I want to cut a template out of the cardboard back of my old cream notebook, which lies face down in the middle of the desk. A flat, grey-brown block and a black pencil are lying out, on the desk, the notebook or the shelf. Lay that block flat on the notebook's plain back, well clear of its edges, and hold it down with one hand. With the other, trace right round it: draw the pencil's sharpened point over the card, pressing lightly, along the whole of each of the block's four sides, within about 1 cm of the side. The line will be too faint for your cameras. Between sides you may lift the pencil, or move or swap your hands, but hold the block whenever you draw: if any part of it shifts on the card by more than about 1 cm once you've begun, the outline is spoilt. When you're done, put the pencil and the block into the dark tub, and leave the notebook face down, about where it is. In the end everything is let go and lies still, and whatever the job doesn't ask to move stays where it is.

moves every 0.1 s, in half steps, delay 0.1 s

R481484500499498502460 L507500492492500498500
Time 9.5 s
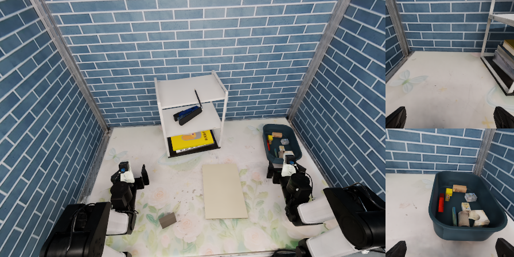C546 R599673361517518597598487485093 L433670358487516598599502513093

R464468502497494501460 L514500485482500494500
R444448504496492502469 L519498476476498490500
R438438510495492504490 L525502473470500487500
R439450508491494504495 L525516473462498487500
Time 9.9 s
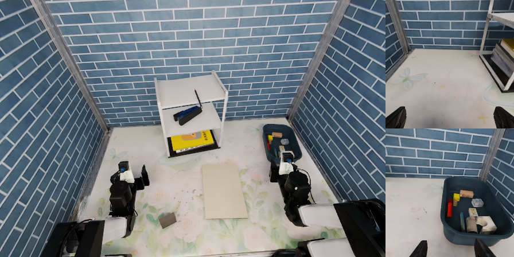C546 R593666361512516598599488490047 L435667356488520597599501512093

R442466503485496502500 L523526472457498486500
R443470501482496503500 L524528468455496485500
R443462501483496501500 L523528465454496484500
R464472502487500502500 L515526471463496488500
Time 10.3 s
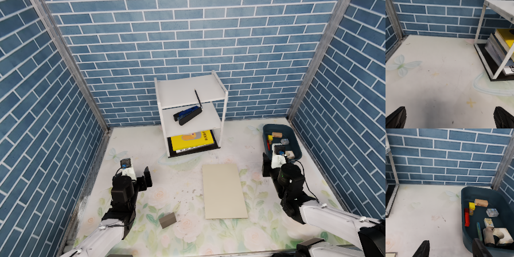C546 R581657362505518598599489497044 L439667352490536593599497512093

R465468500488500500500 L513520470465496489500
R459466499488500500500 L518516466465496489500
R443446501492496502500 L525504466463496488500
R460448502 L517494475476496490500
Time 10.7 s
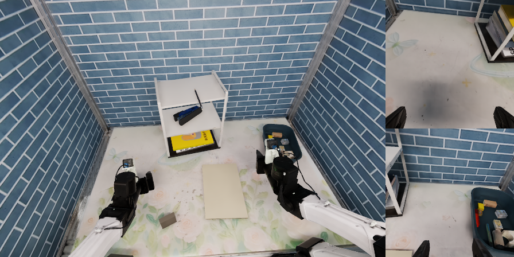C546 R571651363500524597599489502044 L443670348492554584599494513093

R462450501495500504500 L515500471474496489500
R459452499494498503500 L516506465469496489500
R442438500494494503500 L524498463468496488500
R460452502 L520490474477496488500
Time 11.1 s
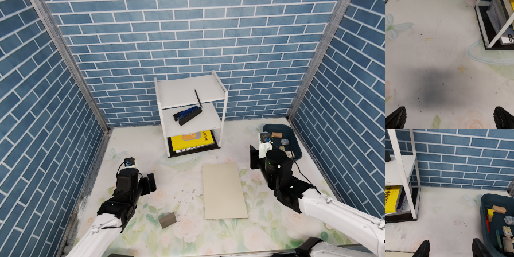C546 R564644363497525597599491506044 L445671344494564577599492515093

R460462502492498502500 L520496470474496489500
R457464502490498501500 L520502466469496489500
R440448504492494502500 L529500463466498487500
R457454502 L522498471474498489500
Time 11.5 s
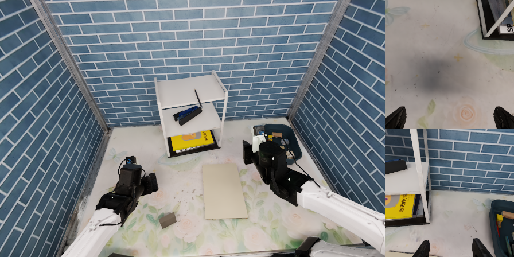C546 R556637364492528596599493510044 L448670341496573569598489517093

R461456500495498501500 L521500468472498488500
R456458500493498500500 L524502463468498488500
R441444502492494502500 L530498462464500486500
R458454501496496502500 L523496469475500487500
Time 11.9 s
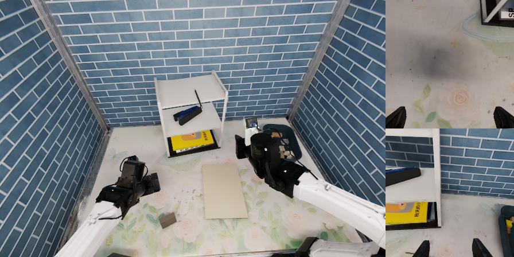C546 R547629365488529595599494514044 L450670338499581558597487519093

R461456500495498501500 L523500465472498488500
R456460500493496500500 L525502461468498488500
R438446503492494502500 L531496460464498486500
R456456500495496501500 L524494468474498489500
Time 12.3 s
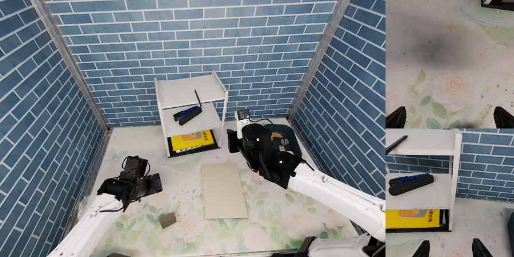C546 R538622366483531594598496519044 L454670334503588547597485521093

R457458498495496501500 L522496462472498488500
R455458497493496500500 L524498459468498488500
R440446499493494500500 L530496457464498486500
R457458498495496501500 L525494466472498488500
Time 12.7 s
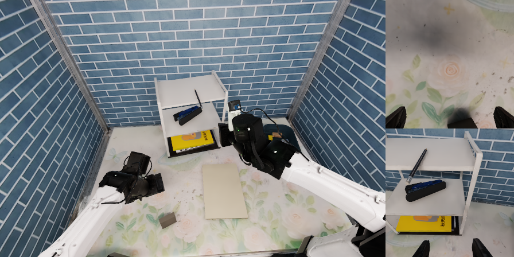C546 R529614366479533592597498523044 L457670331507593536596483524093

R459462499493496500500 L527494458468498488500
R456466504491496499500 L529494452463498488500
R450462505493494500500 L529494455463500488500
R454476510494494499500 L534494446458498484500
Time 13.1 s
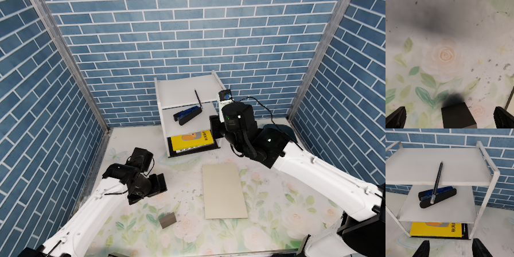C546 R520605368475534591596501526044 L461669327513597521595481527093

R464492514494494499500 L538492439452498483500
R472502520495496497500 L544490433445498479500
R479508520 L546490430442498480500
R490506513 L545488424441498479500
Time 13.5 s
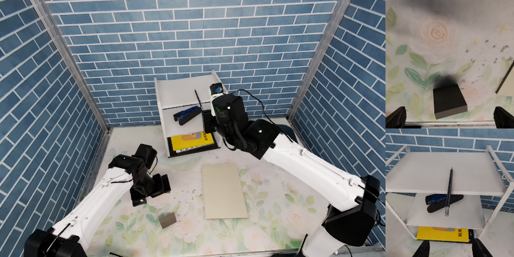C546 R515605371474536590596501528044 L465669322520598504593480530093

R495498504 L546486423438498479500
R497490501 L533484436454496484500
R497488501 L531484439455496485500
R497488501 L527484442459496487500
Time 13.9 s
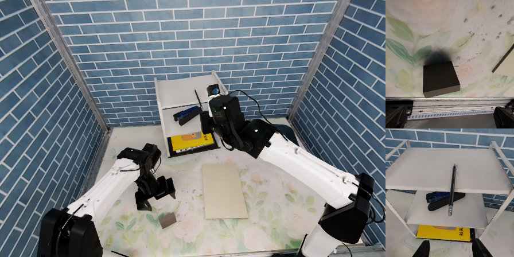C546 R514606371473537589596500529044 L471670316528594482591479535093

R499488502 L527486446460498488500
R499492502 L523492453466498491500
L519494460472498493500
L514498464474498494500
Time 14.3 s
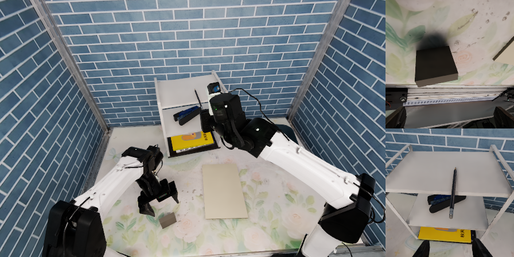C546 R514604371472536589596501529044 L474670312533590471590479538093

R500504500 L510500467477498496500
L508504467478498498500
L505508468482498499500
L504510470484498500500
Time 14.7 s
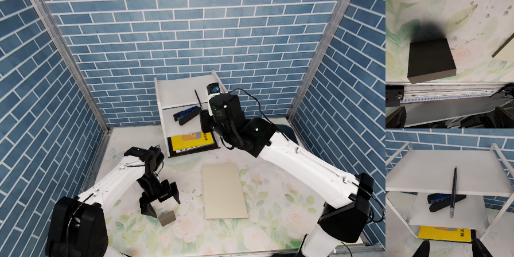C546 R514605371472537589596501529044 L476671311535588467589478539093

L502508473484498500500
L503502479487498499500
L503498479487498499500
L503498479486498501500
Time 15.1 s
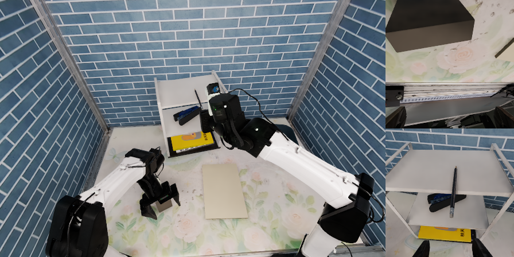C546 R514605371472537589596501529044 L476673310536587467589479539093

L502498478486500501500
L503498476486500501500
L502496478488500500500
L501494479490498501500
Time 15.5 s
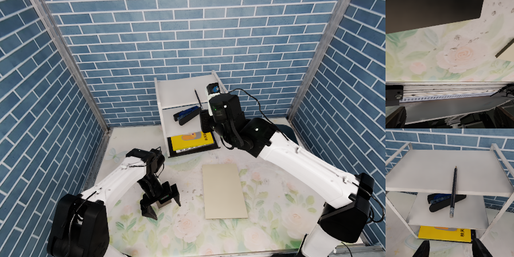C546 R514605371472537589596501529044 L476673310536587465589479540093

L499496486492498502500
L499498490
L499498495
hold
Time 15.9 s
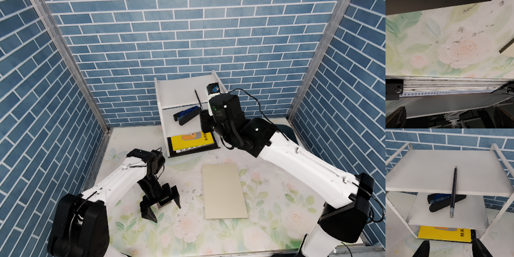C546 R514605371472537589596501529044 L476672307536585462589481541093

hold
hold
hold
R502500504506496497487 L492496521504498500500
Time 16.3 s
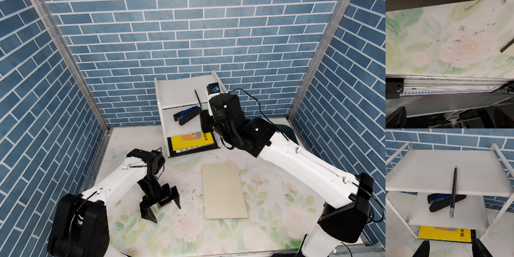C546 R514605371472537589596501529044 L476672307535585461589482541093

R504500505513490494487 L485492540506498501500
R508502507522484490493 L475486566510496503500
R508494507529476490500 L467482587514494504500
R502476504530476492500 L469484577513498505500
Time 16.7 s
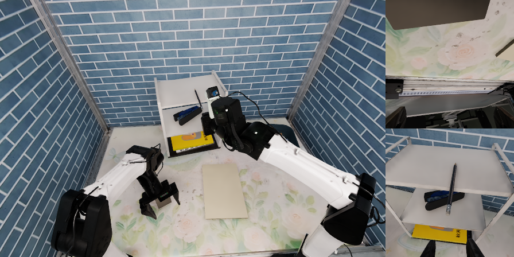C546 R515609373472535589594494533032 L475671312536585463588482544093

R500464504537472492500 L467488571513500505500
R495464504541468489500 L465492570512500507500
R498474503545464487500 L469502561512500507500
R498474503547462484500 L473512549510500506500
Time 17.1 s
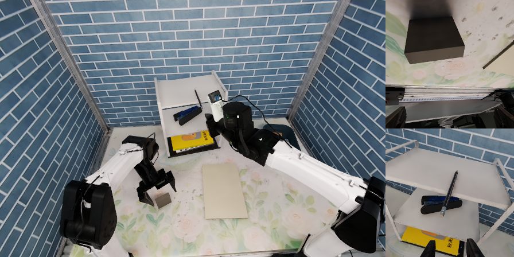C546 R518610374464526590589482541032 L471670323536588468587481546093

R496470502549460485500 L483518529509504505500
R494466499551458484500 L487520525510504503500
R493464496551458484500 L487516525511504502500
R492466493552456482500 L489512522511502502500
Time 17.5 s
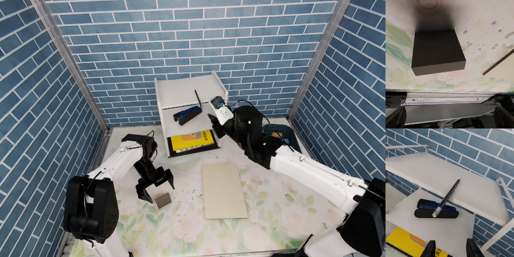C546 R520611378452514587579465550032 L470671325535588468587482546093

R492468490552456482500 L489510519508502502500
R490472489551456481500 L491510515508502502500
R490478489551456481500 L491508515506502501500
R488486488550456478500 L491508515506502501500
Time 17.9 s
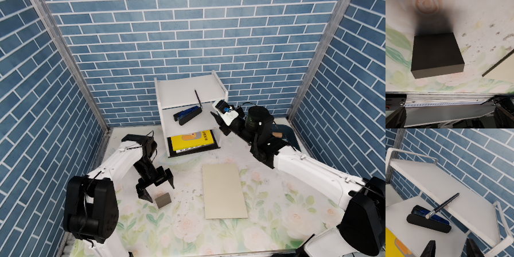C546 R522608380439501579567447552032 L469672326535588469587481546093

R486502492547456476500 L490508513505502503500
R485516494543456474500 L494506510
R487522495541456473500 L497502505
R488520493543456474500
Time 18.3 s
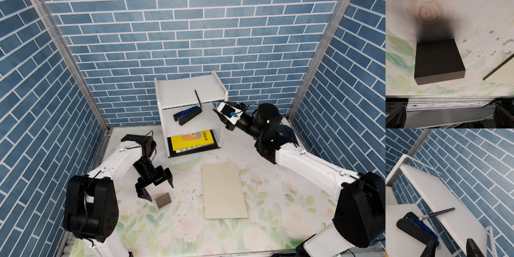C546 R524607381424491565549427548032 L468673328534590471587482545093

R491514492543458474500
R492504490545456475500
R493494489547458476500
R494496490547458476500
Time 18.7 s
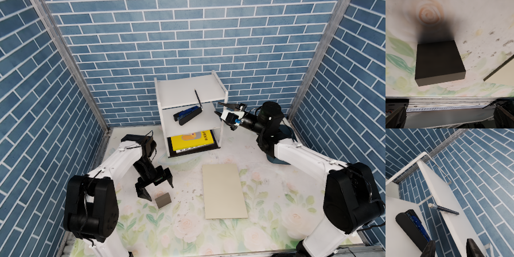C546 R525609383415490551534416541032 L468673328533590471588482545093

R496504491545458475500
R497514494542458476500
R500518493540458475500
R501522494539460474500
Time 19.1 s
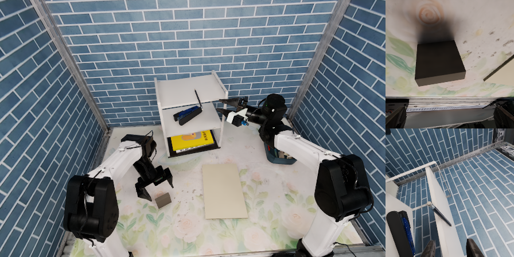C546 R526607384406490533519405525032 L468673328533590471588482545093

R500522496536462475500
R499528497533462475500
R488534505522468478500
R478540513512474484500
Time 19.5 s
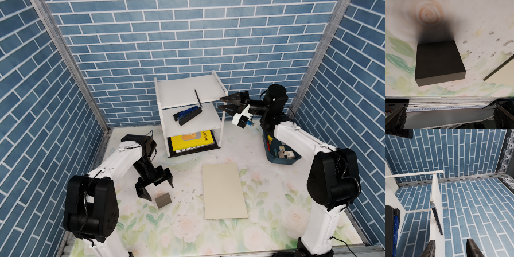C546 R527606385401495516506400503032 L468673328533590471588482545093

R472540516500482488500
R472538516493488491500
R474534513490492494500
R472528509489494496500
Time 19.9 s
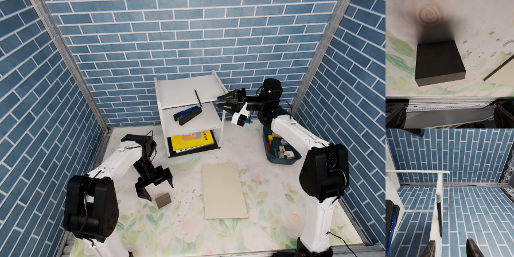C546 R525608389401499510501400496032 L468673328533590471588482545093

R474526505488494497500
R474526508489496498500
R475526511489496498500
R476524514489496498500
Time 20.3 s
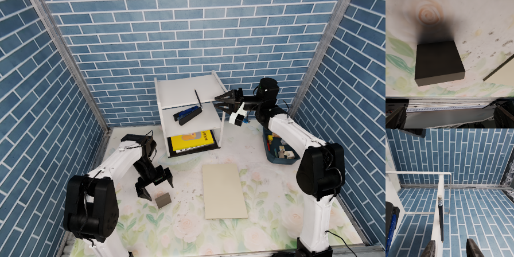C546 R523608389400499509500400496032 L468673328534590471588481545093

R477520512489496498500
R483520509488498497500
R485522505488498497500
R488522505488498497500
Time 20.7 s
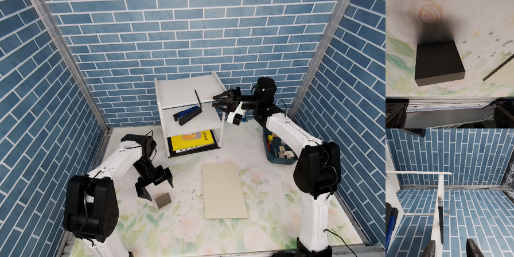C546 R522608390400499508500400496032 L468673328534590471588481545093

R488522505489498498500
R488522505489498498500
R489520503489498498500
R494516503491500499500
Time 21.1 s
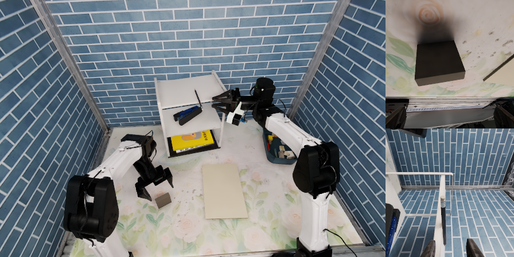C546 R521610390400500507500400498032 L468673328534590471588482545093

R497506501
hold
hold
hold
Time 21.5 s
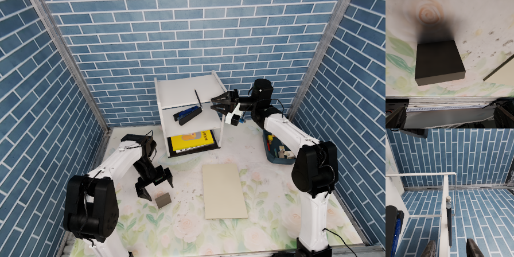C546 R520611391400500507500400501032 L468673328533590471588482545093

hold
R494500499 L499508502492500502500
R488500500 L497518501484502507500
R477500500 L496526500478502510500
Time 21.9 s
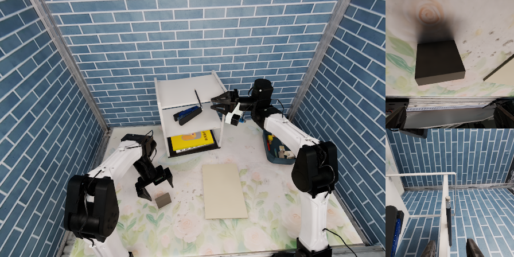C546 R520611391400500507500400501032 L468673328533589470588482545093

R468500502 L491530495474502513500
R465500505 L491532492477502512500
R463500508 L492534490482502510500
R464500509 L493540489485502510500
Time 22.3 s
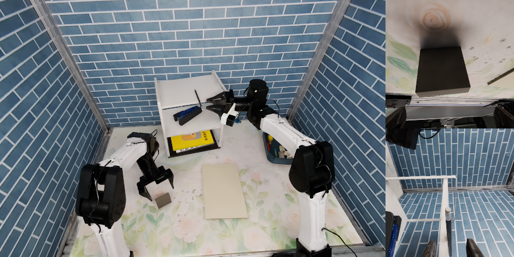C546 R515611390400500506500400501032 L468678329530587460588490546093

R469500509 L494544490488500509500
R476500509 L496540491490500508500
R486502508 L496542491491500507500
R490502508 L497538494494500506500
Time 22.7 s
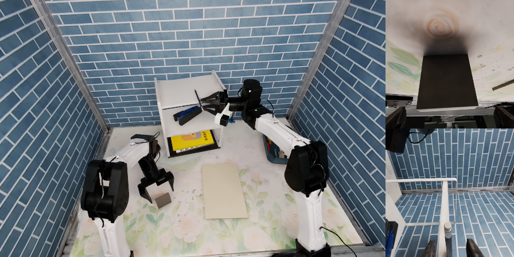C546 R510611391400500506500400501032 L467682329529585456588494546093

R491500507 L497538494494502506500
R490500506 L498536492494502506500
R492500505 L498530492494502506500
R495500504 L497530489494502506500
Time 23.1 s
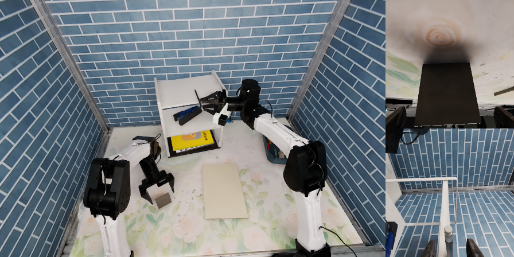C546 R508611391400500507500400502032 L467686329528585454588496546093

R498500503 L497530489494500506500
R500500504 L497532489494500506500
L497528489494500506500
L499522490494502506500
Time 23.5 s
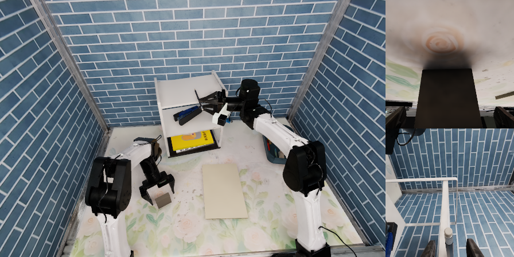C546 R508611391400500507500400502032 L467688329528584454588497547093

L499516490497502505500
L497514489497502505500
L496514491497500505500
L497514489497500505500
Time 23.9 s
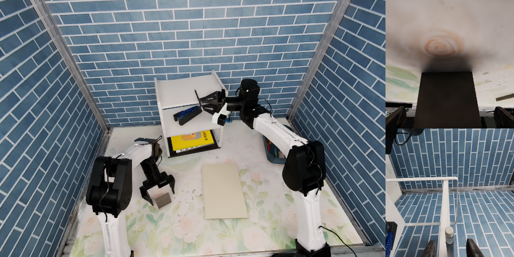C546 R508612392400500507500400501032 L467689329527584453589497546093

L498512492
L499508495
L498504499
hold
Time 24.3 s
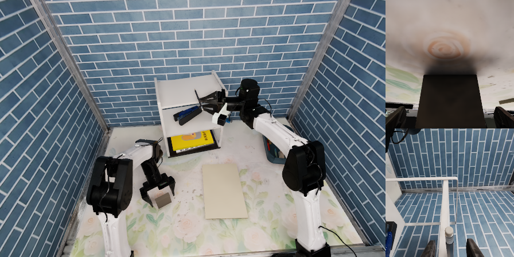C546 R508611392400500507500400501032 L467690328525584453589499546093

hold
hold
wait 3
R500500500500500500468 L501500498498500499460
R500500500500500500468 L500500500498500499460
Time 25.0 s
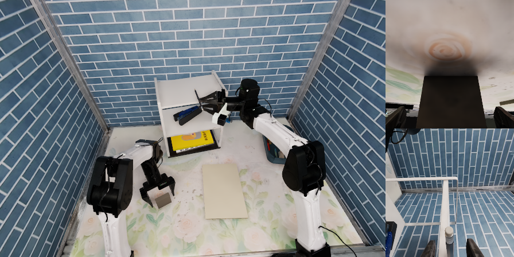C546 R508611392400500507500400501013 L467690328525584452589500546075

R500500500500500500487 L500500500498500499460
L500498500498500499460
L500498500498500499460
L500498500500500500460
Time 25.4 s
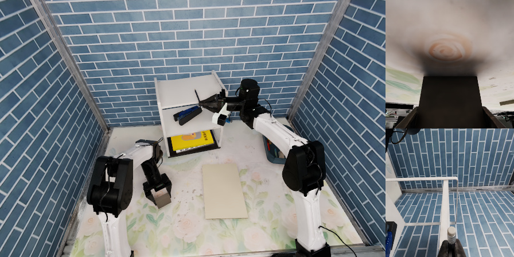C546 R508612392400500507500400501005 L467690328525584452589500546061

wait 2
R501492498 L502476501504500498490
R500488496 L503452499506500497490
R508482479500506500496 L515432502517502499490
R513478462500510500496 L526416506529504498490
R525478434500520500496 L545426510540506503490
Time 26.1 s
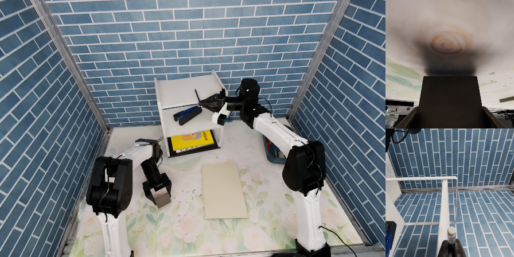C546 R508612391400501509499400500005 L468686328525585454589498545061

R531470412499526502496 L555446514544506508490
R528470417501524503496 L549470515539504509490
R528472421500526504496 L548490521541500510490
R532476426501530505496 L550496525545500510490
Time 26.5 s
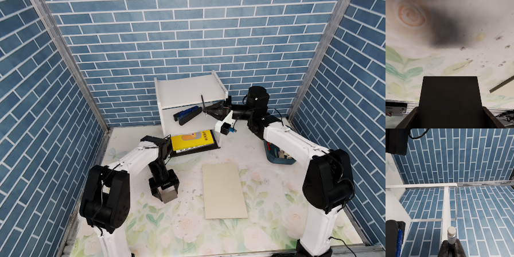C546 R512610380402502519498400503005 L475681328520592466592495540061

R531482432500528504496 L546494527546500509490
R532480442495528509496 L559488535553502508490
R532490454486528512496 L564488540559500510490
R532512473472526516496 L572490543564502510490
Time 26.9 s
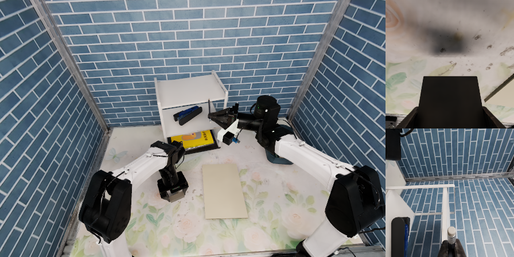C546 R517610370405502531500400505005 L483682328513597480594495535061

R530518488463524523496 L578488544567502509490
R528518500461522526496 L579486551570500507490
R528520503458520528496 L579482556573498506490
R530516501458520531496 L580478557573500506490
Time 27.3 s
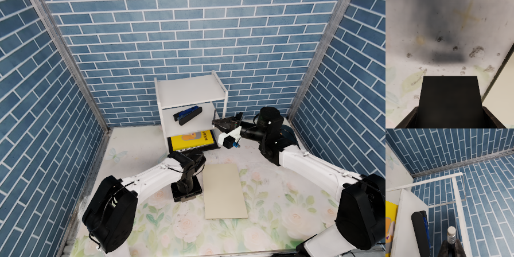C546 R520617369409503542508403525005 L495685329504600503596496527061

R533508499458520531496 L582474558574500504490
R534506497459518534496 L582476558571500505490
R533504499459518534496 L580484557570498507490
R533510499459518534496 L581486555570500507490
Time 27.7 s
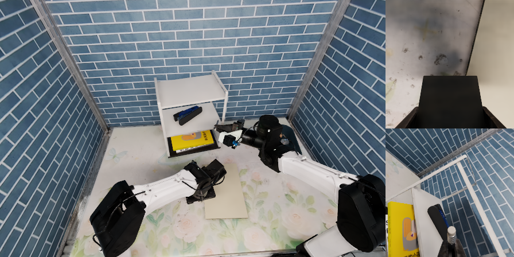C546 R523625370413505550523415548005 L508686331497595532598497519061

R535512500457520533496 L586476555571500505490
R537512501457520533496 L591466558573502502490
R537510501458520531496 L595458559574502500490
R537512501458520531496 L595456556574502497490
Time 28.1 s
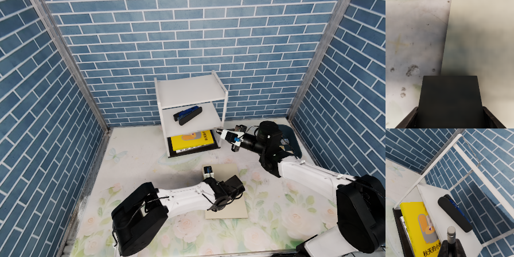C546 R526630371417507555536431563005 L517689333491585553599502513061

R537516501458520531496 L594454553573502499490
R537518501456520532496 L581452548565502497490
R536520503456520532496 L572450543559502495490
R534520502456520532496 L549446536545500491490
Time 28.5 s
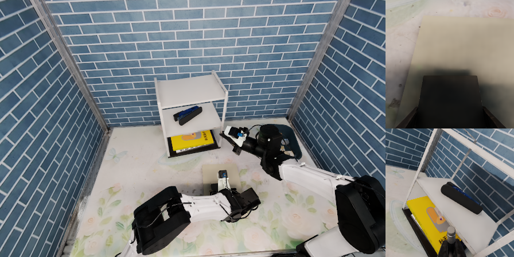C546 R530636373422512561549451572005 L529691337490568572599505509061

R535526500454520531496 L534446529534498490490
R533532499452518530496 L525448524525498489490
R535534500452518530496 L524454519521498489490
R533536499452518530496 L523458516518498490490
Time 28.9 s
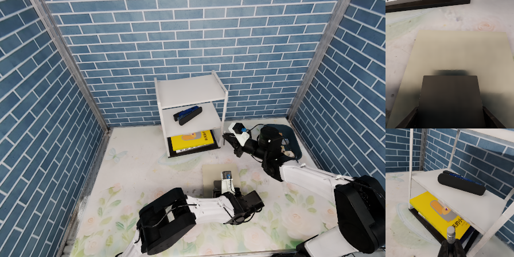C546 R534642374426517565562479575005 L531689339490561579600505509061

R532540500450518529496 L521460515516498489490
R531544499450518529496 L519466511513498489490
R530548501449518528496 L512476507510500492490
R530552501449518528496 L508486502505500496490
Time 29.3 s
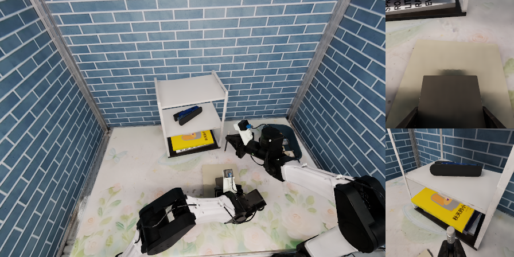C546 R537646375429523567569501572005 L533686341491557582600501510061

R530558501446518528496 L504490500
R530556501446518528496 L500494500
R530552501449518528496 L500494500
R525548501449516528496 L498496499
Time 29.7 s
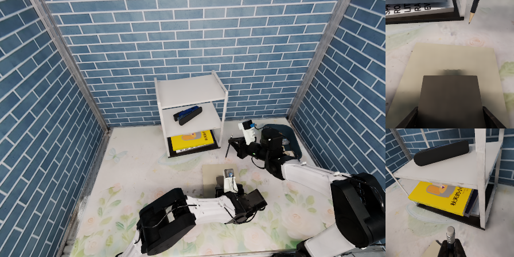C546 R542654377433532567574527561005 L534685341492555583600500510061

R523542500450516529496 L498496499
R521536501452514530496 L498496499
R518528501457512530496 L498496499
R511512502469508526496 L498496499
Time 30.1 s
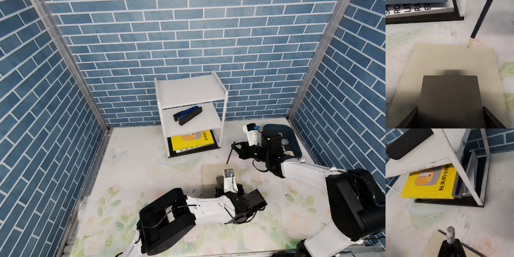C546 R546663378436542564576549543005 L534685341492555583600500510061

R507508500473506521496 L498496499
R504504500477504519496 L498496499
R504502500480504518496
R507504500481504517496
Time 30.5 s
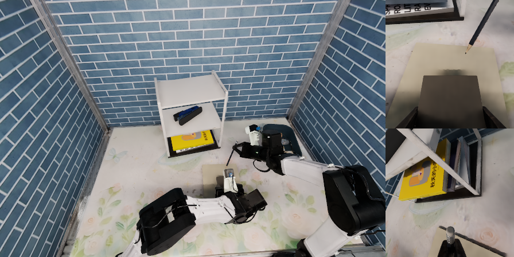C546 R548667378436546561573561530005 L534685341492555583600500510061

R504500498487502513496
R503498499487502513496
R503498499489502514496
R503498502489502514496
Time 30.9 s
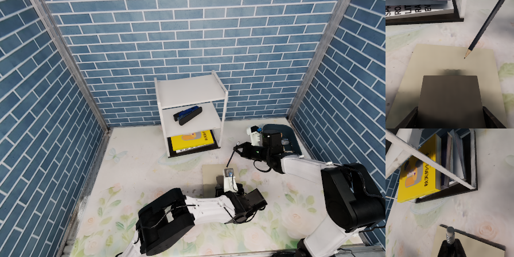C546 R549669378436549559571567521005 L534684341492555583600500510061

R502494501494500510496
R498488499498498508496
R497484498501496505496
R497482498503496506496
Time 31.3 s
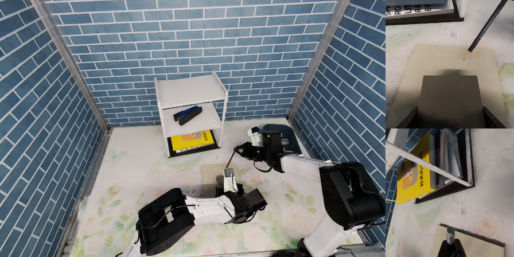C546 R550671379436550558569570516005 L534684341492555583600500509061

R498482499504496505496
R498484499504498505496
R499484502
R499486502
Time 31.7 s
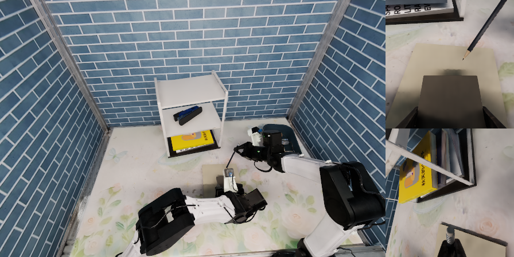C546 R550670378434549557568572516005 L534684341492555583600500509061

R499486502
R501488503
R501490503
R502492501
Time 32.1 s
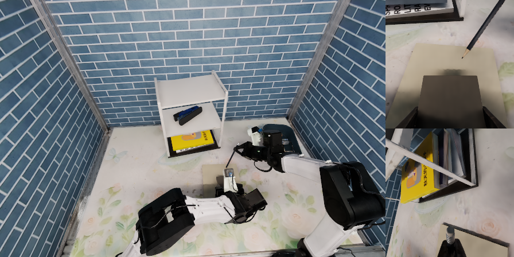C546 R549670379433548557567572517005 L534684341492555583600500509061

R500492500
R500494500
hold
hold
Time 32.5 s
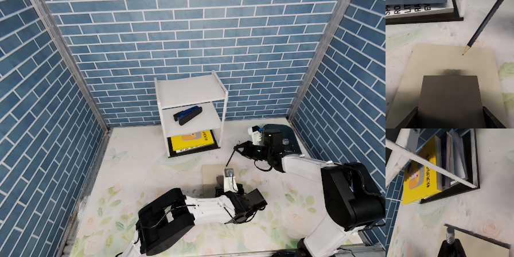C546 R549668379433547558567572518005 L534684341492555583600500509061

hold
R500504500
hold
R501504498
R501504498
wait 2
L500522500
L497542501
L499558502
L501570503
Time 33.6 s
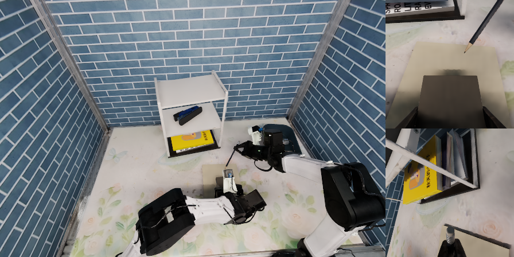C546 R549668379433547558567572518005 L533686341492555583600500509061

L505566503
L505558503
L506538501
L506526501
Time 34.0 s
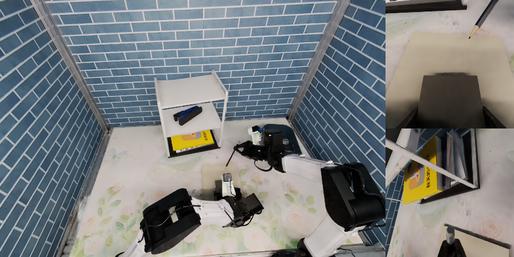C546 R549668379433547558567572518005 L533692341493555583600499509061

L504524500
L502526501
L500526500
L500524500
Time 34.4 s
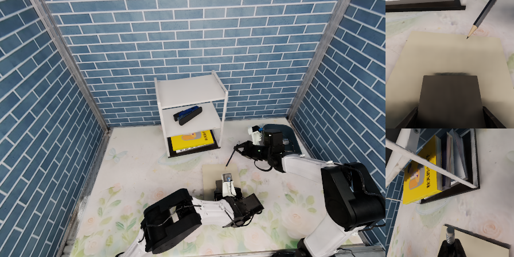C546 R549668379433547558567572518005 L534693341493555583600499509061

L500516500501500503519
L500506500502500501519
L500504500500500500518
hold
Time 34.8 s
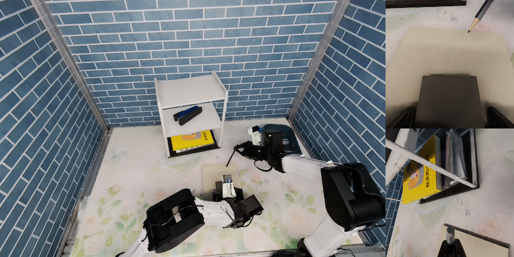C546 R550669379434548558567572518005 L534695341493555583600499509079

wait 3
L498482499
L498464499
L498446499
L502428501
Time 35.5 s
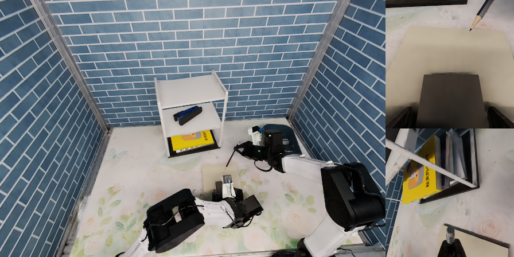C546 R550669379434548558567572518005 L533695341492555583600501509079

L505428503
L509432505504500493500
L509444505495502488460
L509454505488504486460
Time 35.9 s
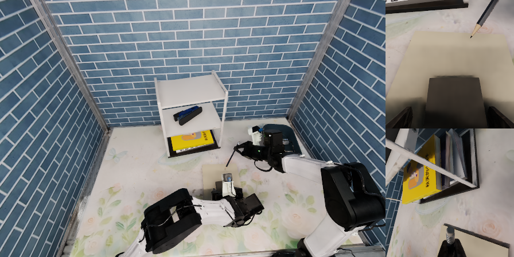C546 R550669379434548558567572518005 L533692341491556582600503509071

L510454506476506481460
L510456506466508475460
L510460506459510471460
L510462503455512471460
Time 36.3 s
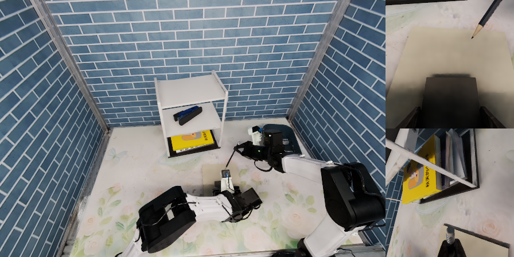C546 R550669379434548558567572518005 L532691341495565576600499508061

L511468502451514469490
L513472498450516470490
L513480494448516469490
L514484492446516470490
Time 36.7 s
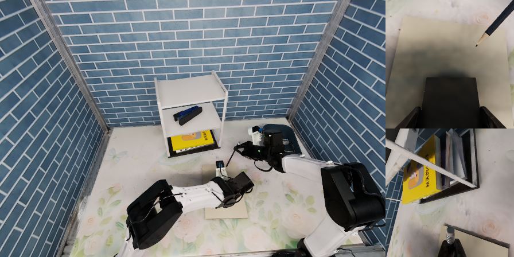C546 R550669379434548558567572518005 L531688344507581558599487506061

L514490488446518470490
L514494485443518471490
L514498480441520470490
L515502479441520470490
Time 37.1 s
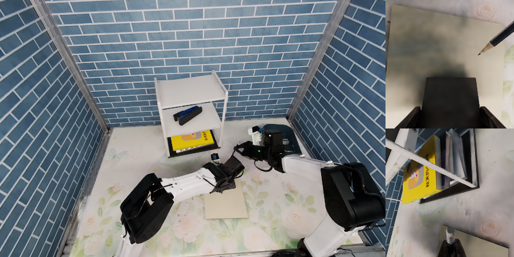C546 R550669379434548558567572518005 L530686346517589541597478507061

L517506475441520470490
L520510470440522472490
L519512467440522472490
L521514464438522471490
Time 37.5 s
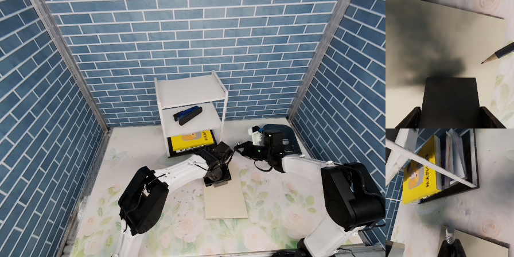C546 R550669379434548558567572518005 L529685349532593517594467509061

L520516463438522471490
L520518458436524471490
L522518455436524471490
L522518450436524471490
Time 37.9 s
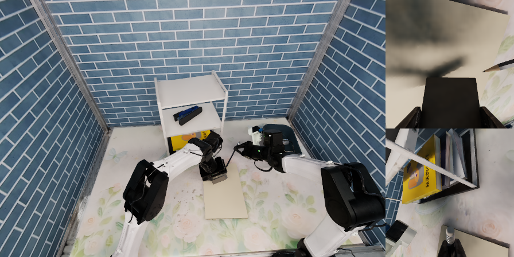C546 R550669379434548558567572518005 L528684351541591498590459513061

L523520446442522473490
L523518442447520476490
L524524440456518483490
L527530439465516489490
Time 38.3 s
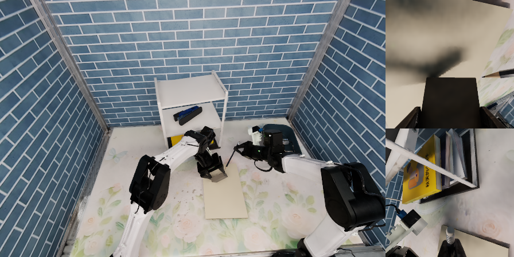C546 R550669379434548558567572518005 L528684352550584480586452516061

R490510494500498500496 L522538439471514494490
R479520485501496503496 L519546441473510498490
R464528479502494504496 L513554443476510502490
R452528479503492506496 L511560442475508504490
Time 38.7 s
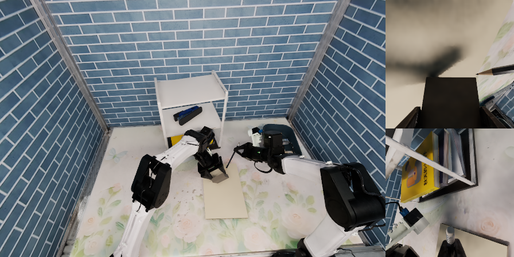C546 R549671377433548557567572518005 L529684352553581476585450516061

R458516489505494508496 L511560442475510506490
R463512496505496508496 L510564441476510509490
R468516500503496506496 L510568441477510512490
R466522498501496505496 L508572440477510512490
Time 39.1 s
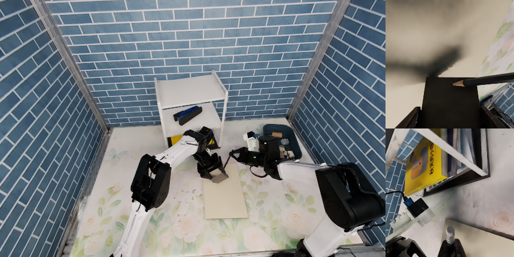C546 R543673374430545555564573522005 L529684352554580475584449516061

R473522498 L508572440477510512490
R478522498500498504496 L508574440476510514490
R482520499 L506576439476510514490
R480522498499498502496 L506578439476510514490
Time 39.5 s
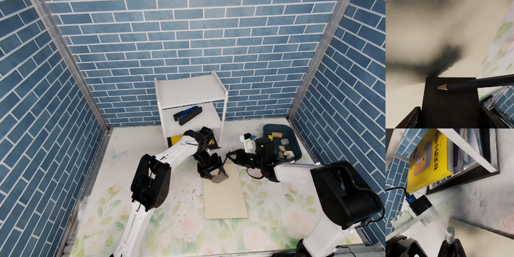C546 R540674373428543555563574524005 L529684352554580475584449516061

R480524498499496502496 L506580439475510515490
R483526497 L506580439475510515490
R487528495 L506580439475510515490
R489524496 L506578439475510515490
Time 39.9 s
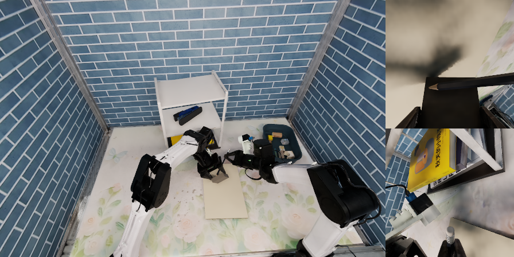C546 R538675372427542554562574525005 L529684352554580475584449516061

R492520498 L506580439475510515490
R495516501 L506580439475510515490
R495516501 L506580439475510515490
R495518501 L506580439475510515490
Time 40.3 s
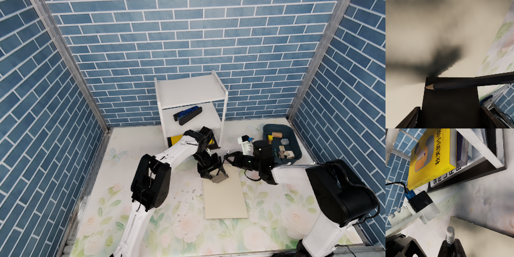C546 R537676372427542554561574526005 L529684352554580475584449516061

R495518501 L506580439475510515490
R496516500 L506580439475510515490
R496508500 L506580439475510515490
L506578439475510515490
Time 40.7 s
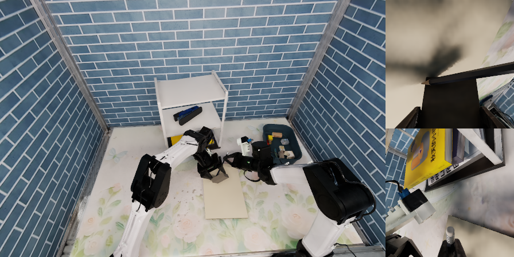C546 R537678371427543553561575525005 L529684352554580475584449516061

L506580439475510515490
L506580439475510515490
L506580439475510515490
L506580439475510515490
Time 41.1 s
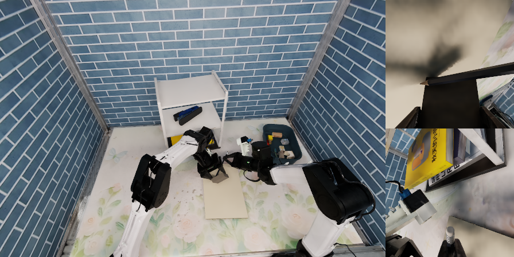C546 R537678372427542553561575525005 L529684352554580475584448516061

R500500500 L500500500500500500490
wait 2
L500504496
R503496506 L501500494
R505490512 L500494493
R515480525499502497496 L502488489
R525468536499504497496 L502480489
R538456546499508495496 L504476489
R553454548498510492496 L503472488
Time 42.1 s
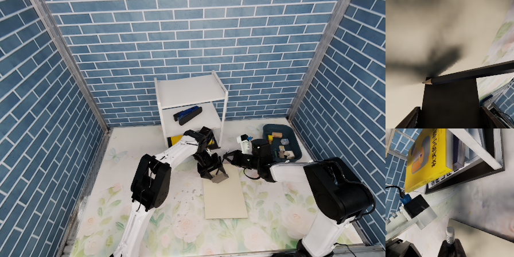C546 R538675376428543554563575523005 L529684352554580475584448516061

R552460538496510491496 L504472486507498504490
R545460529499508490496 L505470484514498508490
R530468516500504493496 L507468481527494514490
R518470508 L507464481535492519490
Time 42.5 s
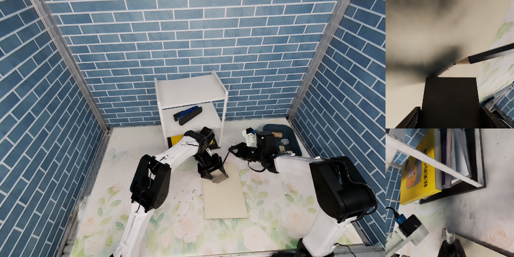C546 R544673381432547556566573518005 L529684351552583478585450514061

R511470504 L506464482542488520490
R509468505505502499496 L508464491546486520490
R509464508507502500496 L508464498549484520490
R508462510510502499496 L510464503552482519490
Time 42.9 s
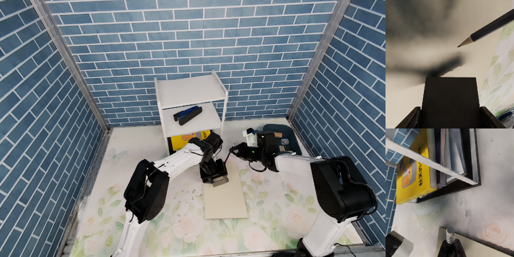C546 R545674380433550555567572515005 L530684346539592497592461507061

R507464509510500499496 L508466507554482518490
R505474508507500500496 L507466509555482516490
R502492504 L507466509556482515490
L507466511556482515490
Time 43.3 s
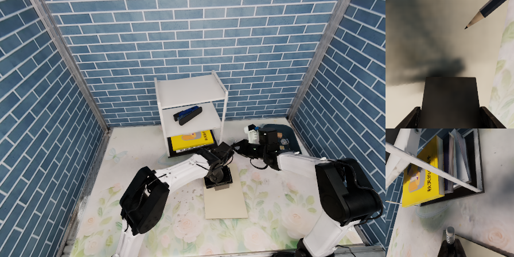C546 R546669382434547558567572519005 L531685343528594517596471503061

R499506497 L506468513556480515490
R499506497 L504468514558480516490
R498506499 L502468515559480514490
R498504499 L501470514559480514490
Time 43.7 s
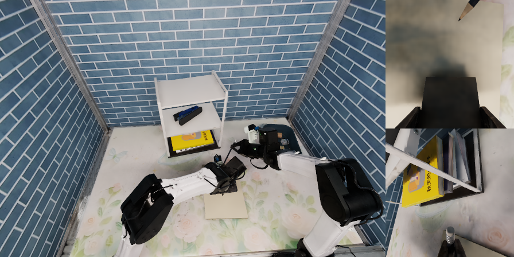C546 R546669382434548558567571518005 L532687341515590540599483501061

R498504499 L501470514559480514490
R498504499 L504470516559480514490
R498504499 L508476514559482514490
R500504500 L503488511556482515490
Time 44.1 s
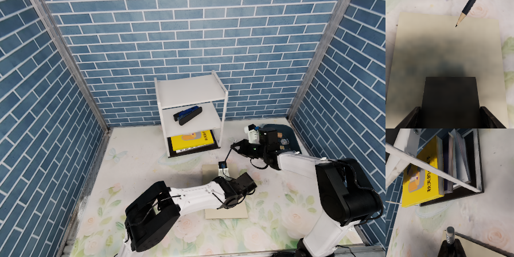C546 R546669382434548558567571518005 L533687340503576564600494502061

L499492509550482513490
R498504499 L499486509543484509490
L499482513531486502490
L499484513523490497490
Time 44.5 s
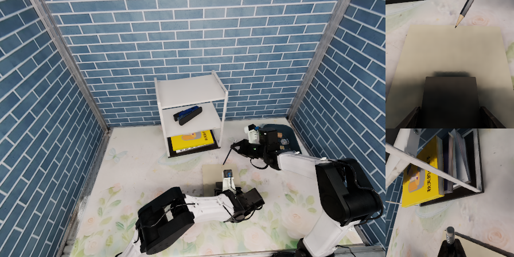C546 R546669382434548558567571518005 L533690339494565576600503506061

L500492512515492495490
L502504508512494495490
L503510506509496496490
L502514504508496495490
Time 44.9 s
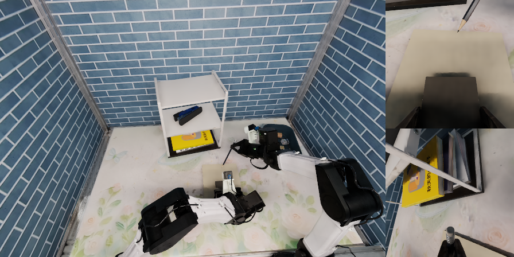C546 R546669382434548558567571518005 L533691340492561579600503508061

L502506504508496495490
L502506504506498494490
L502506501
L502504501
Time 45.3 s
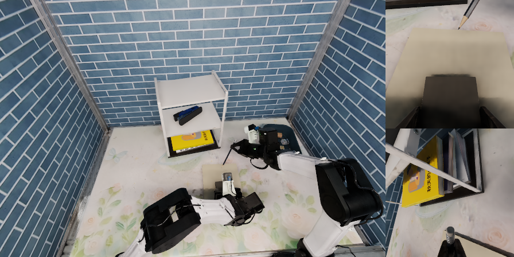C546 R546669382434548558567571518005 L533692340492558581600502509061

L502504501
L502506501
L502506501
L502506501
L503504499499500497532
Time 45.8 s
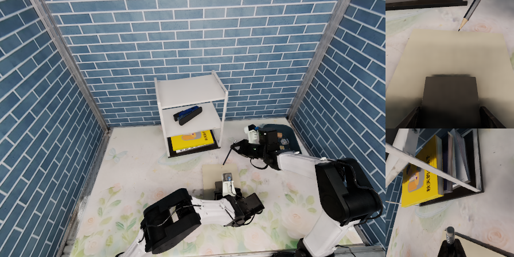C546 R546669382434548558567571518005 L533692340492558581600501509061

L503506499499500497532
L503504499498500499528
hold
L502490501
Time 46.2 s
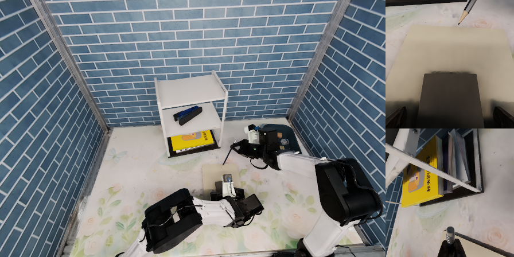C546 R546669382434548558567571518005 L533694340492558581600501509092

L502490501
L502490501
L502472501
L502456501
L503446502
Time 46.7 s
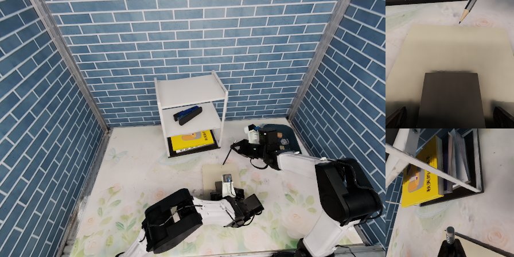C546 R546669382434548558567572518005 L533694340491559581600502509092

L503448502
L503442502503500495500
L505440503504500493500
L507440504504500493500
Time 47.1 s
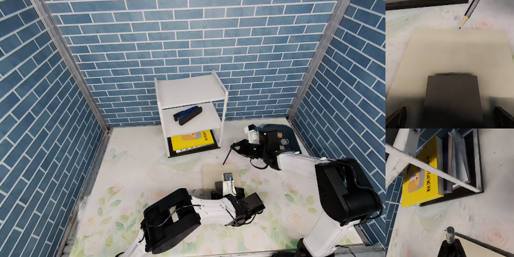C546 R546669382434548558567572518005 L533692340490559580599504509092

L507442504504500493500
L505444503504500493500
L503444502503500495500
L505444503503500495500
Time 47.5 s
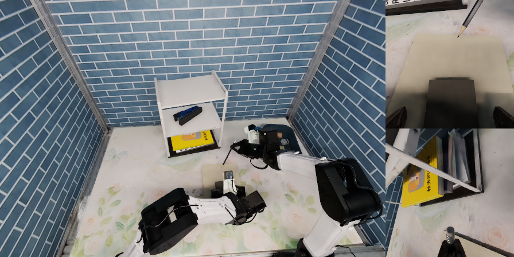C546 R546669382434548558567572518005 L533688340490559580600504509092

L505450503504500493500
L505456503504500493500
L503462502504500493500
L503464502504500493500
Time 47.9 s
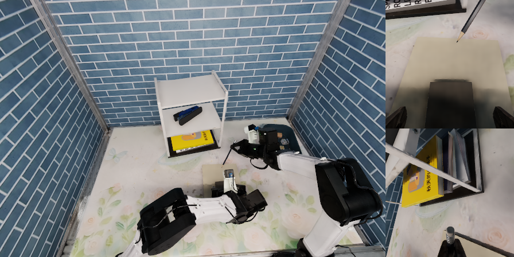C546 R546669382434548558567572518005 L533686340490559580600504509092

L503464502504500493500
L503464502504500493500
L502468504503500495500
L502478504
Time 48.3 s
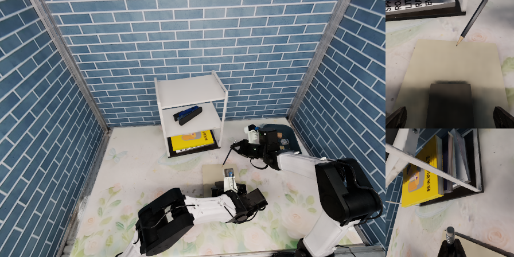C546 R546669382434548557567572518005 L533684340491559581600502509092

L501492503
hold
hold
hold
L499504502492502498460
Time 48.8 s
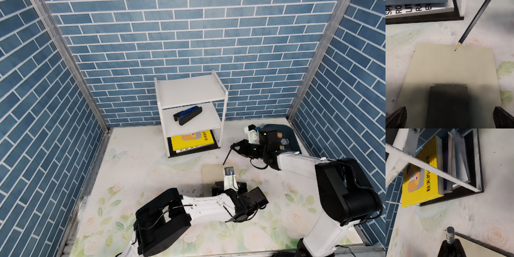C546 R546669381434548557567572518005 L534681340492558581600500509092

L499506502483504493460
L499508502470506487460
L497506505460508481460
L498508503453512477460
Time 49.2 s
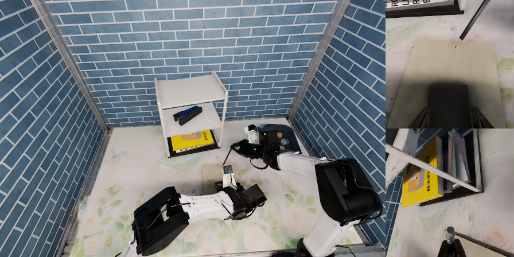C546 R546669381434548557567572518005 L533682341495564576600498509035

L503510499448514474474
L509514493445518475492
L512516488444520474500
L513518487444520474500
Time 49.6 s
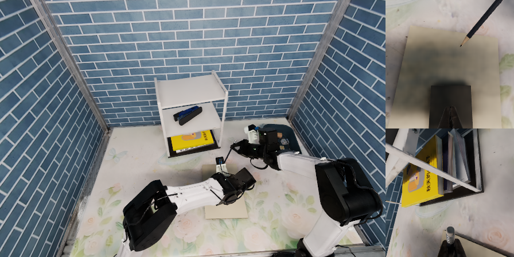C546 R546669381434548557567572518005 L531683343505580560599487508000

L512514484444520474500
L512510484445520472500
L513510482445520472500
L511514481442520473500
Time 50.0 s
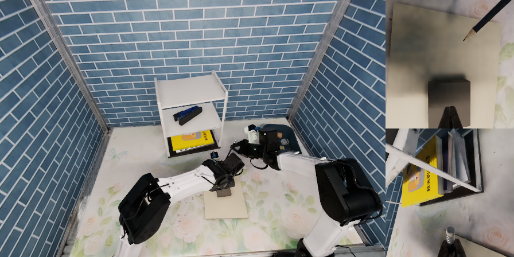C546 R546669381434548557567572518005 L531683345521591535597475508000

L512520479442522473500
L512530479441522474500
L508542475437522477500
L507544472437522477500
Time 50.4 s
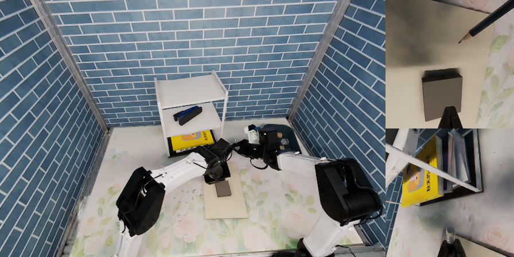C546 R546669381434548557567572518005 L531682347535593512593464509000

L507538472436522474500
L506532471436520474500
L507528472437520472500
L504526470444518476500
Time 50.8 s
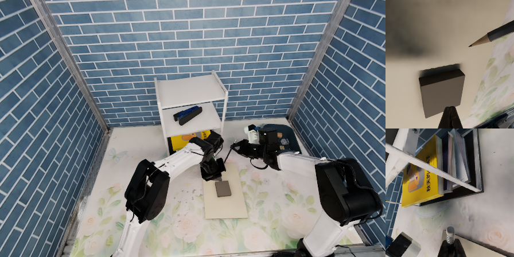C546 R546669381434548557567572518005 L530684348545588487589456513000

L503524467449516479500
L504526465462512487500
L507528469473510491500
R499508486 L505536473480506495500
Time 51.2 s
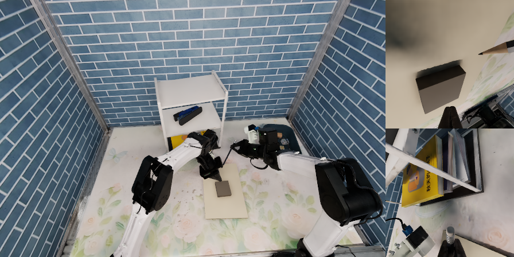C546 R546669381434548557567572518005 L530685347550582473587452515000

R496516472501498503496 L503542479483504497500
R484522460502496504496 L501550479484504500500
R474510461508494507496 L499556478485504502500
R471486478512494507496 L499554478485504502500
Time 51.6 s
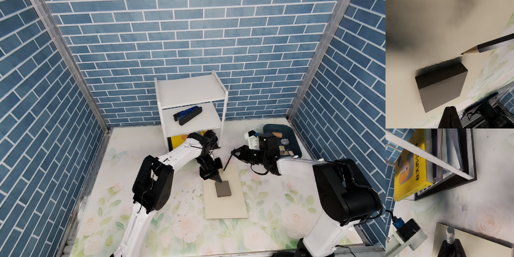C546 R546678375433551555567572515005 L530686346550582471587452515000

R465474489514492508496 L498554480485502502500
R466470498515494509496 L497552482486502504500
R465476496513494510496 L495552481486502504500
R471484494508494507496 L496552484486502504500
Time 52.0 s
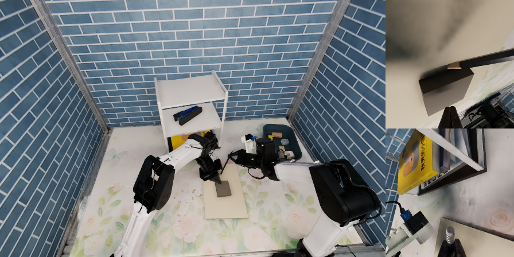C546 R542677374430547554565573520005 L530688345549582470587453516000

R477492496506496506496 L496550484486502504500
R479498497504496505496 L496550484486502504500
R480504495 L496548484488502505500
R479504492 L496546484488502505500
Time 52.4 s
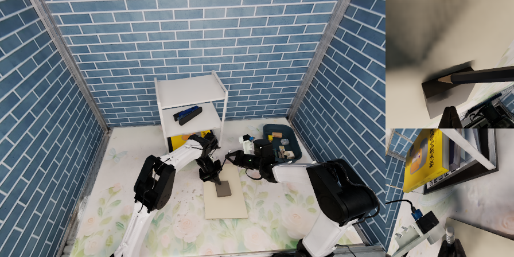C546 R539677373428544554563574523005 L530689345549582469587454516000

R483504493 L496546484488502505500
R487504495 L495546485488502505500
R492502498 L495544485486502504500
R495500501 L495542485487502502500
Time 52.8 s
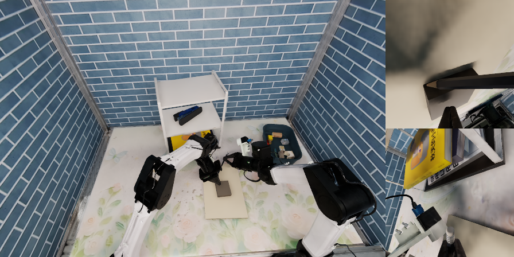C546 R537679371427543553561575524005 L529691345548582468588455516000

R496496502 L498534485489502503500
R498496503 L498524487492502502500
R498498503 L495526488494500503500
R498498503 L495524488494500503500
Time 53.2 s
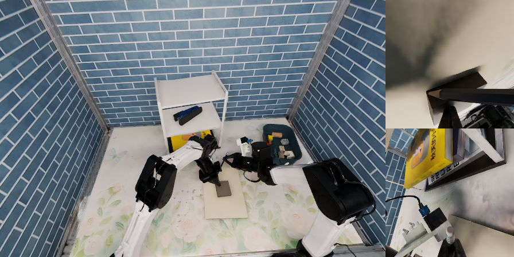C546 R536678371427543553561575524005 L529692345548581467588455517000

L495524488494500503500
L497524489496502507500
L497524489496502507500
L494524490498502508500
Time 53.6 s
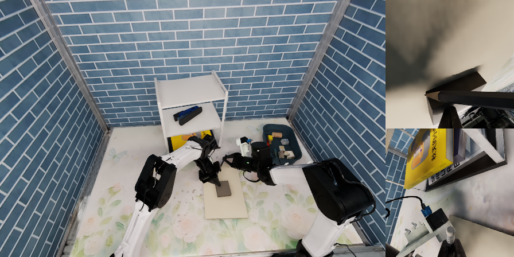C546 R536678371427543553561575524005 L529692345550580466587453518000

L494524490498502508500
L494524490498502508500
L494524490498502508500
R494502494 L494524490498502508500
R487506490502498501496 L494524490498502508500
R495518485498498499496 L494524490498502508500
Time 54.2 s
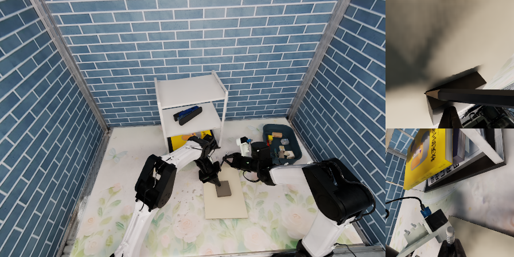C546 R536678371427542554562575524005 L529692345550580466587453518000

R503532483494500494496 L494524490498502508500
R509526489494502494496 L494524490498502508500
R506516494 L494524490498502508500
R522516494495504492496 L494524490498502508500
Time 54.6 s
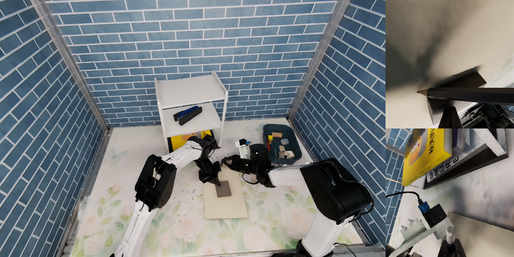C546 R535680370427543553562575524005 L529692345550580466587453518000

R541518494494506490496 L494524490498502508500
R554518495494508487496 L494524490498502508500
R561518492494508487496 L494524490498502508500
R566518490492508486496 L494524490498502508500
R564518489492508486496 L494524490496502507500
R563518488493506484496 L497522489496502507500
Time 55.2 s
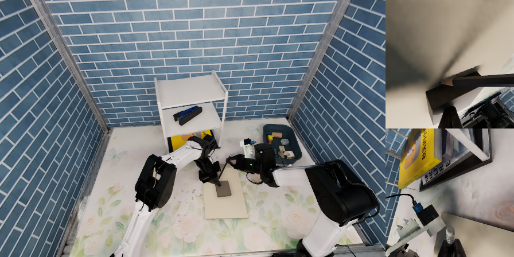C546 R541680370430545555564574522005 L529692345550579466587453518000

R561518487492506486496 L497522489496502507500
R561518487494504487496 L496522491496500507500
R561518487494504487496 L494522490496500507500
R559518486494504487496 L496522491496500507500
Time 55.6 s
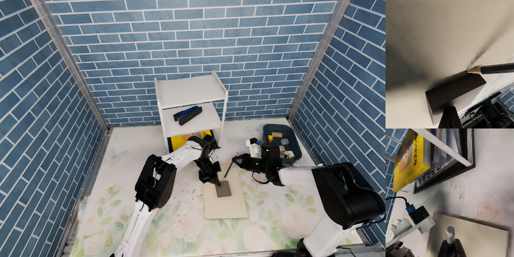C546 R549680371433547557567572519005 L530692345550579466586453518000

R559518486494504487496 L496522491496500507500
R531520479489502491496 L494522490498500508500
R505524473484500495496 L494522490498500508500
R497524459484498495496 L494522490496500507500
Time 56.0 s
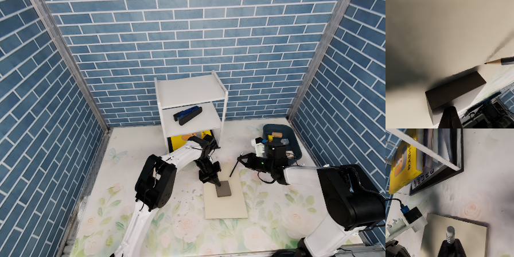C546 R554680371434548558568571518005 L530692345550579466586453518000

R504522446485500494496 L494522490498502508500
R504524435485500494496 L494522490498502508500
R502524429485498494496 L494522490497502510500
R501524431485496494496 L494522490498502508500
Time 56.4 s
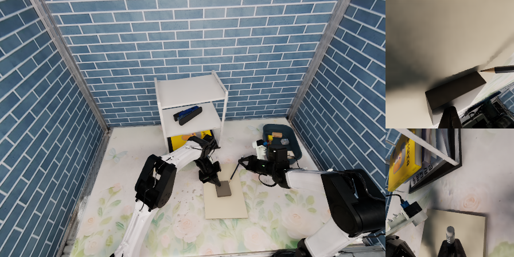C546 R554680366436550558569571515005 L530692345551579465586453518000

R503524432487496495496 L494522490498500508500
R503524432487494495496 L494522490497502510500
R503522432487494495496 L494522490497500510500
R501524431487492495496 L494522490498500508500
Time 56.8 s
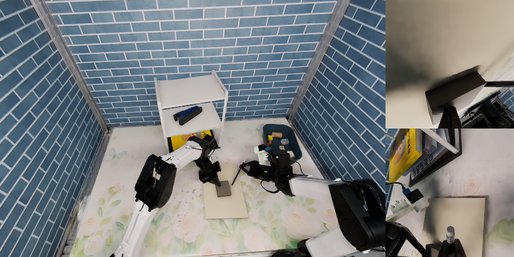C546 R555680359436551557569571515005 L530692345551579465586453518000

R500524430487492495496 L494522490497500510500
R499524432487492495496 L494522490497500510500
R499524432487490495496 L494522490497502510500
R499522446489492496496 L494522490497502510500
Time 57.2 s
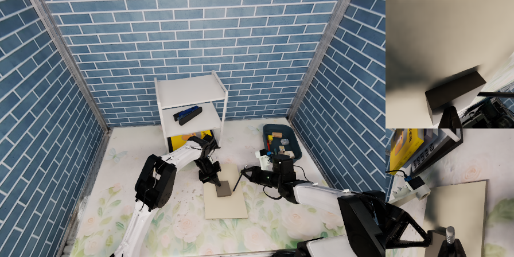C546 R555680353435552556569570515005 L530692345551579465586452518000

R501522459489492496496 L494522490497502510500
R502494480496496500496 L494522490497502510500
R505466496503496502496 L494522490497502510500
R503452490505494499496 L496522491498502508500
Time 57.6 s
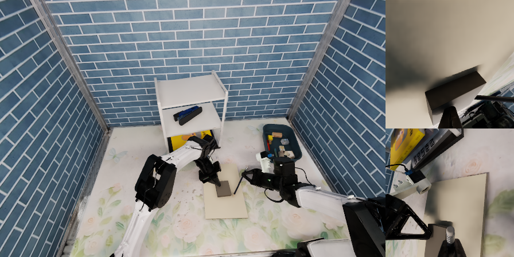C546 R555680350435553555570570515005 L530692345551579465586453518000

R502436489511492497496 L494522490497502510500
R488430486518486492496 L494522490497502510500
R473434482523480485496 L494522490498502508500
R459448478527474479496 L496522491498502508500
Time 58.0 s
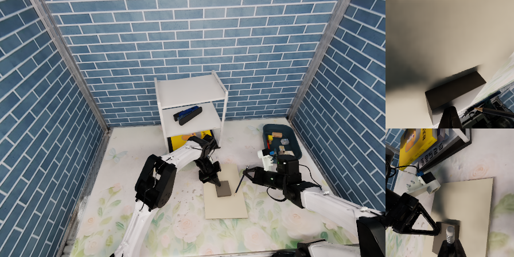C546 R554673349435551556571568521005 L530692345551579465586453518000

R449456477532472473496 L494522490497502510500
R447462476536472470496 L494522490497500510500
R448460478540474468496 L494522490497500510500
R451458480543474467496 L494524490497502510500
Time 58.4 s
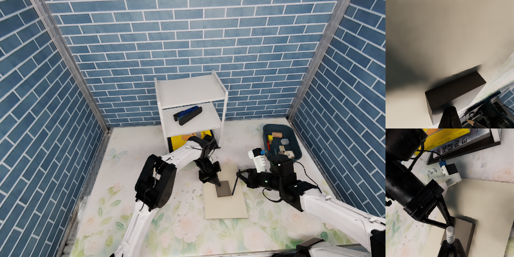C546 R544668343431551551572553544005 L530692345551579465586453518000

R452458483544476468496 L494522490497502510500
R454462480544476468496 L494522490498502508500
R453464477544476468496 L494522490497502510500
R453466477545476471496 L494522490497500510500
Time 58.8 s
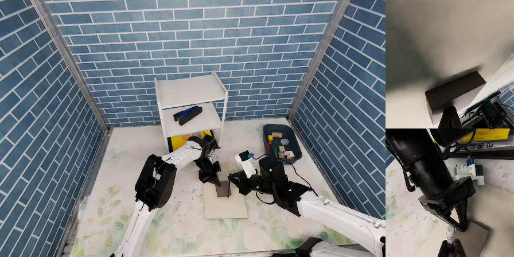C546 R535666339431552550571535562005 L530692345551579465586453518000

R455464478545476471496 L494522490497500510500
R456468476545478471496 L494522490497502510500
R456468476547476472496 L494522490497502510500
R457474475547476472496 L494522490498500508500
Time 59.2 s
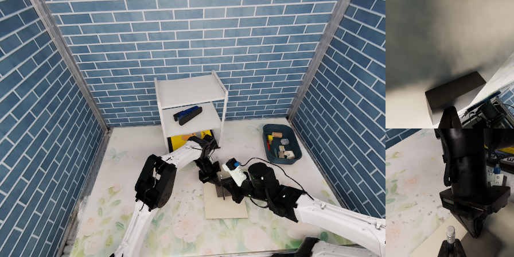C546 R525665331430553548561509579005 L530692345551579465586453518000

R457478475547476472496 L494522490498500508500
R456480476547476472496 L494522490497502510500
R456480476546476474496 L494522490497502510500
R456480476548476475496 L494522490498502511500
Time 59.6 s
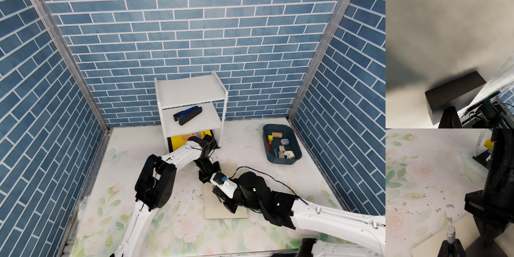C546 R519666325431555547549487586005 L530692344551579465586452518000

R456482476547476476496 L494522490498502511500
R458486477547476476496 L494522490498502511500
R459488478547476476496 L494522490498502511500
R460488477548476477496 L494522490498502511500
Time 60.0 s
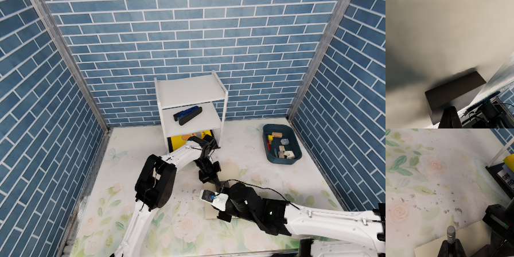C546 R512669318432556546531465588005 L530692344551579465586452518000

R461490475547476479496 L494522490498502511500
R464492495544476480496 L494522490498502511500
R467496513542476481496 L494522490498502511500
R473498549538478487496 L494522490498502511500
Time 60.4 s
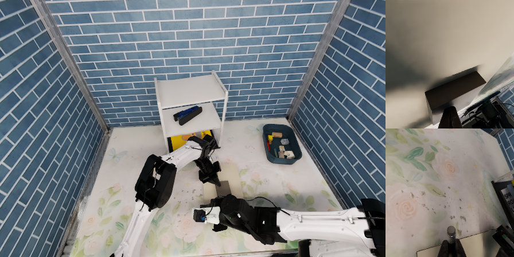C546 R506674312432557547508443582005 L530692344551579465586452518000

R475492569532480493496 L494522490498502511500
R481480563525484501496 L494522490498502511500
R483476553520484505496 L494522490498502511500
R484476542518482508496 L494522490498502511500
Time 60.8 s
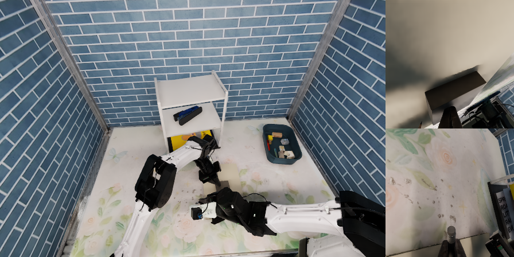C546 R506678321434557550501435576005 L530692344551579465586452518000

R488482540515484506496 L494522490498502511500
R492486533511488504496 L494522490498502511500
R494488522509488505496 L494522490498502511500
R494490518508490507496 L494522490498502511500
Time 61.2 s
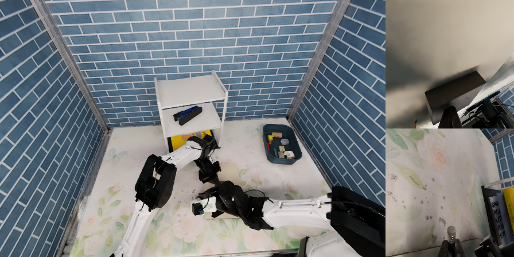C546 R506678327431553549497430572005 L530692344551579465586452518000

R499494518506492506496 L494522490498502511500
R501498517505492503496 L494522490498502511500
R505502512503494502496 L494522490498502511500
R506508510503494502496 L494522490498502511500
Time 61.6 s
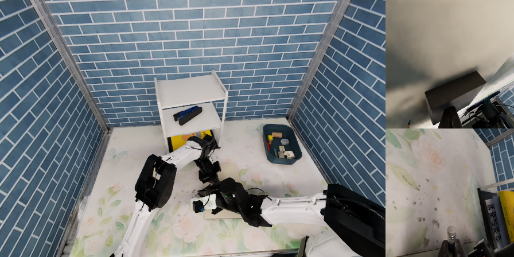C546 R505678330429551549497428570005 L530692344551579465586452518000

R508510507502494501496 L494522490498502511500
R507510504 L494522490498502511500
R505502503 L494522490498502511500
L494522490498502511500
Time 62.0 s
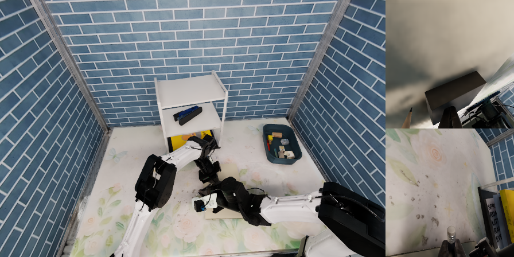C546 R506679331429551549496428569005 L530692344551579465586452518000

L494522490498502511500
L494522490498502511500
L494522490498502511500
L494522490498502511500
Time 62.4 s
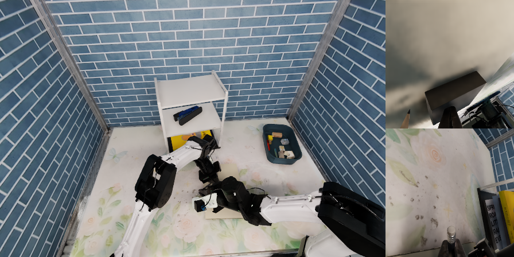C546 R506679331428550549496427569005 L530692344551579465586452518000

L494522490498502511500
L494522490498502511500
L494522490498502511500
L494522490498502511500
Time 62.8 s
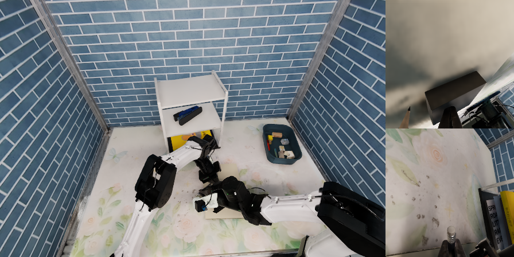C546 R506679331428550547495428569005 L530692344551579465586452518000

L494522490498502511500
L494522490498502511500
L494522490498502511500
R504502505 L494522490498502511500
R509506508 L494522490498502511500
R512516503497502498496 L494522490498502511500
R514526496493500496496 L494522490498502511500
R507522492493500496496 L494522490498502511500
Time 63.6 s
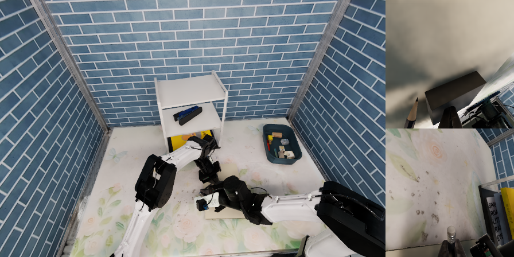C546 R508680332429551548495428569005 L530692344551579465586452518000

R503516495 L494522490498502511500
R504516486491502495496 L494522490498502511500
R506518474489504496496 L494522490498502511500
R508516467486504496496 L494522490498502511500
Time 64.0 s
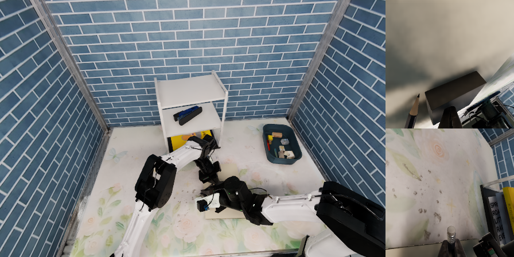C546 R509681331428551548495429570005 L530692344551579465586452518000

R511516462484506495496 L494522490498502511500
R509516461485508494496 L494522490498502511500
R509516461485508494496 L494522490498502511500
R511516462487510495496 L494522490498502511500
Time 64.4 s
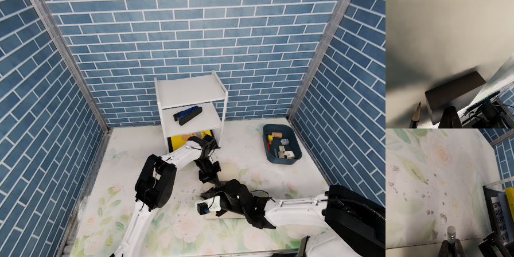C546 R509680327428552546496431572005 L530692344551579465586452518000

R513516466487510495496 L494522490498502511500
R513518466487512495496 L494522490498502511500
R512516468487512495496 L494522490498502511500
R512516468487512495496 L494522490498502511500
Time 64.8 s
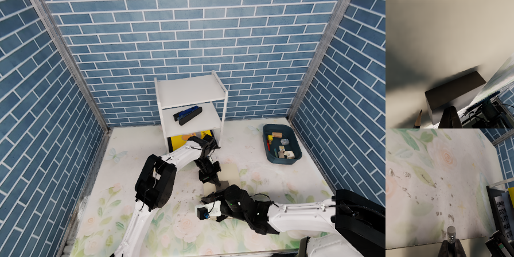C546 R509680322429553546498433574005 L530692344551579465586452518000

R515516467487512495496 L494522490498502511500
R514516469489514496496 L494522490498502511500
R514516469489514496496 L494522490498502511500
R514516469489516496496 L494522490498502511500
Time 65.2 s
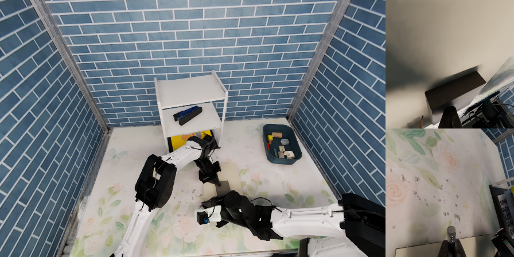C546 R509679317430554547501435576005 L530692344551579465586452518000

R516516470489516496496 L494522490498502511500
R516518489492512493496 L494522490498502511500
R518520508496510491496 L494522490498502511500
R528520516494510490496 L494522490498502511500
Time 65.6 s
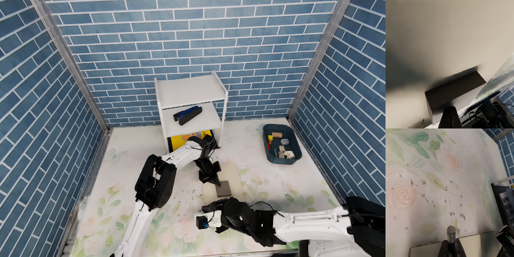C546 R509679314431554548504436577005 L530692344551579465586452518000

R533520515493510491496 L494522490498502511500
R539518516492514493496 L494522490498502511500
R542518511491514495496 L494522490498502511500
R543516509491514495496 L494522490498502511500
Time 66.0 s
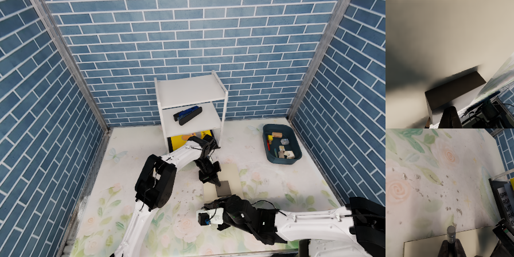C546 R511679316433554550506437577005 L530692344551579465586452518000

R543516509491516495496 L494522490498502511500
R543516509490516497496 L494522490498502511500
R542516508490516497496 L494522490498502511500
R542516511492518498496 L494522490498502511500
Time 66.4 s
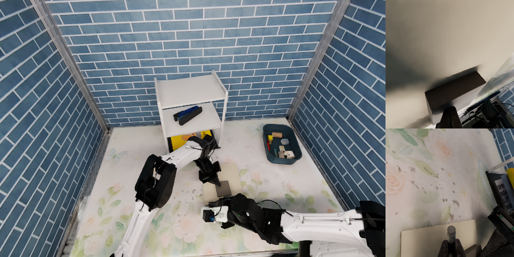C546 R516678318434554552512439578005 L530692344551579465586452518000

R542516511492518498496 L494522490498502511500
R544516512492520498496 L494522490498502511500
R547518514490522497496 L494522490498502511500
R547518514492522498496 L494522490498502511500
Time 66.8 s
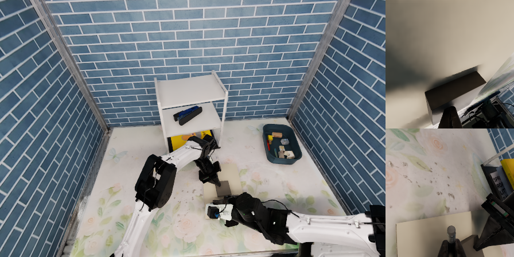C546 R520678319436553555518441578005 L530692344551579465586452518000

R547518514492522498496 L494522490498502511500
R547518514493524496496 L494522490498502511500
R549518515493524496496 L494522490498502511500
R540518512494520494496 L494522490498502511500
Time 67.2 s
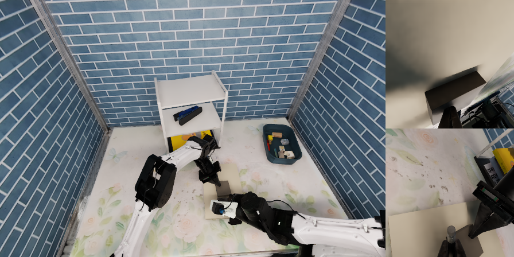C546 R525677321439552559526443578005 L530692344551579465586452518000

R530520508494516494496 L494522490498502511500
R512492503497508498496 L494522490498502511500
R500466500501504503496 L494522490498502511500
R512452503501506503496 L495516492498500508500
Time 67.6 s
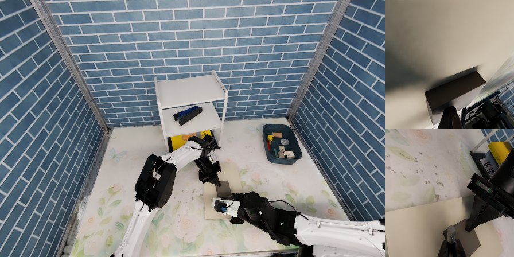C546 R527677321440552561529443577005 L530692344551579465586452518000

R518438508500510504496 L496510495499500506500
R538438527494520506496 L498498496
R554446542488526505496 L499486497500500504500
R554464542485526502496 L498480499
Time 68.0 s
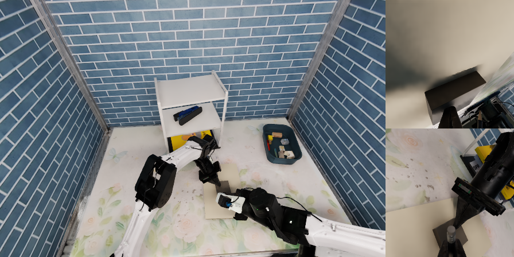C546 R532667325443549566537444574005 L530692344551579465586452518000

R554474542480524502496 L498472499501500503500
R553480543479524504496 L498462499
R557476550478526506496 L500456500
R557474552480526507496 L489452503508500502500
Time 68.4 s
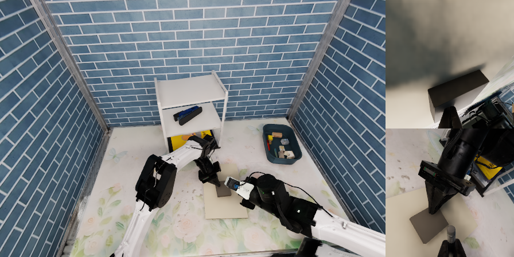C546 R542663334453554570550450571005 L528692344548580464588456519000

R556476551479524508496 L480450507513500501500
R554478550479524508496 L471448506518500501500
R552480549478524510496 L449442507525498505500
R551480551479524511496 L436434511532498509500
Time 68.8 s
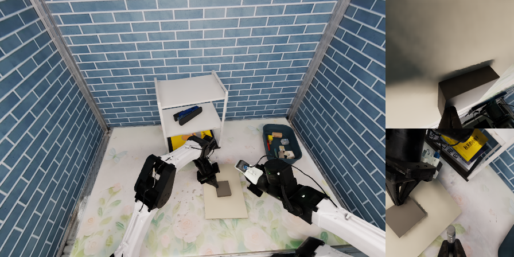C546 R553660344462559572562459566005 L525692341544582464590460517000

R551480551479524511496 L430428519536498510500
R553482552481526509496 L429418530544498508500
R552480554479526511496 L426418531547500507500
R551482551482526510496 L428422527546500509500
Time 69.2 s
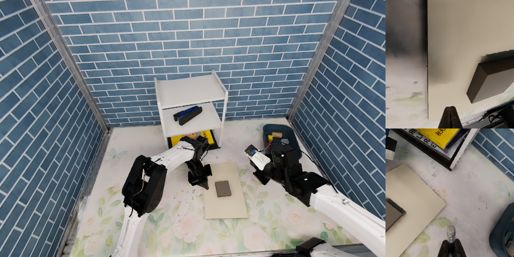C546 R562658352470563572572466560005 L514690340536589471593467514000

R555484553481526512496 L425424528546500509500
R555488553479528511496 L424426530545500510500
R554488555479528511496 L425430528545500510500
R554490555479528511496 L423428529545498510500
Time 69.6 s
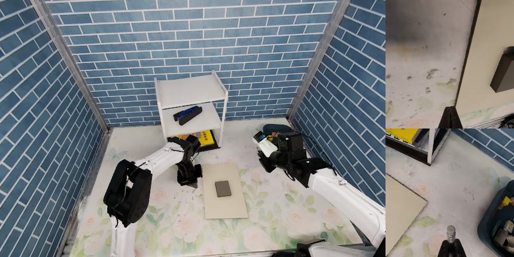C546 R573656363480568570583475549005 L500685340526595486596475508000

R556492554479528511496 L421430528547498511500
R556494551481528509496 L424430527547500511500
R557498552481528509496 L425430528547500511500
R558500551479530511496 L425430528547500511500
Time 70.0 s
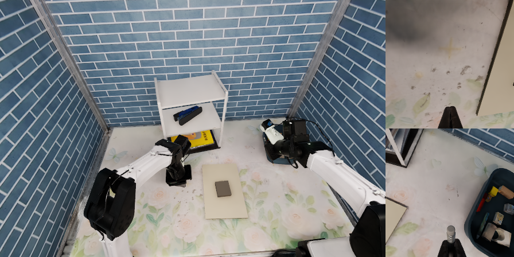C546 R582655372486572567590481539005 L489681340518598497598482505000

R558502551479530511496 L427432529544500512500
R560504552479532511496 L437436528541500510500
R560506552478532510496 L449440528538500506500
R559508549479532508496 L457444526535500504500
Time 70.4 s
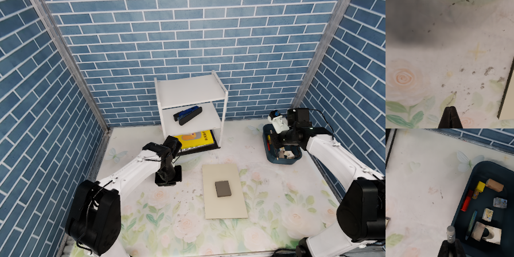C546 R591655382492577563596488526005 L478678340510599509599490503000

R564510549477532507496 L471446525530498501500
R566514546474534508496 L486448527526498499500
R564516545475534506496 L497452524524498495500
R563520539475534506496 L499452521520498493500
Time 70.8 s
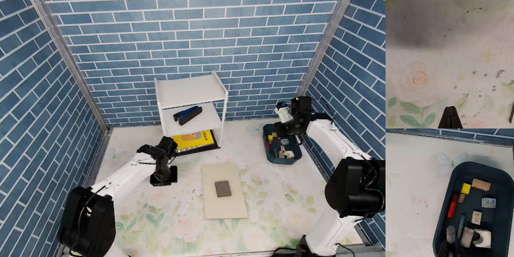C546 R602655394498582558599495511005 L473677341506599514600494502000

R554524530475530506496 L500454519520498493500
R550522522478528506496 L500452519520498493500
R540522515479524504496 L500456519517498494500
R529520506482520503496 L501470514512498495500
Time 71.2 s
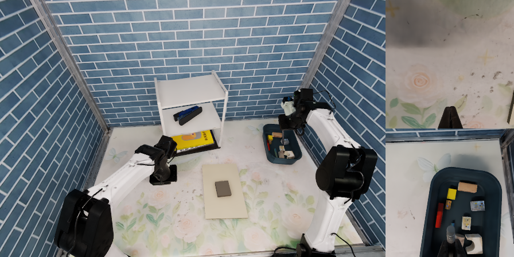C546 R609656401502585553600498499005 L473674342507598518600492501000

R524518503483516501496 L501484510506500497500
R522518502483514501496 L502492508
R522518502486512501496 L503492506
R521520501486512501496 L503492506
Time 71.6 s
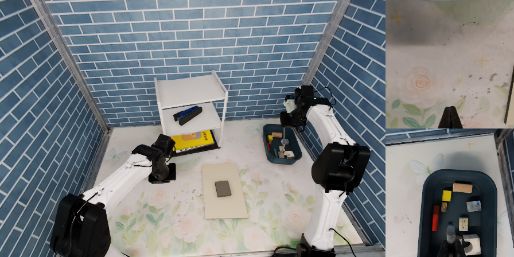C546 R612656404503587550600500494005 L473672343508597521600491502000

R520522498486512501496 L504494505
R518518501486512501496 L503496502
R518518501487510499496
R515518495488508500496
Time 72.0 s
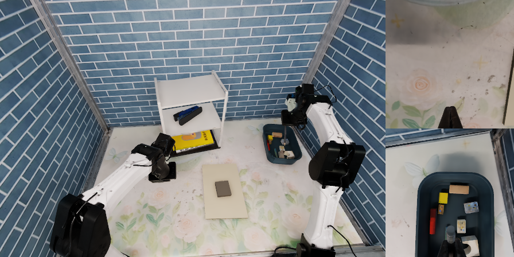C546 R615657406504588547599501490005 L473671343509597523600491501000

R511520490488506500496
R507518488489506498496
R506516490491506499496
R504514493492504498496
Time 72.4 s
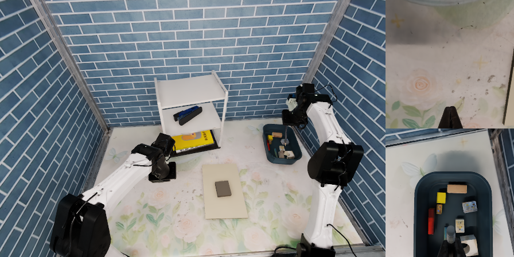C546 R616657406504589546599501488005 L473671343509597523600491501000

R504514493492504498496
R505514496492504498496
R502510497494502499496
R499506497
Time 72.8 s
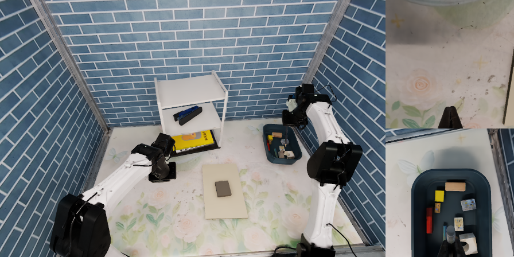C546 R616659405505590543599500487005 L473671343509597523600491501000

hold
hold
R500496500
R499496502
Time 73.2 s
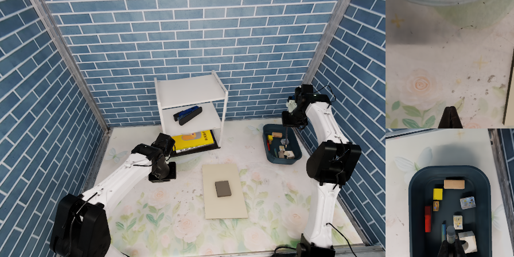C546 R617659404506591542599500486005 L473671343509597523600491501000

R499496502
R499496502
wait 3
R496512502500508504496
R491526504495514509496
R484550507489524514496
R480574507484530519496
R476594505478528517496
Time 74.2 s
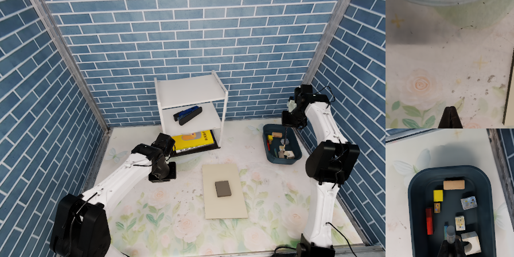C546 R617662406506591541598503479005 L473671343509597523600491501000

R477598500476522514496
R483590501478514510496
R489584498480508507496
R493570496484504504496
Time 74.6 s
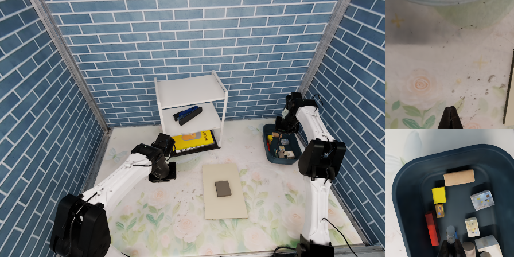C546 R614676407503595530595507469005 L473671343509597523600491501000

R493560496487502502496
R492548498492502502496
R494542499
R494542499
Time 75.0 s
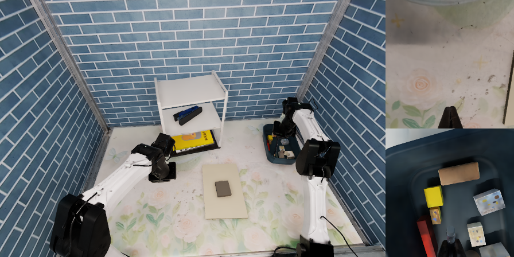C546 R614684407502597525594506466005 L473671343509597523600491501000

R493544496
R493530496
R493528496
R493528496
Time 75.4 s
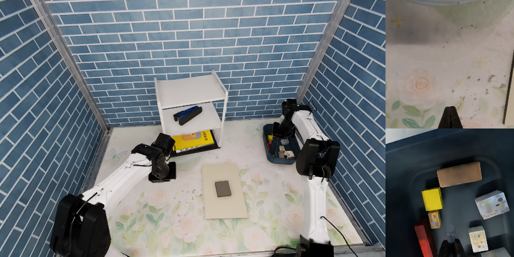C546 R614686407502597525594506466005 L473671343509597523600491501000

R493528496
R493528496
R493528496
R491526495496498500518
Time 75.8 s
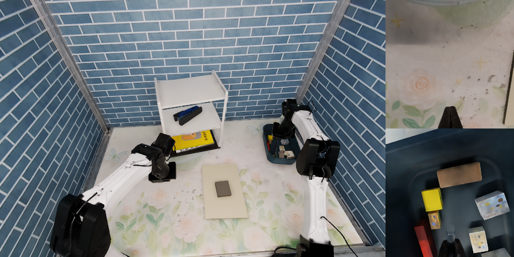C546 R614686407502597525594507466005 L473671343509597523600491501000

R492526493496498500518
R492518493496498500513
hold
R502490504
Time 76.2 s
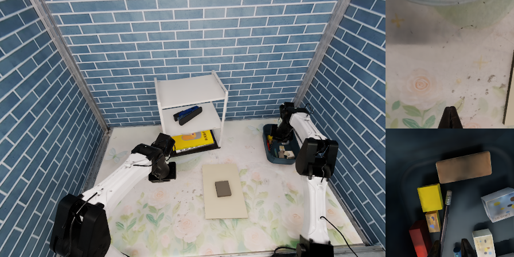C546 R613691406502597523594506467021 L473671343509597523600491501000

R503490502
R504474498
R503456495
R503432488504500500500
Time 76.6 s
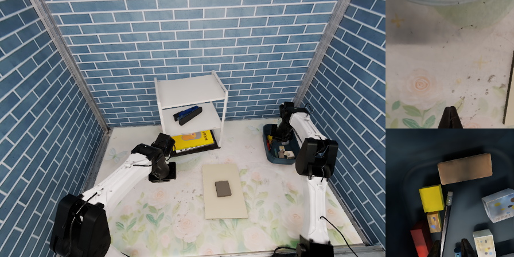C546 R613690406502597523594506467021 L473671343509597523600491501000

R501414482
R500412477504500500500
R501398479507500500500
R483416466508498498500
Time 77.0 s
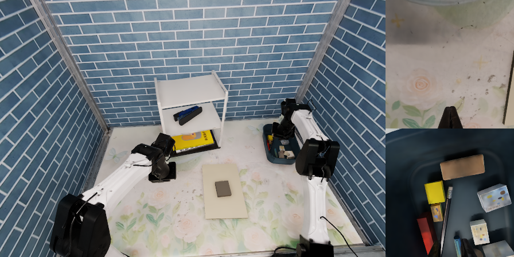C546 R612684405502597523594506467021 L473671343509597523600491501000

R462434454507494500500
R441450442505492499500
R427458450510490499500
R426466456513490498500
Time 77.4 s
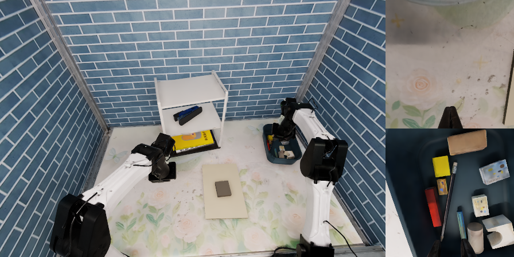C546 R607679397501598521595505470021 L473671343509597523600491501000

R454468473513494498500
R458468473513496498500
R455468471513496498500
R441474451511494497500
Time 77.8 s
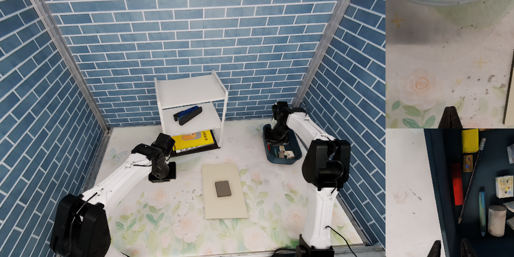C546 R596679389501597522597505475021 L473671343509597523600491501000

R450468463510494499500
R447468464512494500540
R450470463512496500540
R441478447508494498540
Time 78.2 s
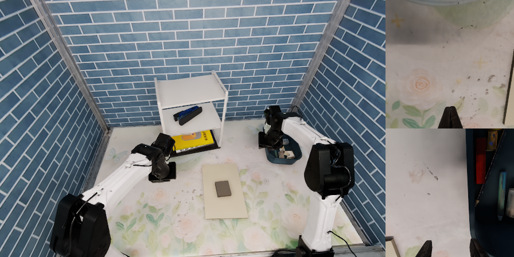C546 R587678383500597524598505481050 L473671343509597523600491501000

R453476461508496498532
R450474463510496499523
R452478460509496501507
R444482446507496500500
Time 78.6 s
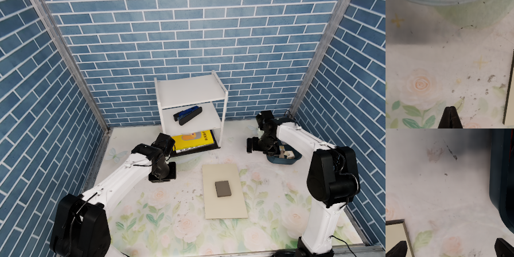C546 R578678376500597525599504485091 L473671343509597523600491501000

R453478458507496500500
R452478460507496500500
R451480457507498500500
R445486444505496499500
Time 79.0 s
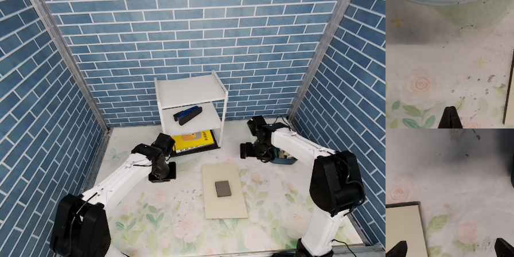C546 R569678369499597525599503490091 L473671343509597523600491501000

R455484455506496501500
R455482457506498501500
R454482456507498500500
R445486447507496500500
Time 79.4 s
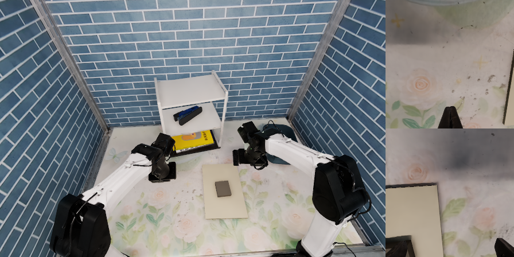C546 R559678362498597525600503495091 L473671343509597523600491501000

R455486455506496501500
R457486456506498501500
R457484456506500501500
R448486446505498499500
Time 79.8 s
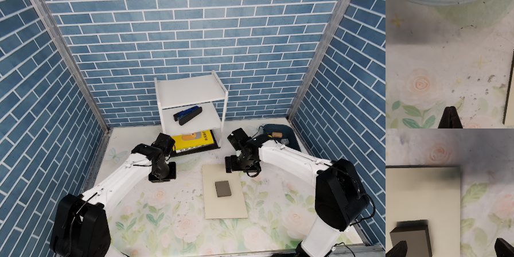C546 R550678355498597526600502500091 L473671343509597523600491501000

R458486454
R463488457504500500500
R472490458503502499500
R472492458504500498500
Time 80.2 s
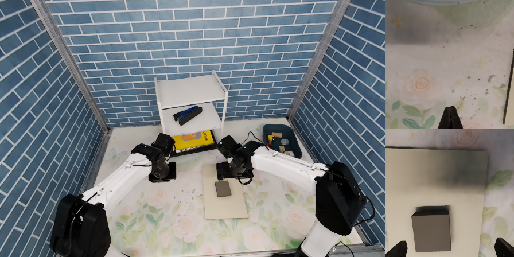C546 R540678347497596527600502505091 L473671343509597523600491501000

R471490459
R489492472
R499496478503504499500
R503502483501502498500
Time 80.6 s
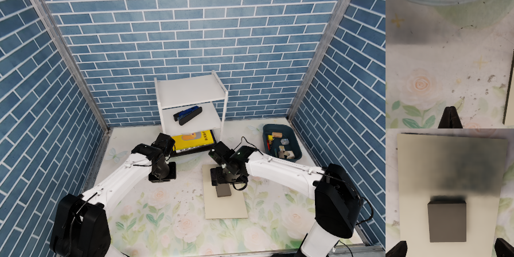C546 R534679343496596527600502507091 L473671343509597523600491501000

R500504481
R496502484
R496504486
R502508489
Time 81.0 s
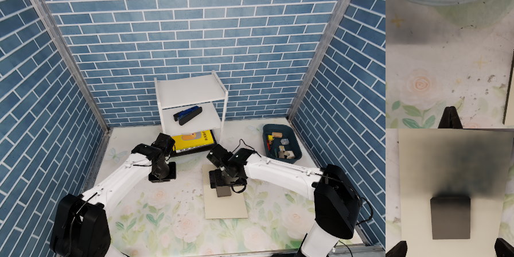C546 R532680340496596527600502508091 L473671343509597523600491501000

R506512494
R509514496
R508510498
R508506498
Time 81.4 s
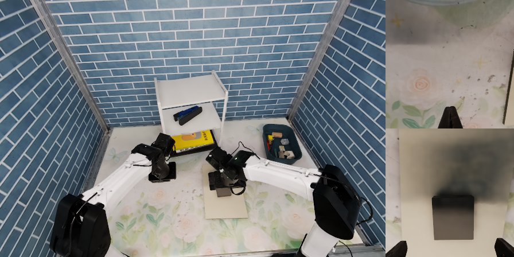C546 R532681340496596527600502508091 L473671343509597523600491501000

R508504498
R509504496
R509504496
R509502496
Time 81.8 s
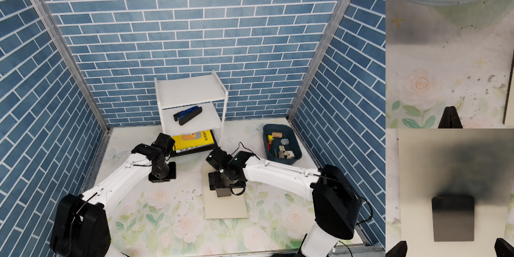C546 R532682340496596528600502507091 L473671343509597523600491501000

R505500499
R504498498
R501496498
R500496500
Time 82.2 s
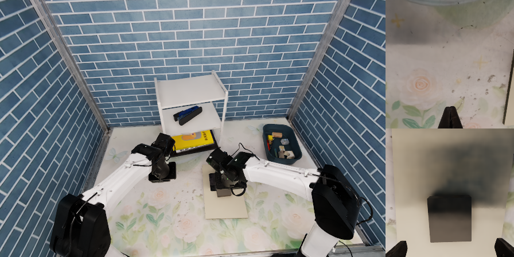C546 R533682340497596528600501507091 L473671343509597523600491501000

R500494500
R500494500
R500496500
R500496500
R500496500
R500496500
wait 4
R500522504
R498544508501498498500
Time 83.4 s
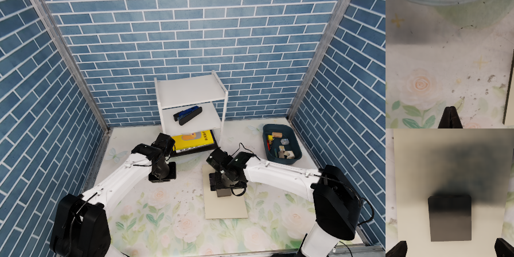C546 R533682340497596528600501507091 L473671343509597523600491501000

R497568510
R495584516
R493578517
R493564517
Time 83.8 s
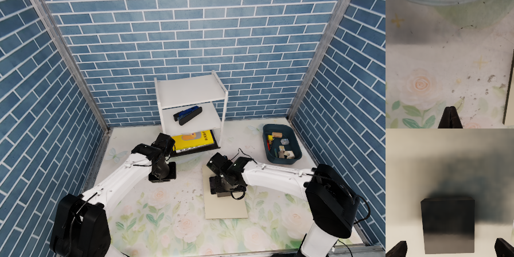C546 R534690339497596528600501507091 L473671343509597523600491501000

R491536515
R492522514
R496518511
R500520507
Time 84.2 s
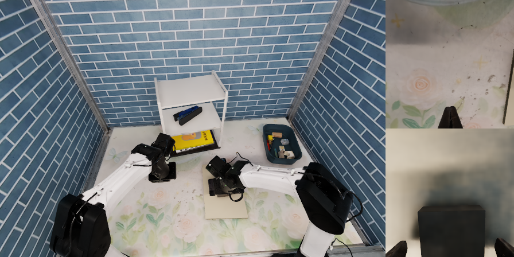C546 R532694340496596529600502507091 L473671343509597523600491501000

R501520505
R502518501
R502510501
hold
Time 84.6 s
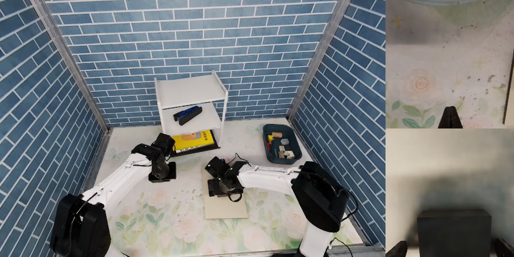C546 R532696341497596529600501508091 L473671343509597523600491501000

R502500501500500500460
R502500501500500500460
R503502499500500500460
R501500498500500500460
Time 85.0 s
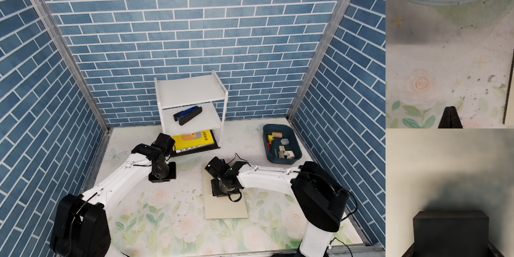C546 R532696341497596529600501508061 L473671343509597523600491501000

R500500500500500500460
R500500500500500500460
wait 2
R503476502
R505452503
R525424517500502500490
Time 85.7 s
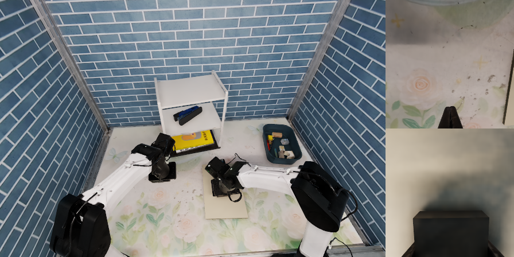C546 R533696341498596528600500509061 L473671343509597523600491501000

R540398535503504502490
R553400552506504506490
R559418553506504506490
R562442548
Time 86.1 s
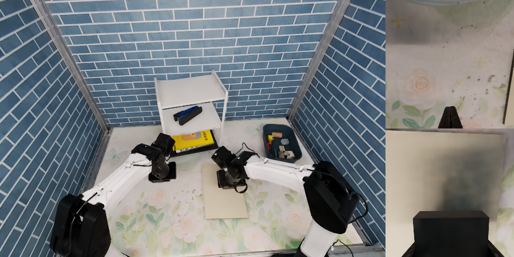C546 R541686349499595530600500503061 L473671343509597523600491501000

R538458530501496503490
R534456532504496505490
R536452542506496506490
R545446554507498509490
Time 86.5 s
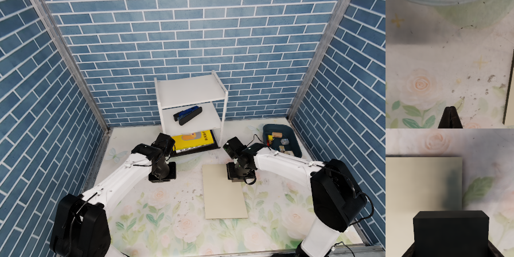C546 R551685352503596528600497501061 L473671343509597523600491501000

R536448549508500510490
R537452547508498507490
R536458545506496506490
R545456554508496507490
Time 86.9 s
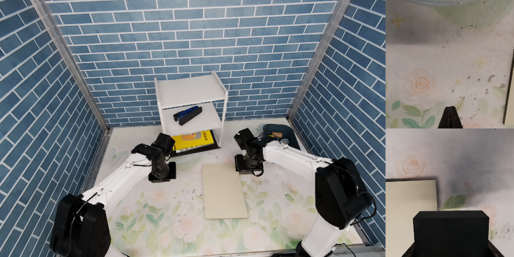C546 R560681360503596529600497498061 L473671343509597523600491501000

R537464547508498507490
R540472547504498505490
R539476548501496505490
R544472559503498506490
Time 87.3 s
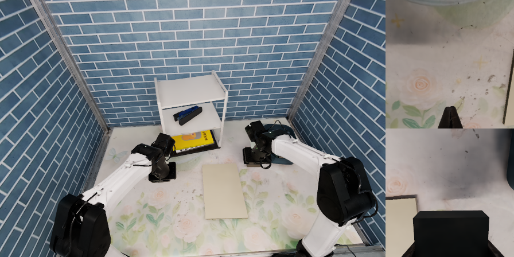C546 R569678367504595531600497496061 L473671343509597523600491501000

R535474546506498506490
R538474546504498505490
R539476548504496505490
R547472562506498506490
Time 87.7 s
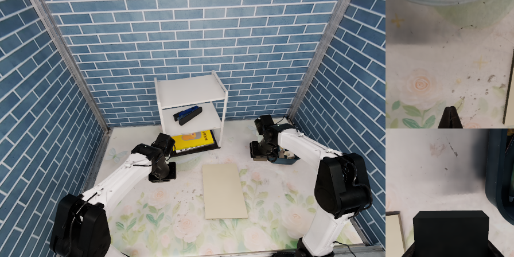C546 R579676374505595532600497493061 L473671343509597523600491501000

R539476548506498506490
R541476548506498506490
R540476549504498505490
R548476561506498506490
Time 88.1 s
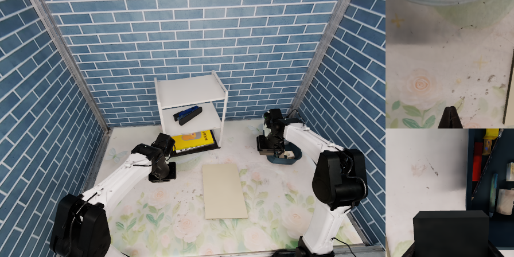C546 R588675381506594533600497491061 L473671343509597523600491501000

R536478549506498506490
R541480545504498505490
R541480548504498505490
R550478560506498506490
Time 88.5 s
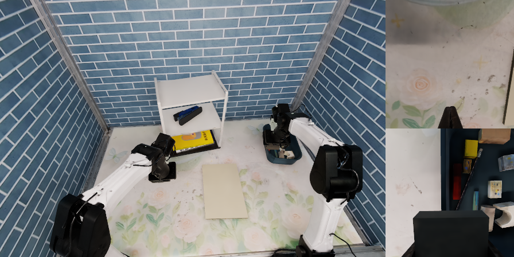C546 R597674389507594534599497488061 L473671343509597523600491501000

R539482548506498506490
R541484545503498506490
R534484541503498506490
R533484547506498506490
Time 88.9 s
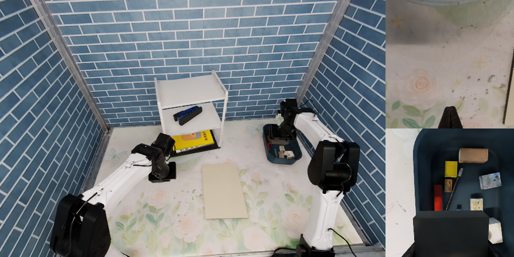C546 R607673397508593535599497486061 L473671343509597523600491501000

R529486538503498506490
R520488528503498506490
R514486524503498506490
R507488520503496506490
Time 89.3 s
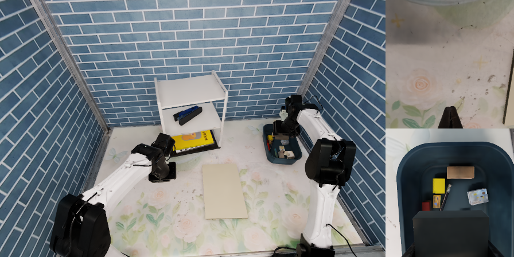C546 R613673402508593535599497485061 L473671343509597523600491501000

R504486521503496506490
R504486521506496506490
R503488518503498506490
R503488518505498508490
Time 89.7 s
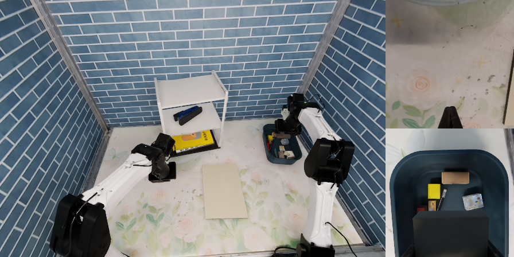C546 R616673404508593535599497485061 L473671343509597523600491501000

R504488521506498506490
R501488514504498505490
R496488514504498505490
R493486512506496506490
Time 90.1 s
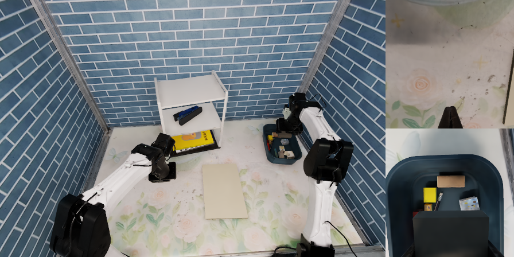C546 R618673406509593535599497484061 L473671343509597523600491501000

R492488509504496505490
R490488508503496506490
R490488508505498508490
R490488508504498505490
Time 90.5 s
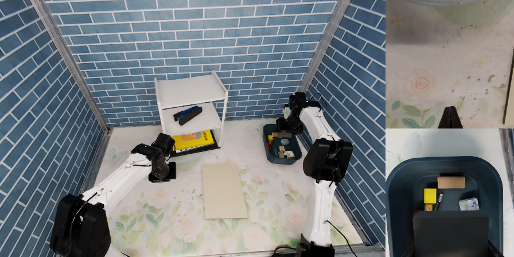C546 R618673406508593536599498484061 L473671343509597523600491501000

R494494506
R497494505
R498496503
hold
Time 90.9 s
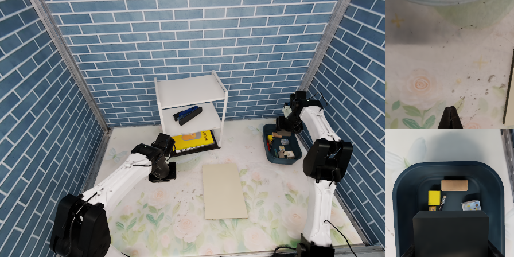C546 R617671407506593537599500485061 L473671343509597523600491501000

R498504499
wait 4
R504518509
R509532519
R512554530499500502490
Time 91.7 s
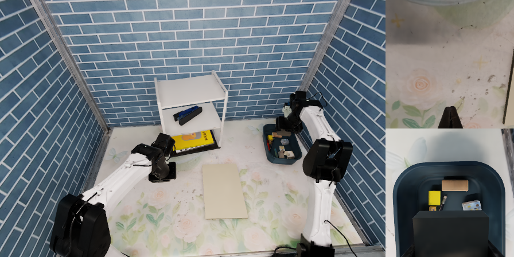C546 R617672408506593537599500485061 L473671343509597523600491501000

R515564537498500503490
R516564532496500502490
R513558526496500502490
R507546511
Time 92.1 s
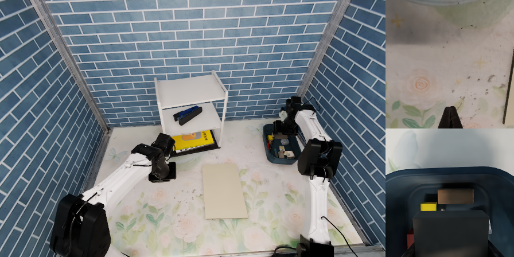C546 R619686413505594533599501485061 L473671343509597523600491501000

R502536504497498501490
R502520504
R502520504
R502518501
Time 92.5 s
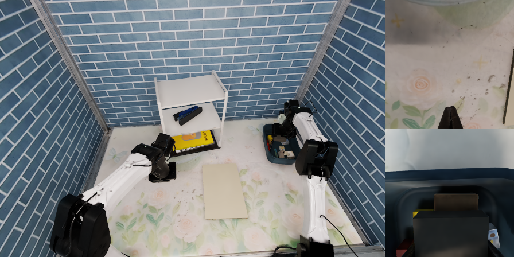C546 R619690413504595532599501485061 L473671343509597523600491501000

R502512501
R503504502
hold
hold
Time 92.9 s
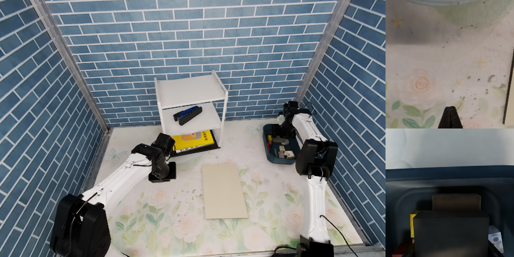C546 R619691413504595531599501485061 L473671343509597523600491501000

hold
R503502499500500500515
R501502498499500502515
R500498500500500500514
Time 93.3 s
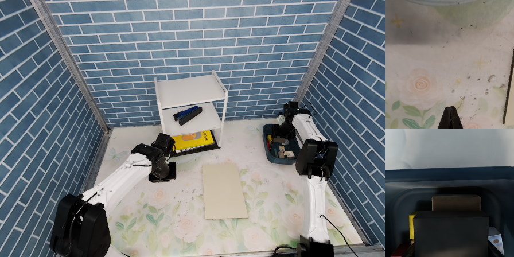C546 R619692413504595532599501485074 L473671343509597523600491501000

hold
hold
hold
R499480497
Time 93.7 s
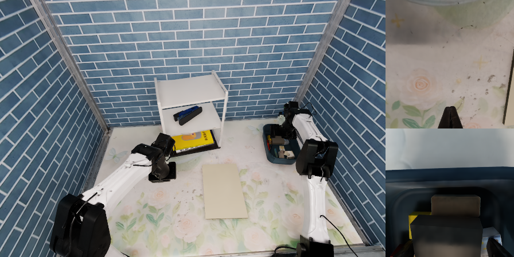C546 R619692413504595532599501485074 L473671343509597523600491501000

R499462495503500499500
R499432490507500500500
R498408487510500499500
R498392485513500498500
R499382486514500496500
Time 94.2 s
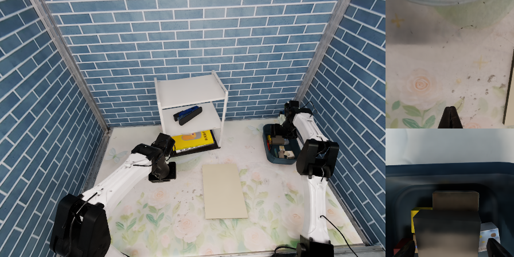C546 R619687412504595532599501485074 L473671343509597523600491501000

R493396468508500498500 L500500500500500500540
R487416448497500501500 L500500500500500500540
R482430429490500501500 L500500500500500500540
R480434428487500502500 L500500500500500500540
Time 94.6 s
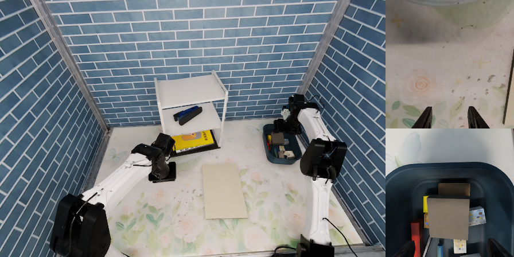C546 R618677409504594534599501486074 L473671343509597523600491501042

R479440429488500500500 L500500500500500500540
R482444440491502499500 L498500499500500500528
R486456450493502500500 L500500500500500500512
R490458457 L500500500500500500505
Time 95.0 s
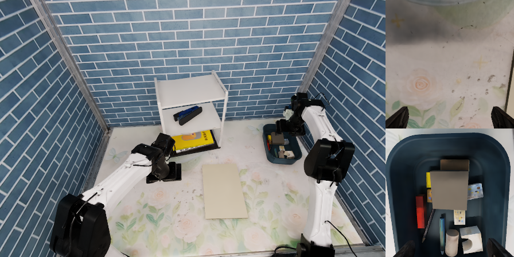C546 R617672400503596528599501486075 L473671343509597523600491501089

R492462463496502500500
R490462466
R491460472498502499500
R491456472
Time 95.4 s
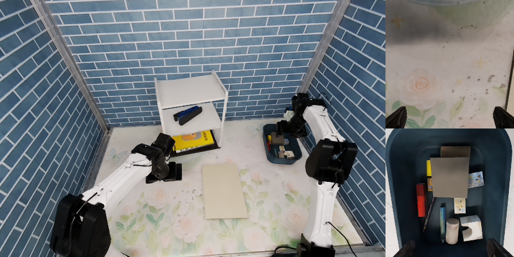C546 R616671396502597524599502486075 L473671343509597523600491501092

R491456469499502497500
R491458469
R492462474
R493468480
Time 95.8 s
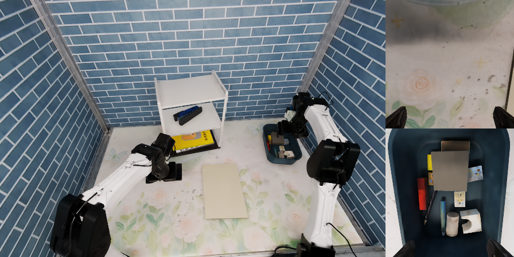C546 R615669394502597523599502486075 L473671343509597523600491501092

R493470484
R494472487
R494470487
R494472490
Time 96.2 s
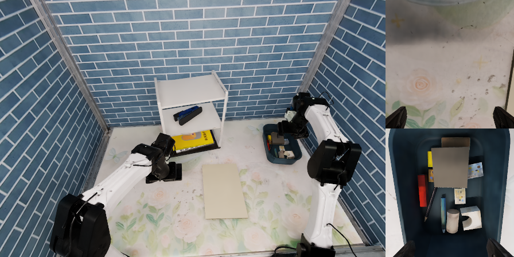C546 R615668392502597522599502485075 L473671343509597523600491501092

R497480494
R499494497
R501506498
R500510500
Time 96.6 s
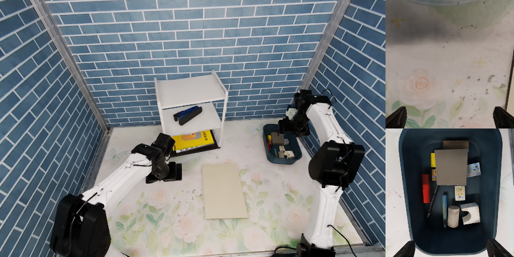C546 R614664391503597525599501485075 L473671343509597523600491501092

R500508500
R499508502
R499506502
R499506502
R499506502
R501506503
R501506503
R501506503
R501506503
R501506503
R501506503
R501504503
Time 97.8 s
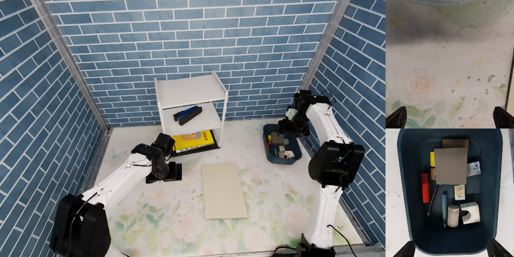C546 R614664391503597524599501485075 L473671343509597523600491501092

hold
hold
R500496500
R502494501
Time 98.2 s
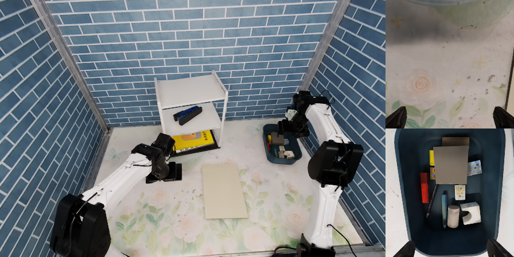C546 R614665391503597523599501485075 L473671343509597523600491501092

R502494501
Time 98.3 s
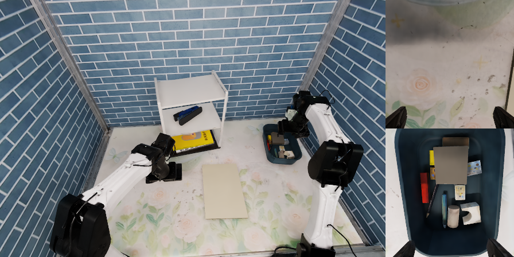C546 R614665391503597523599501485075 L473671343509597523600491501092

done
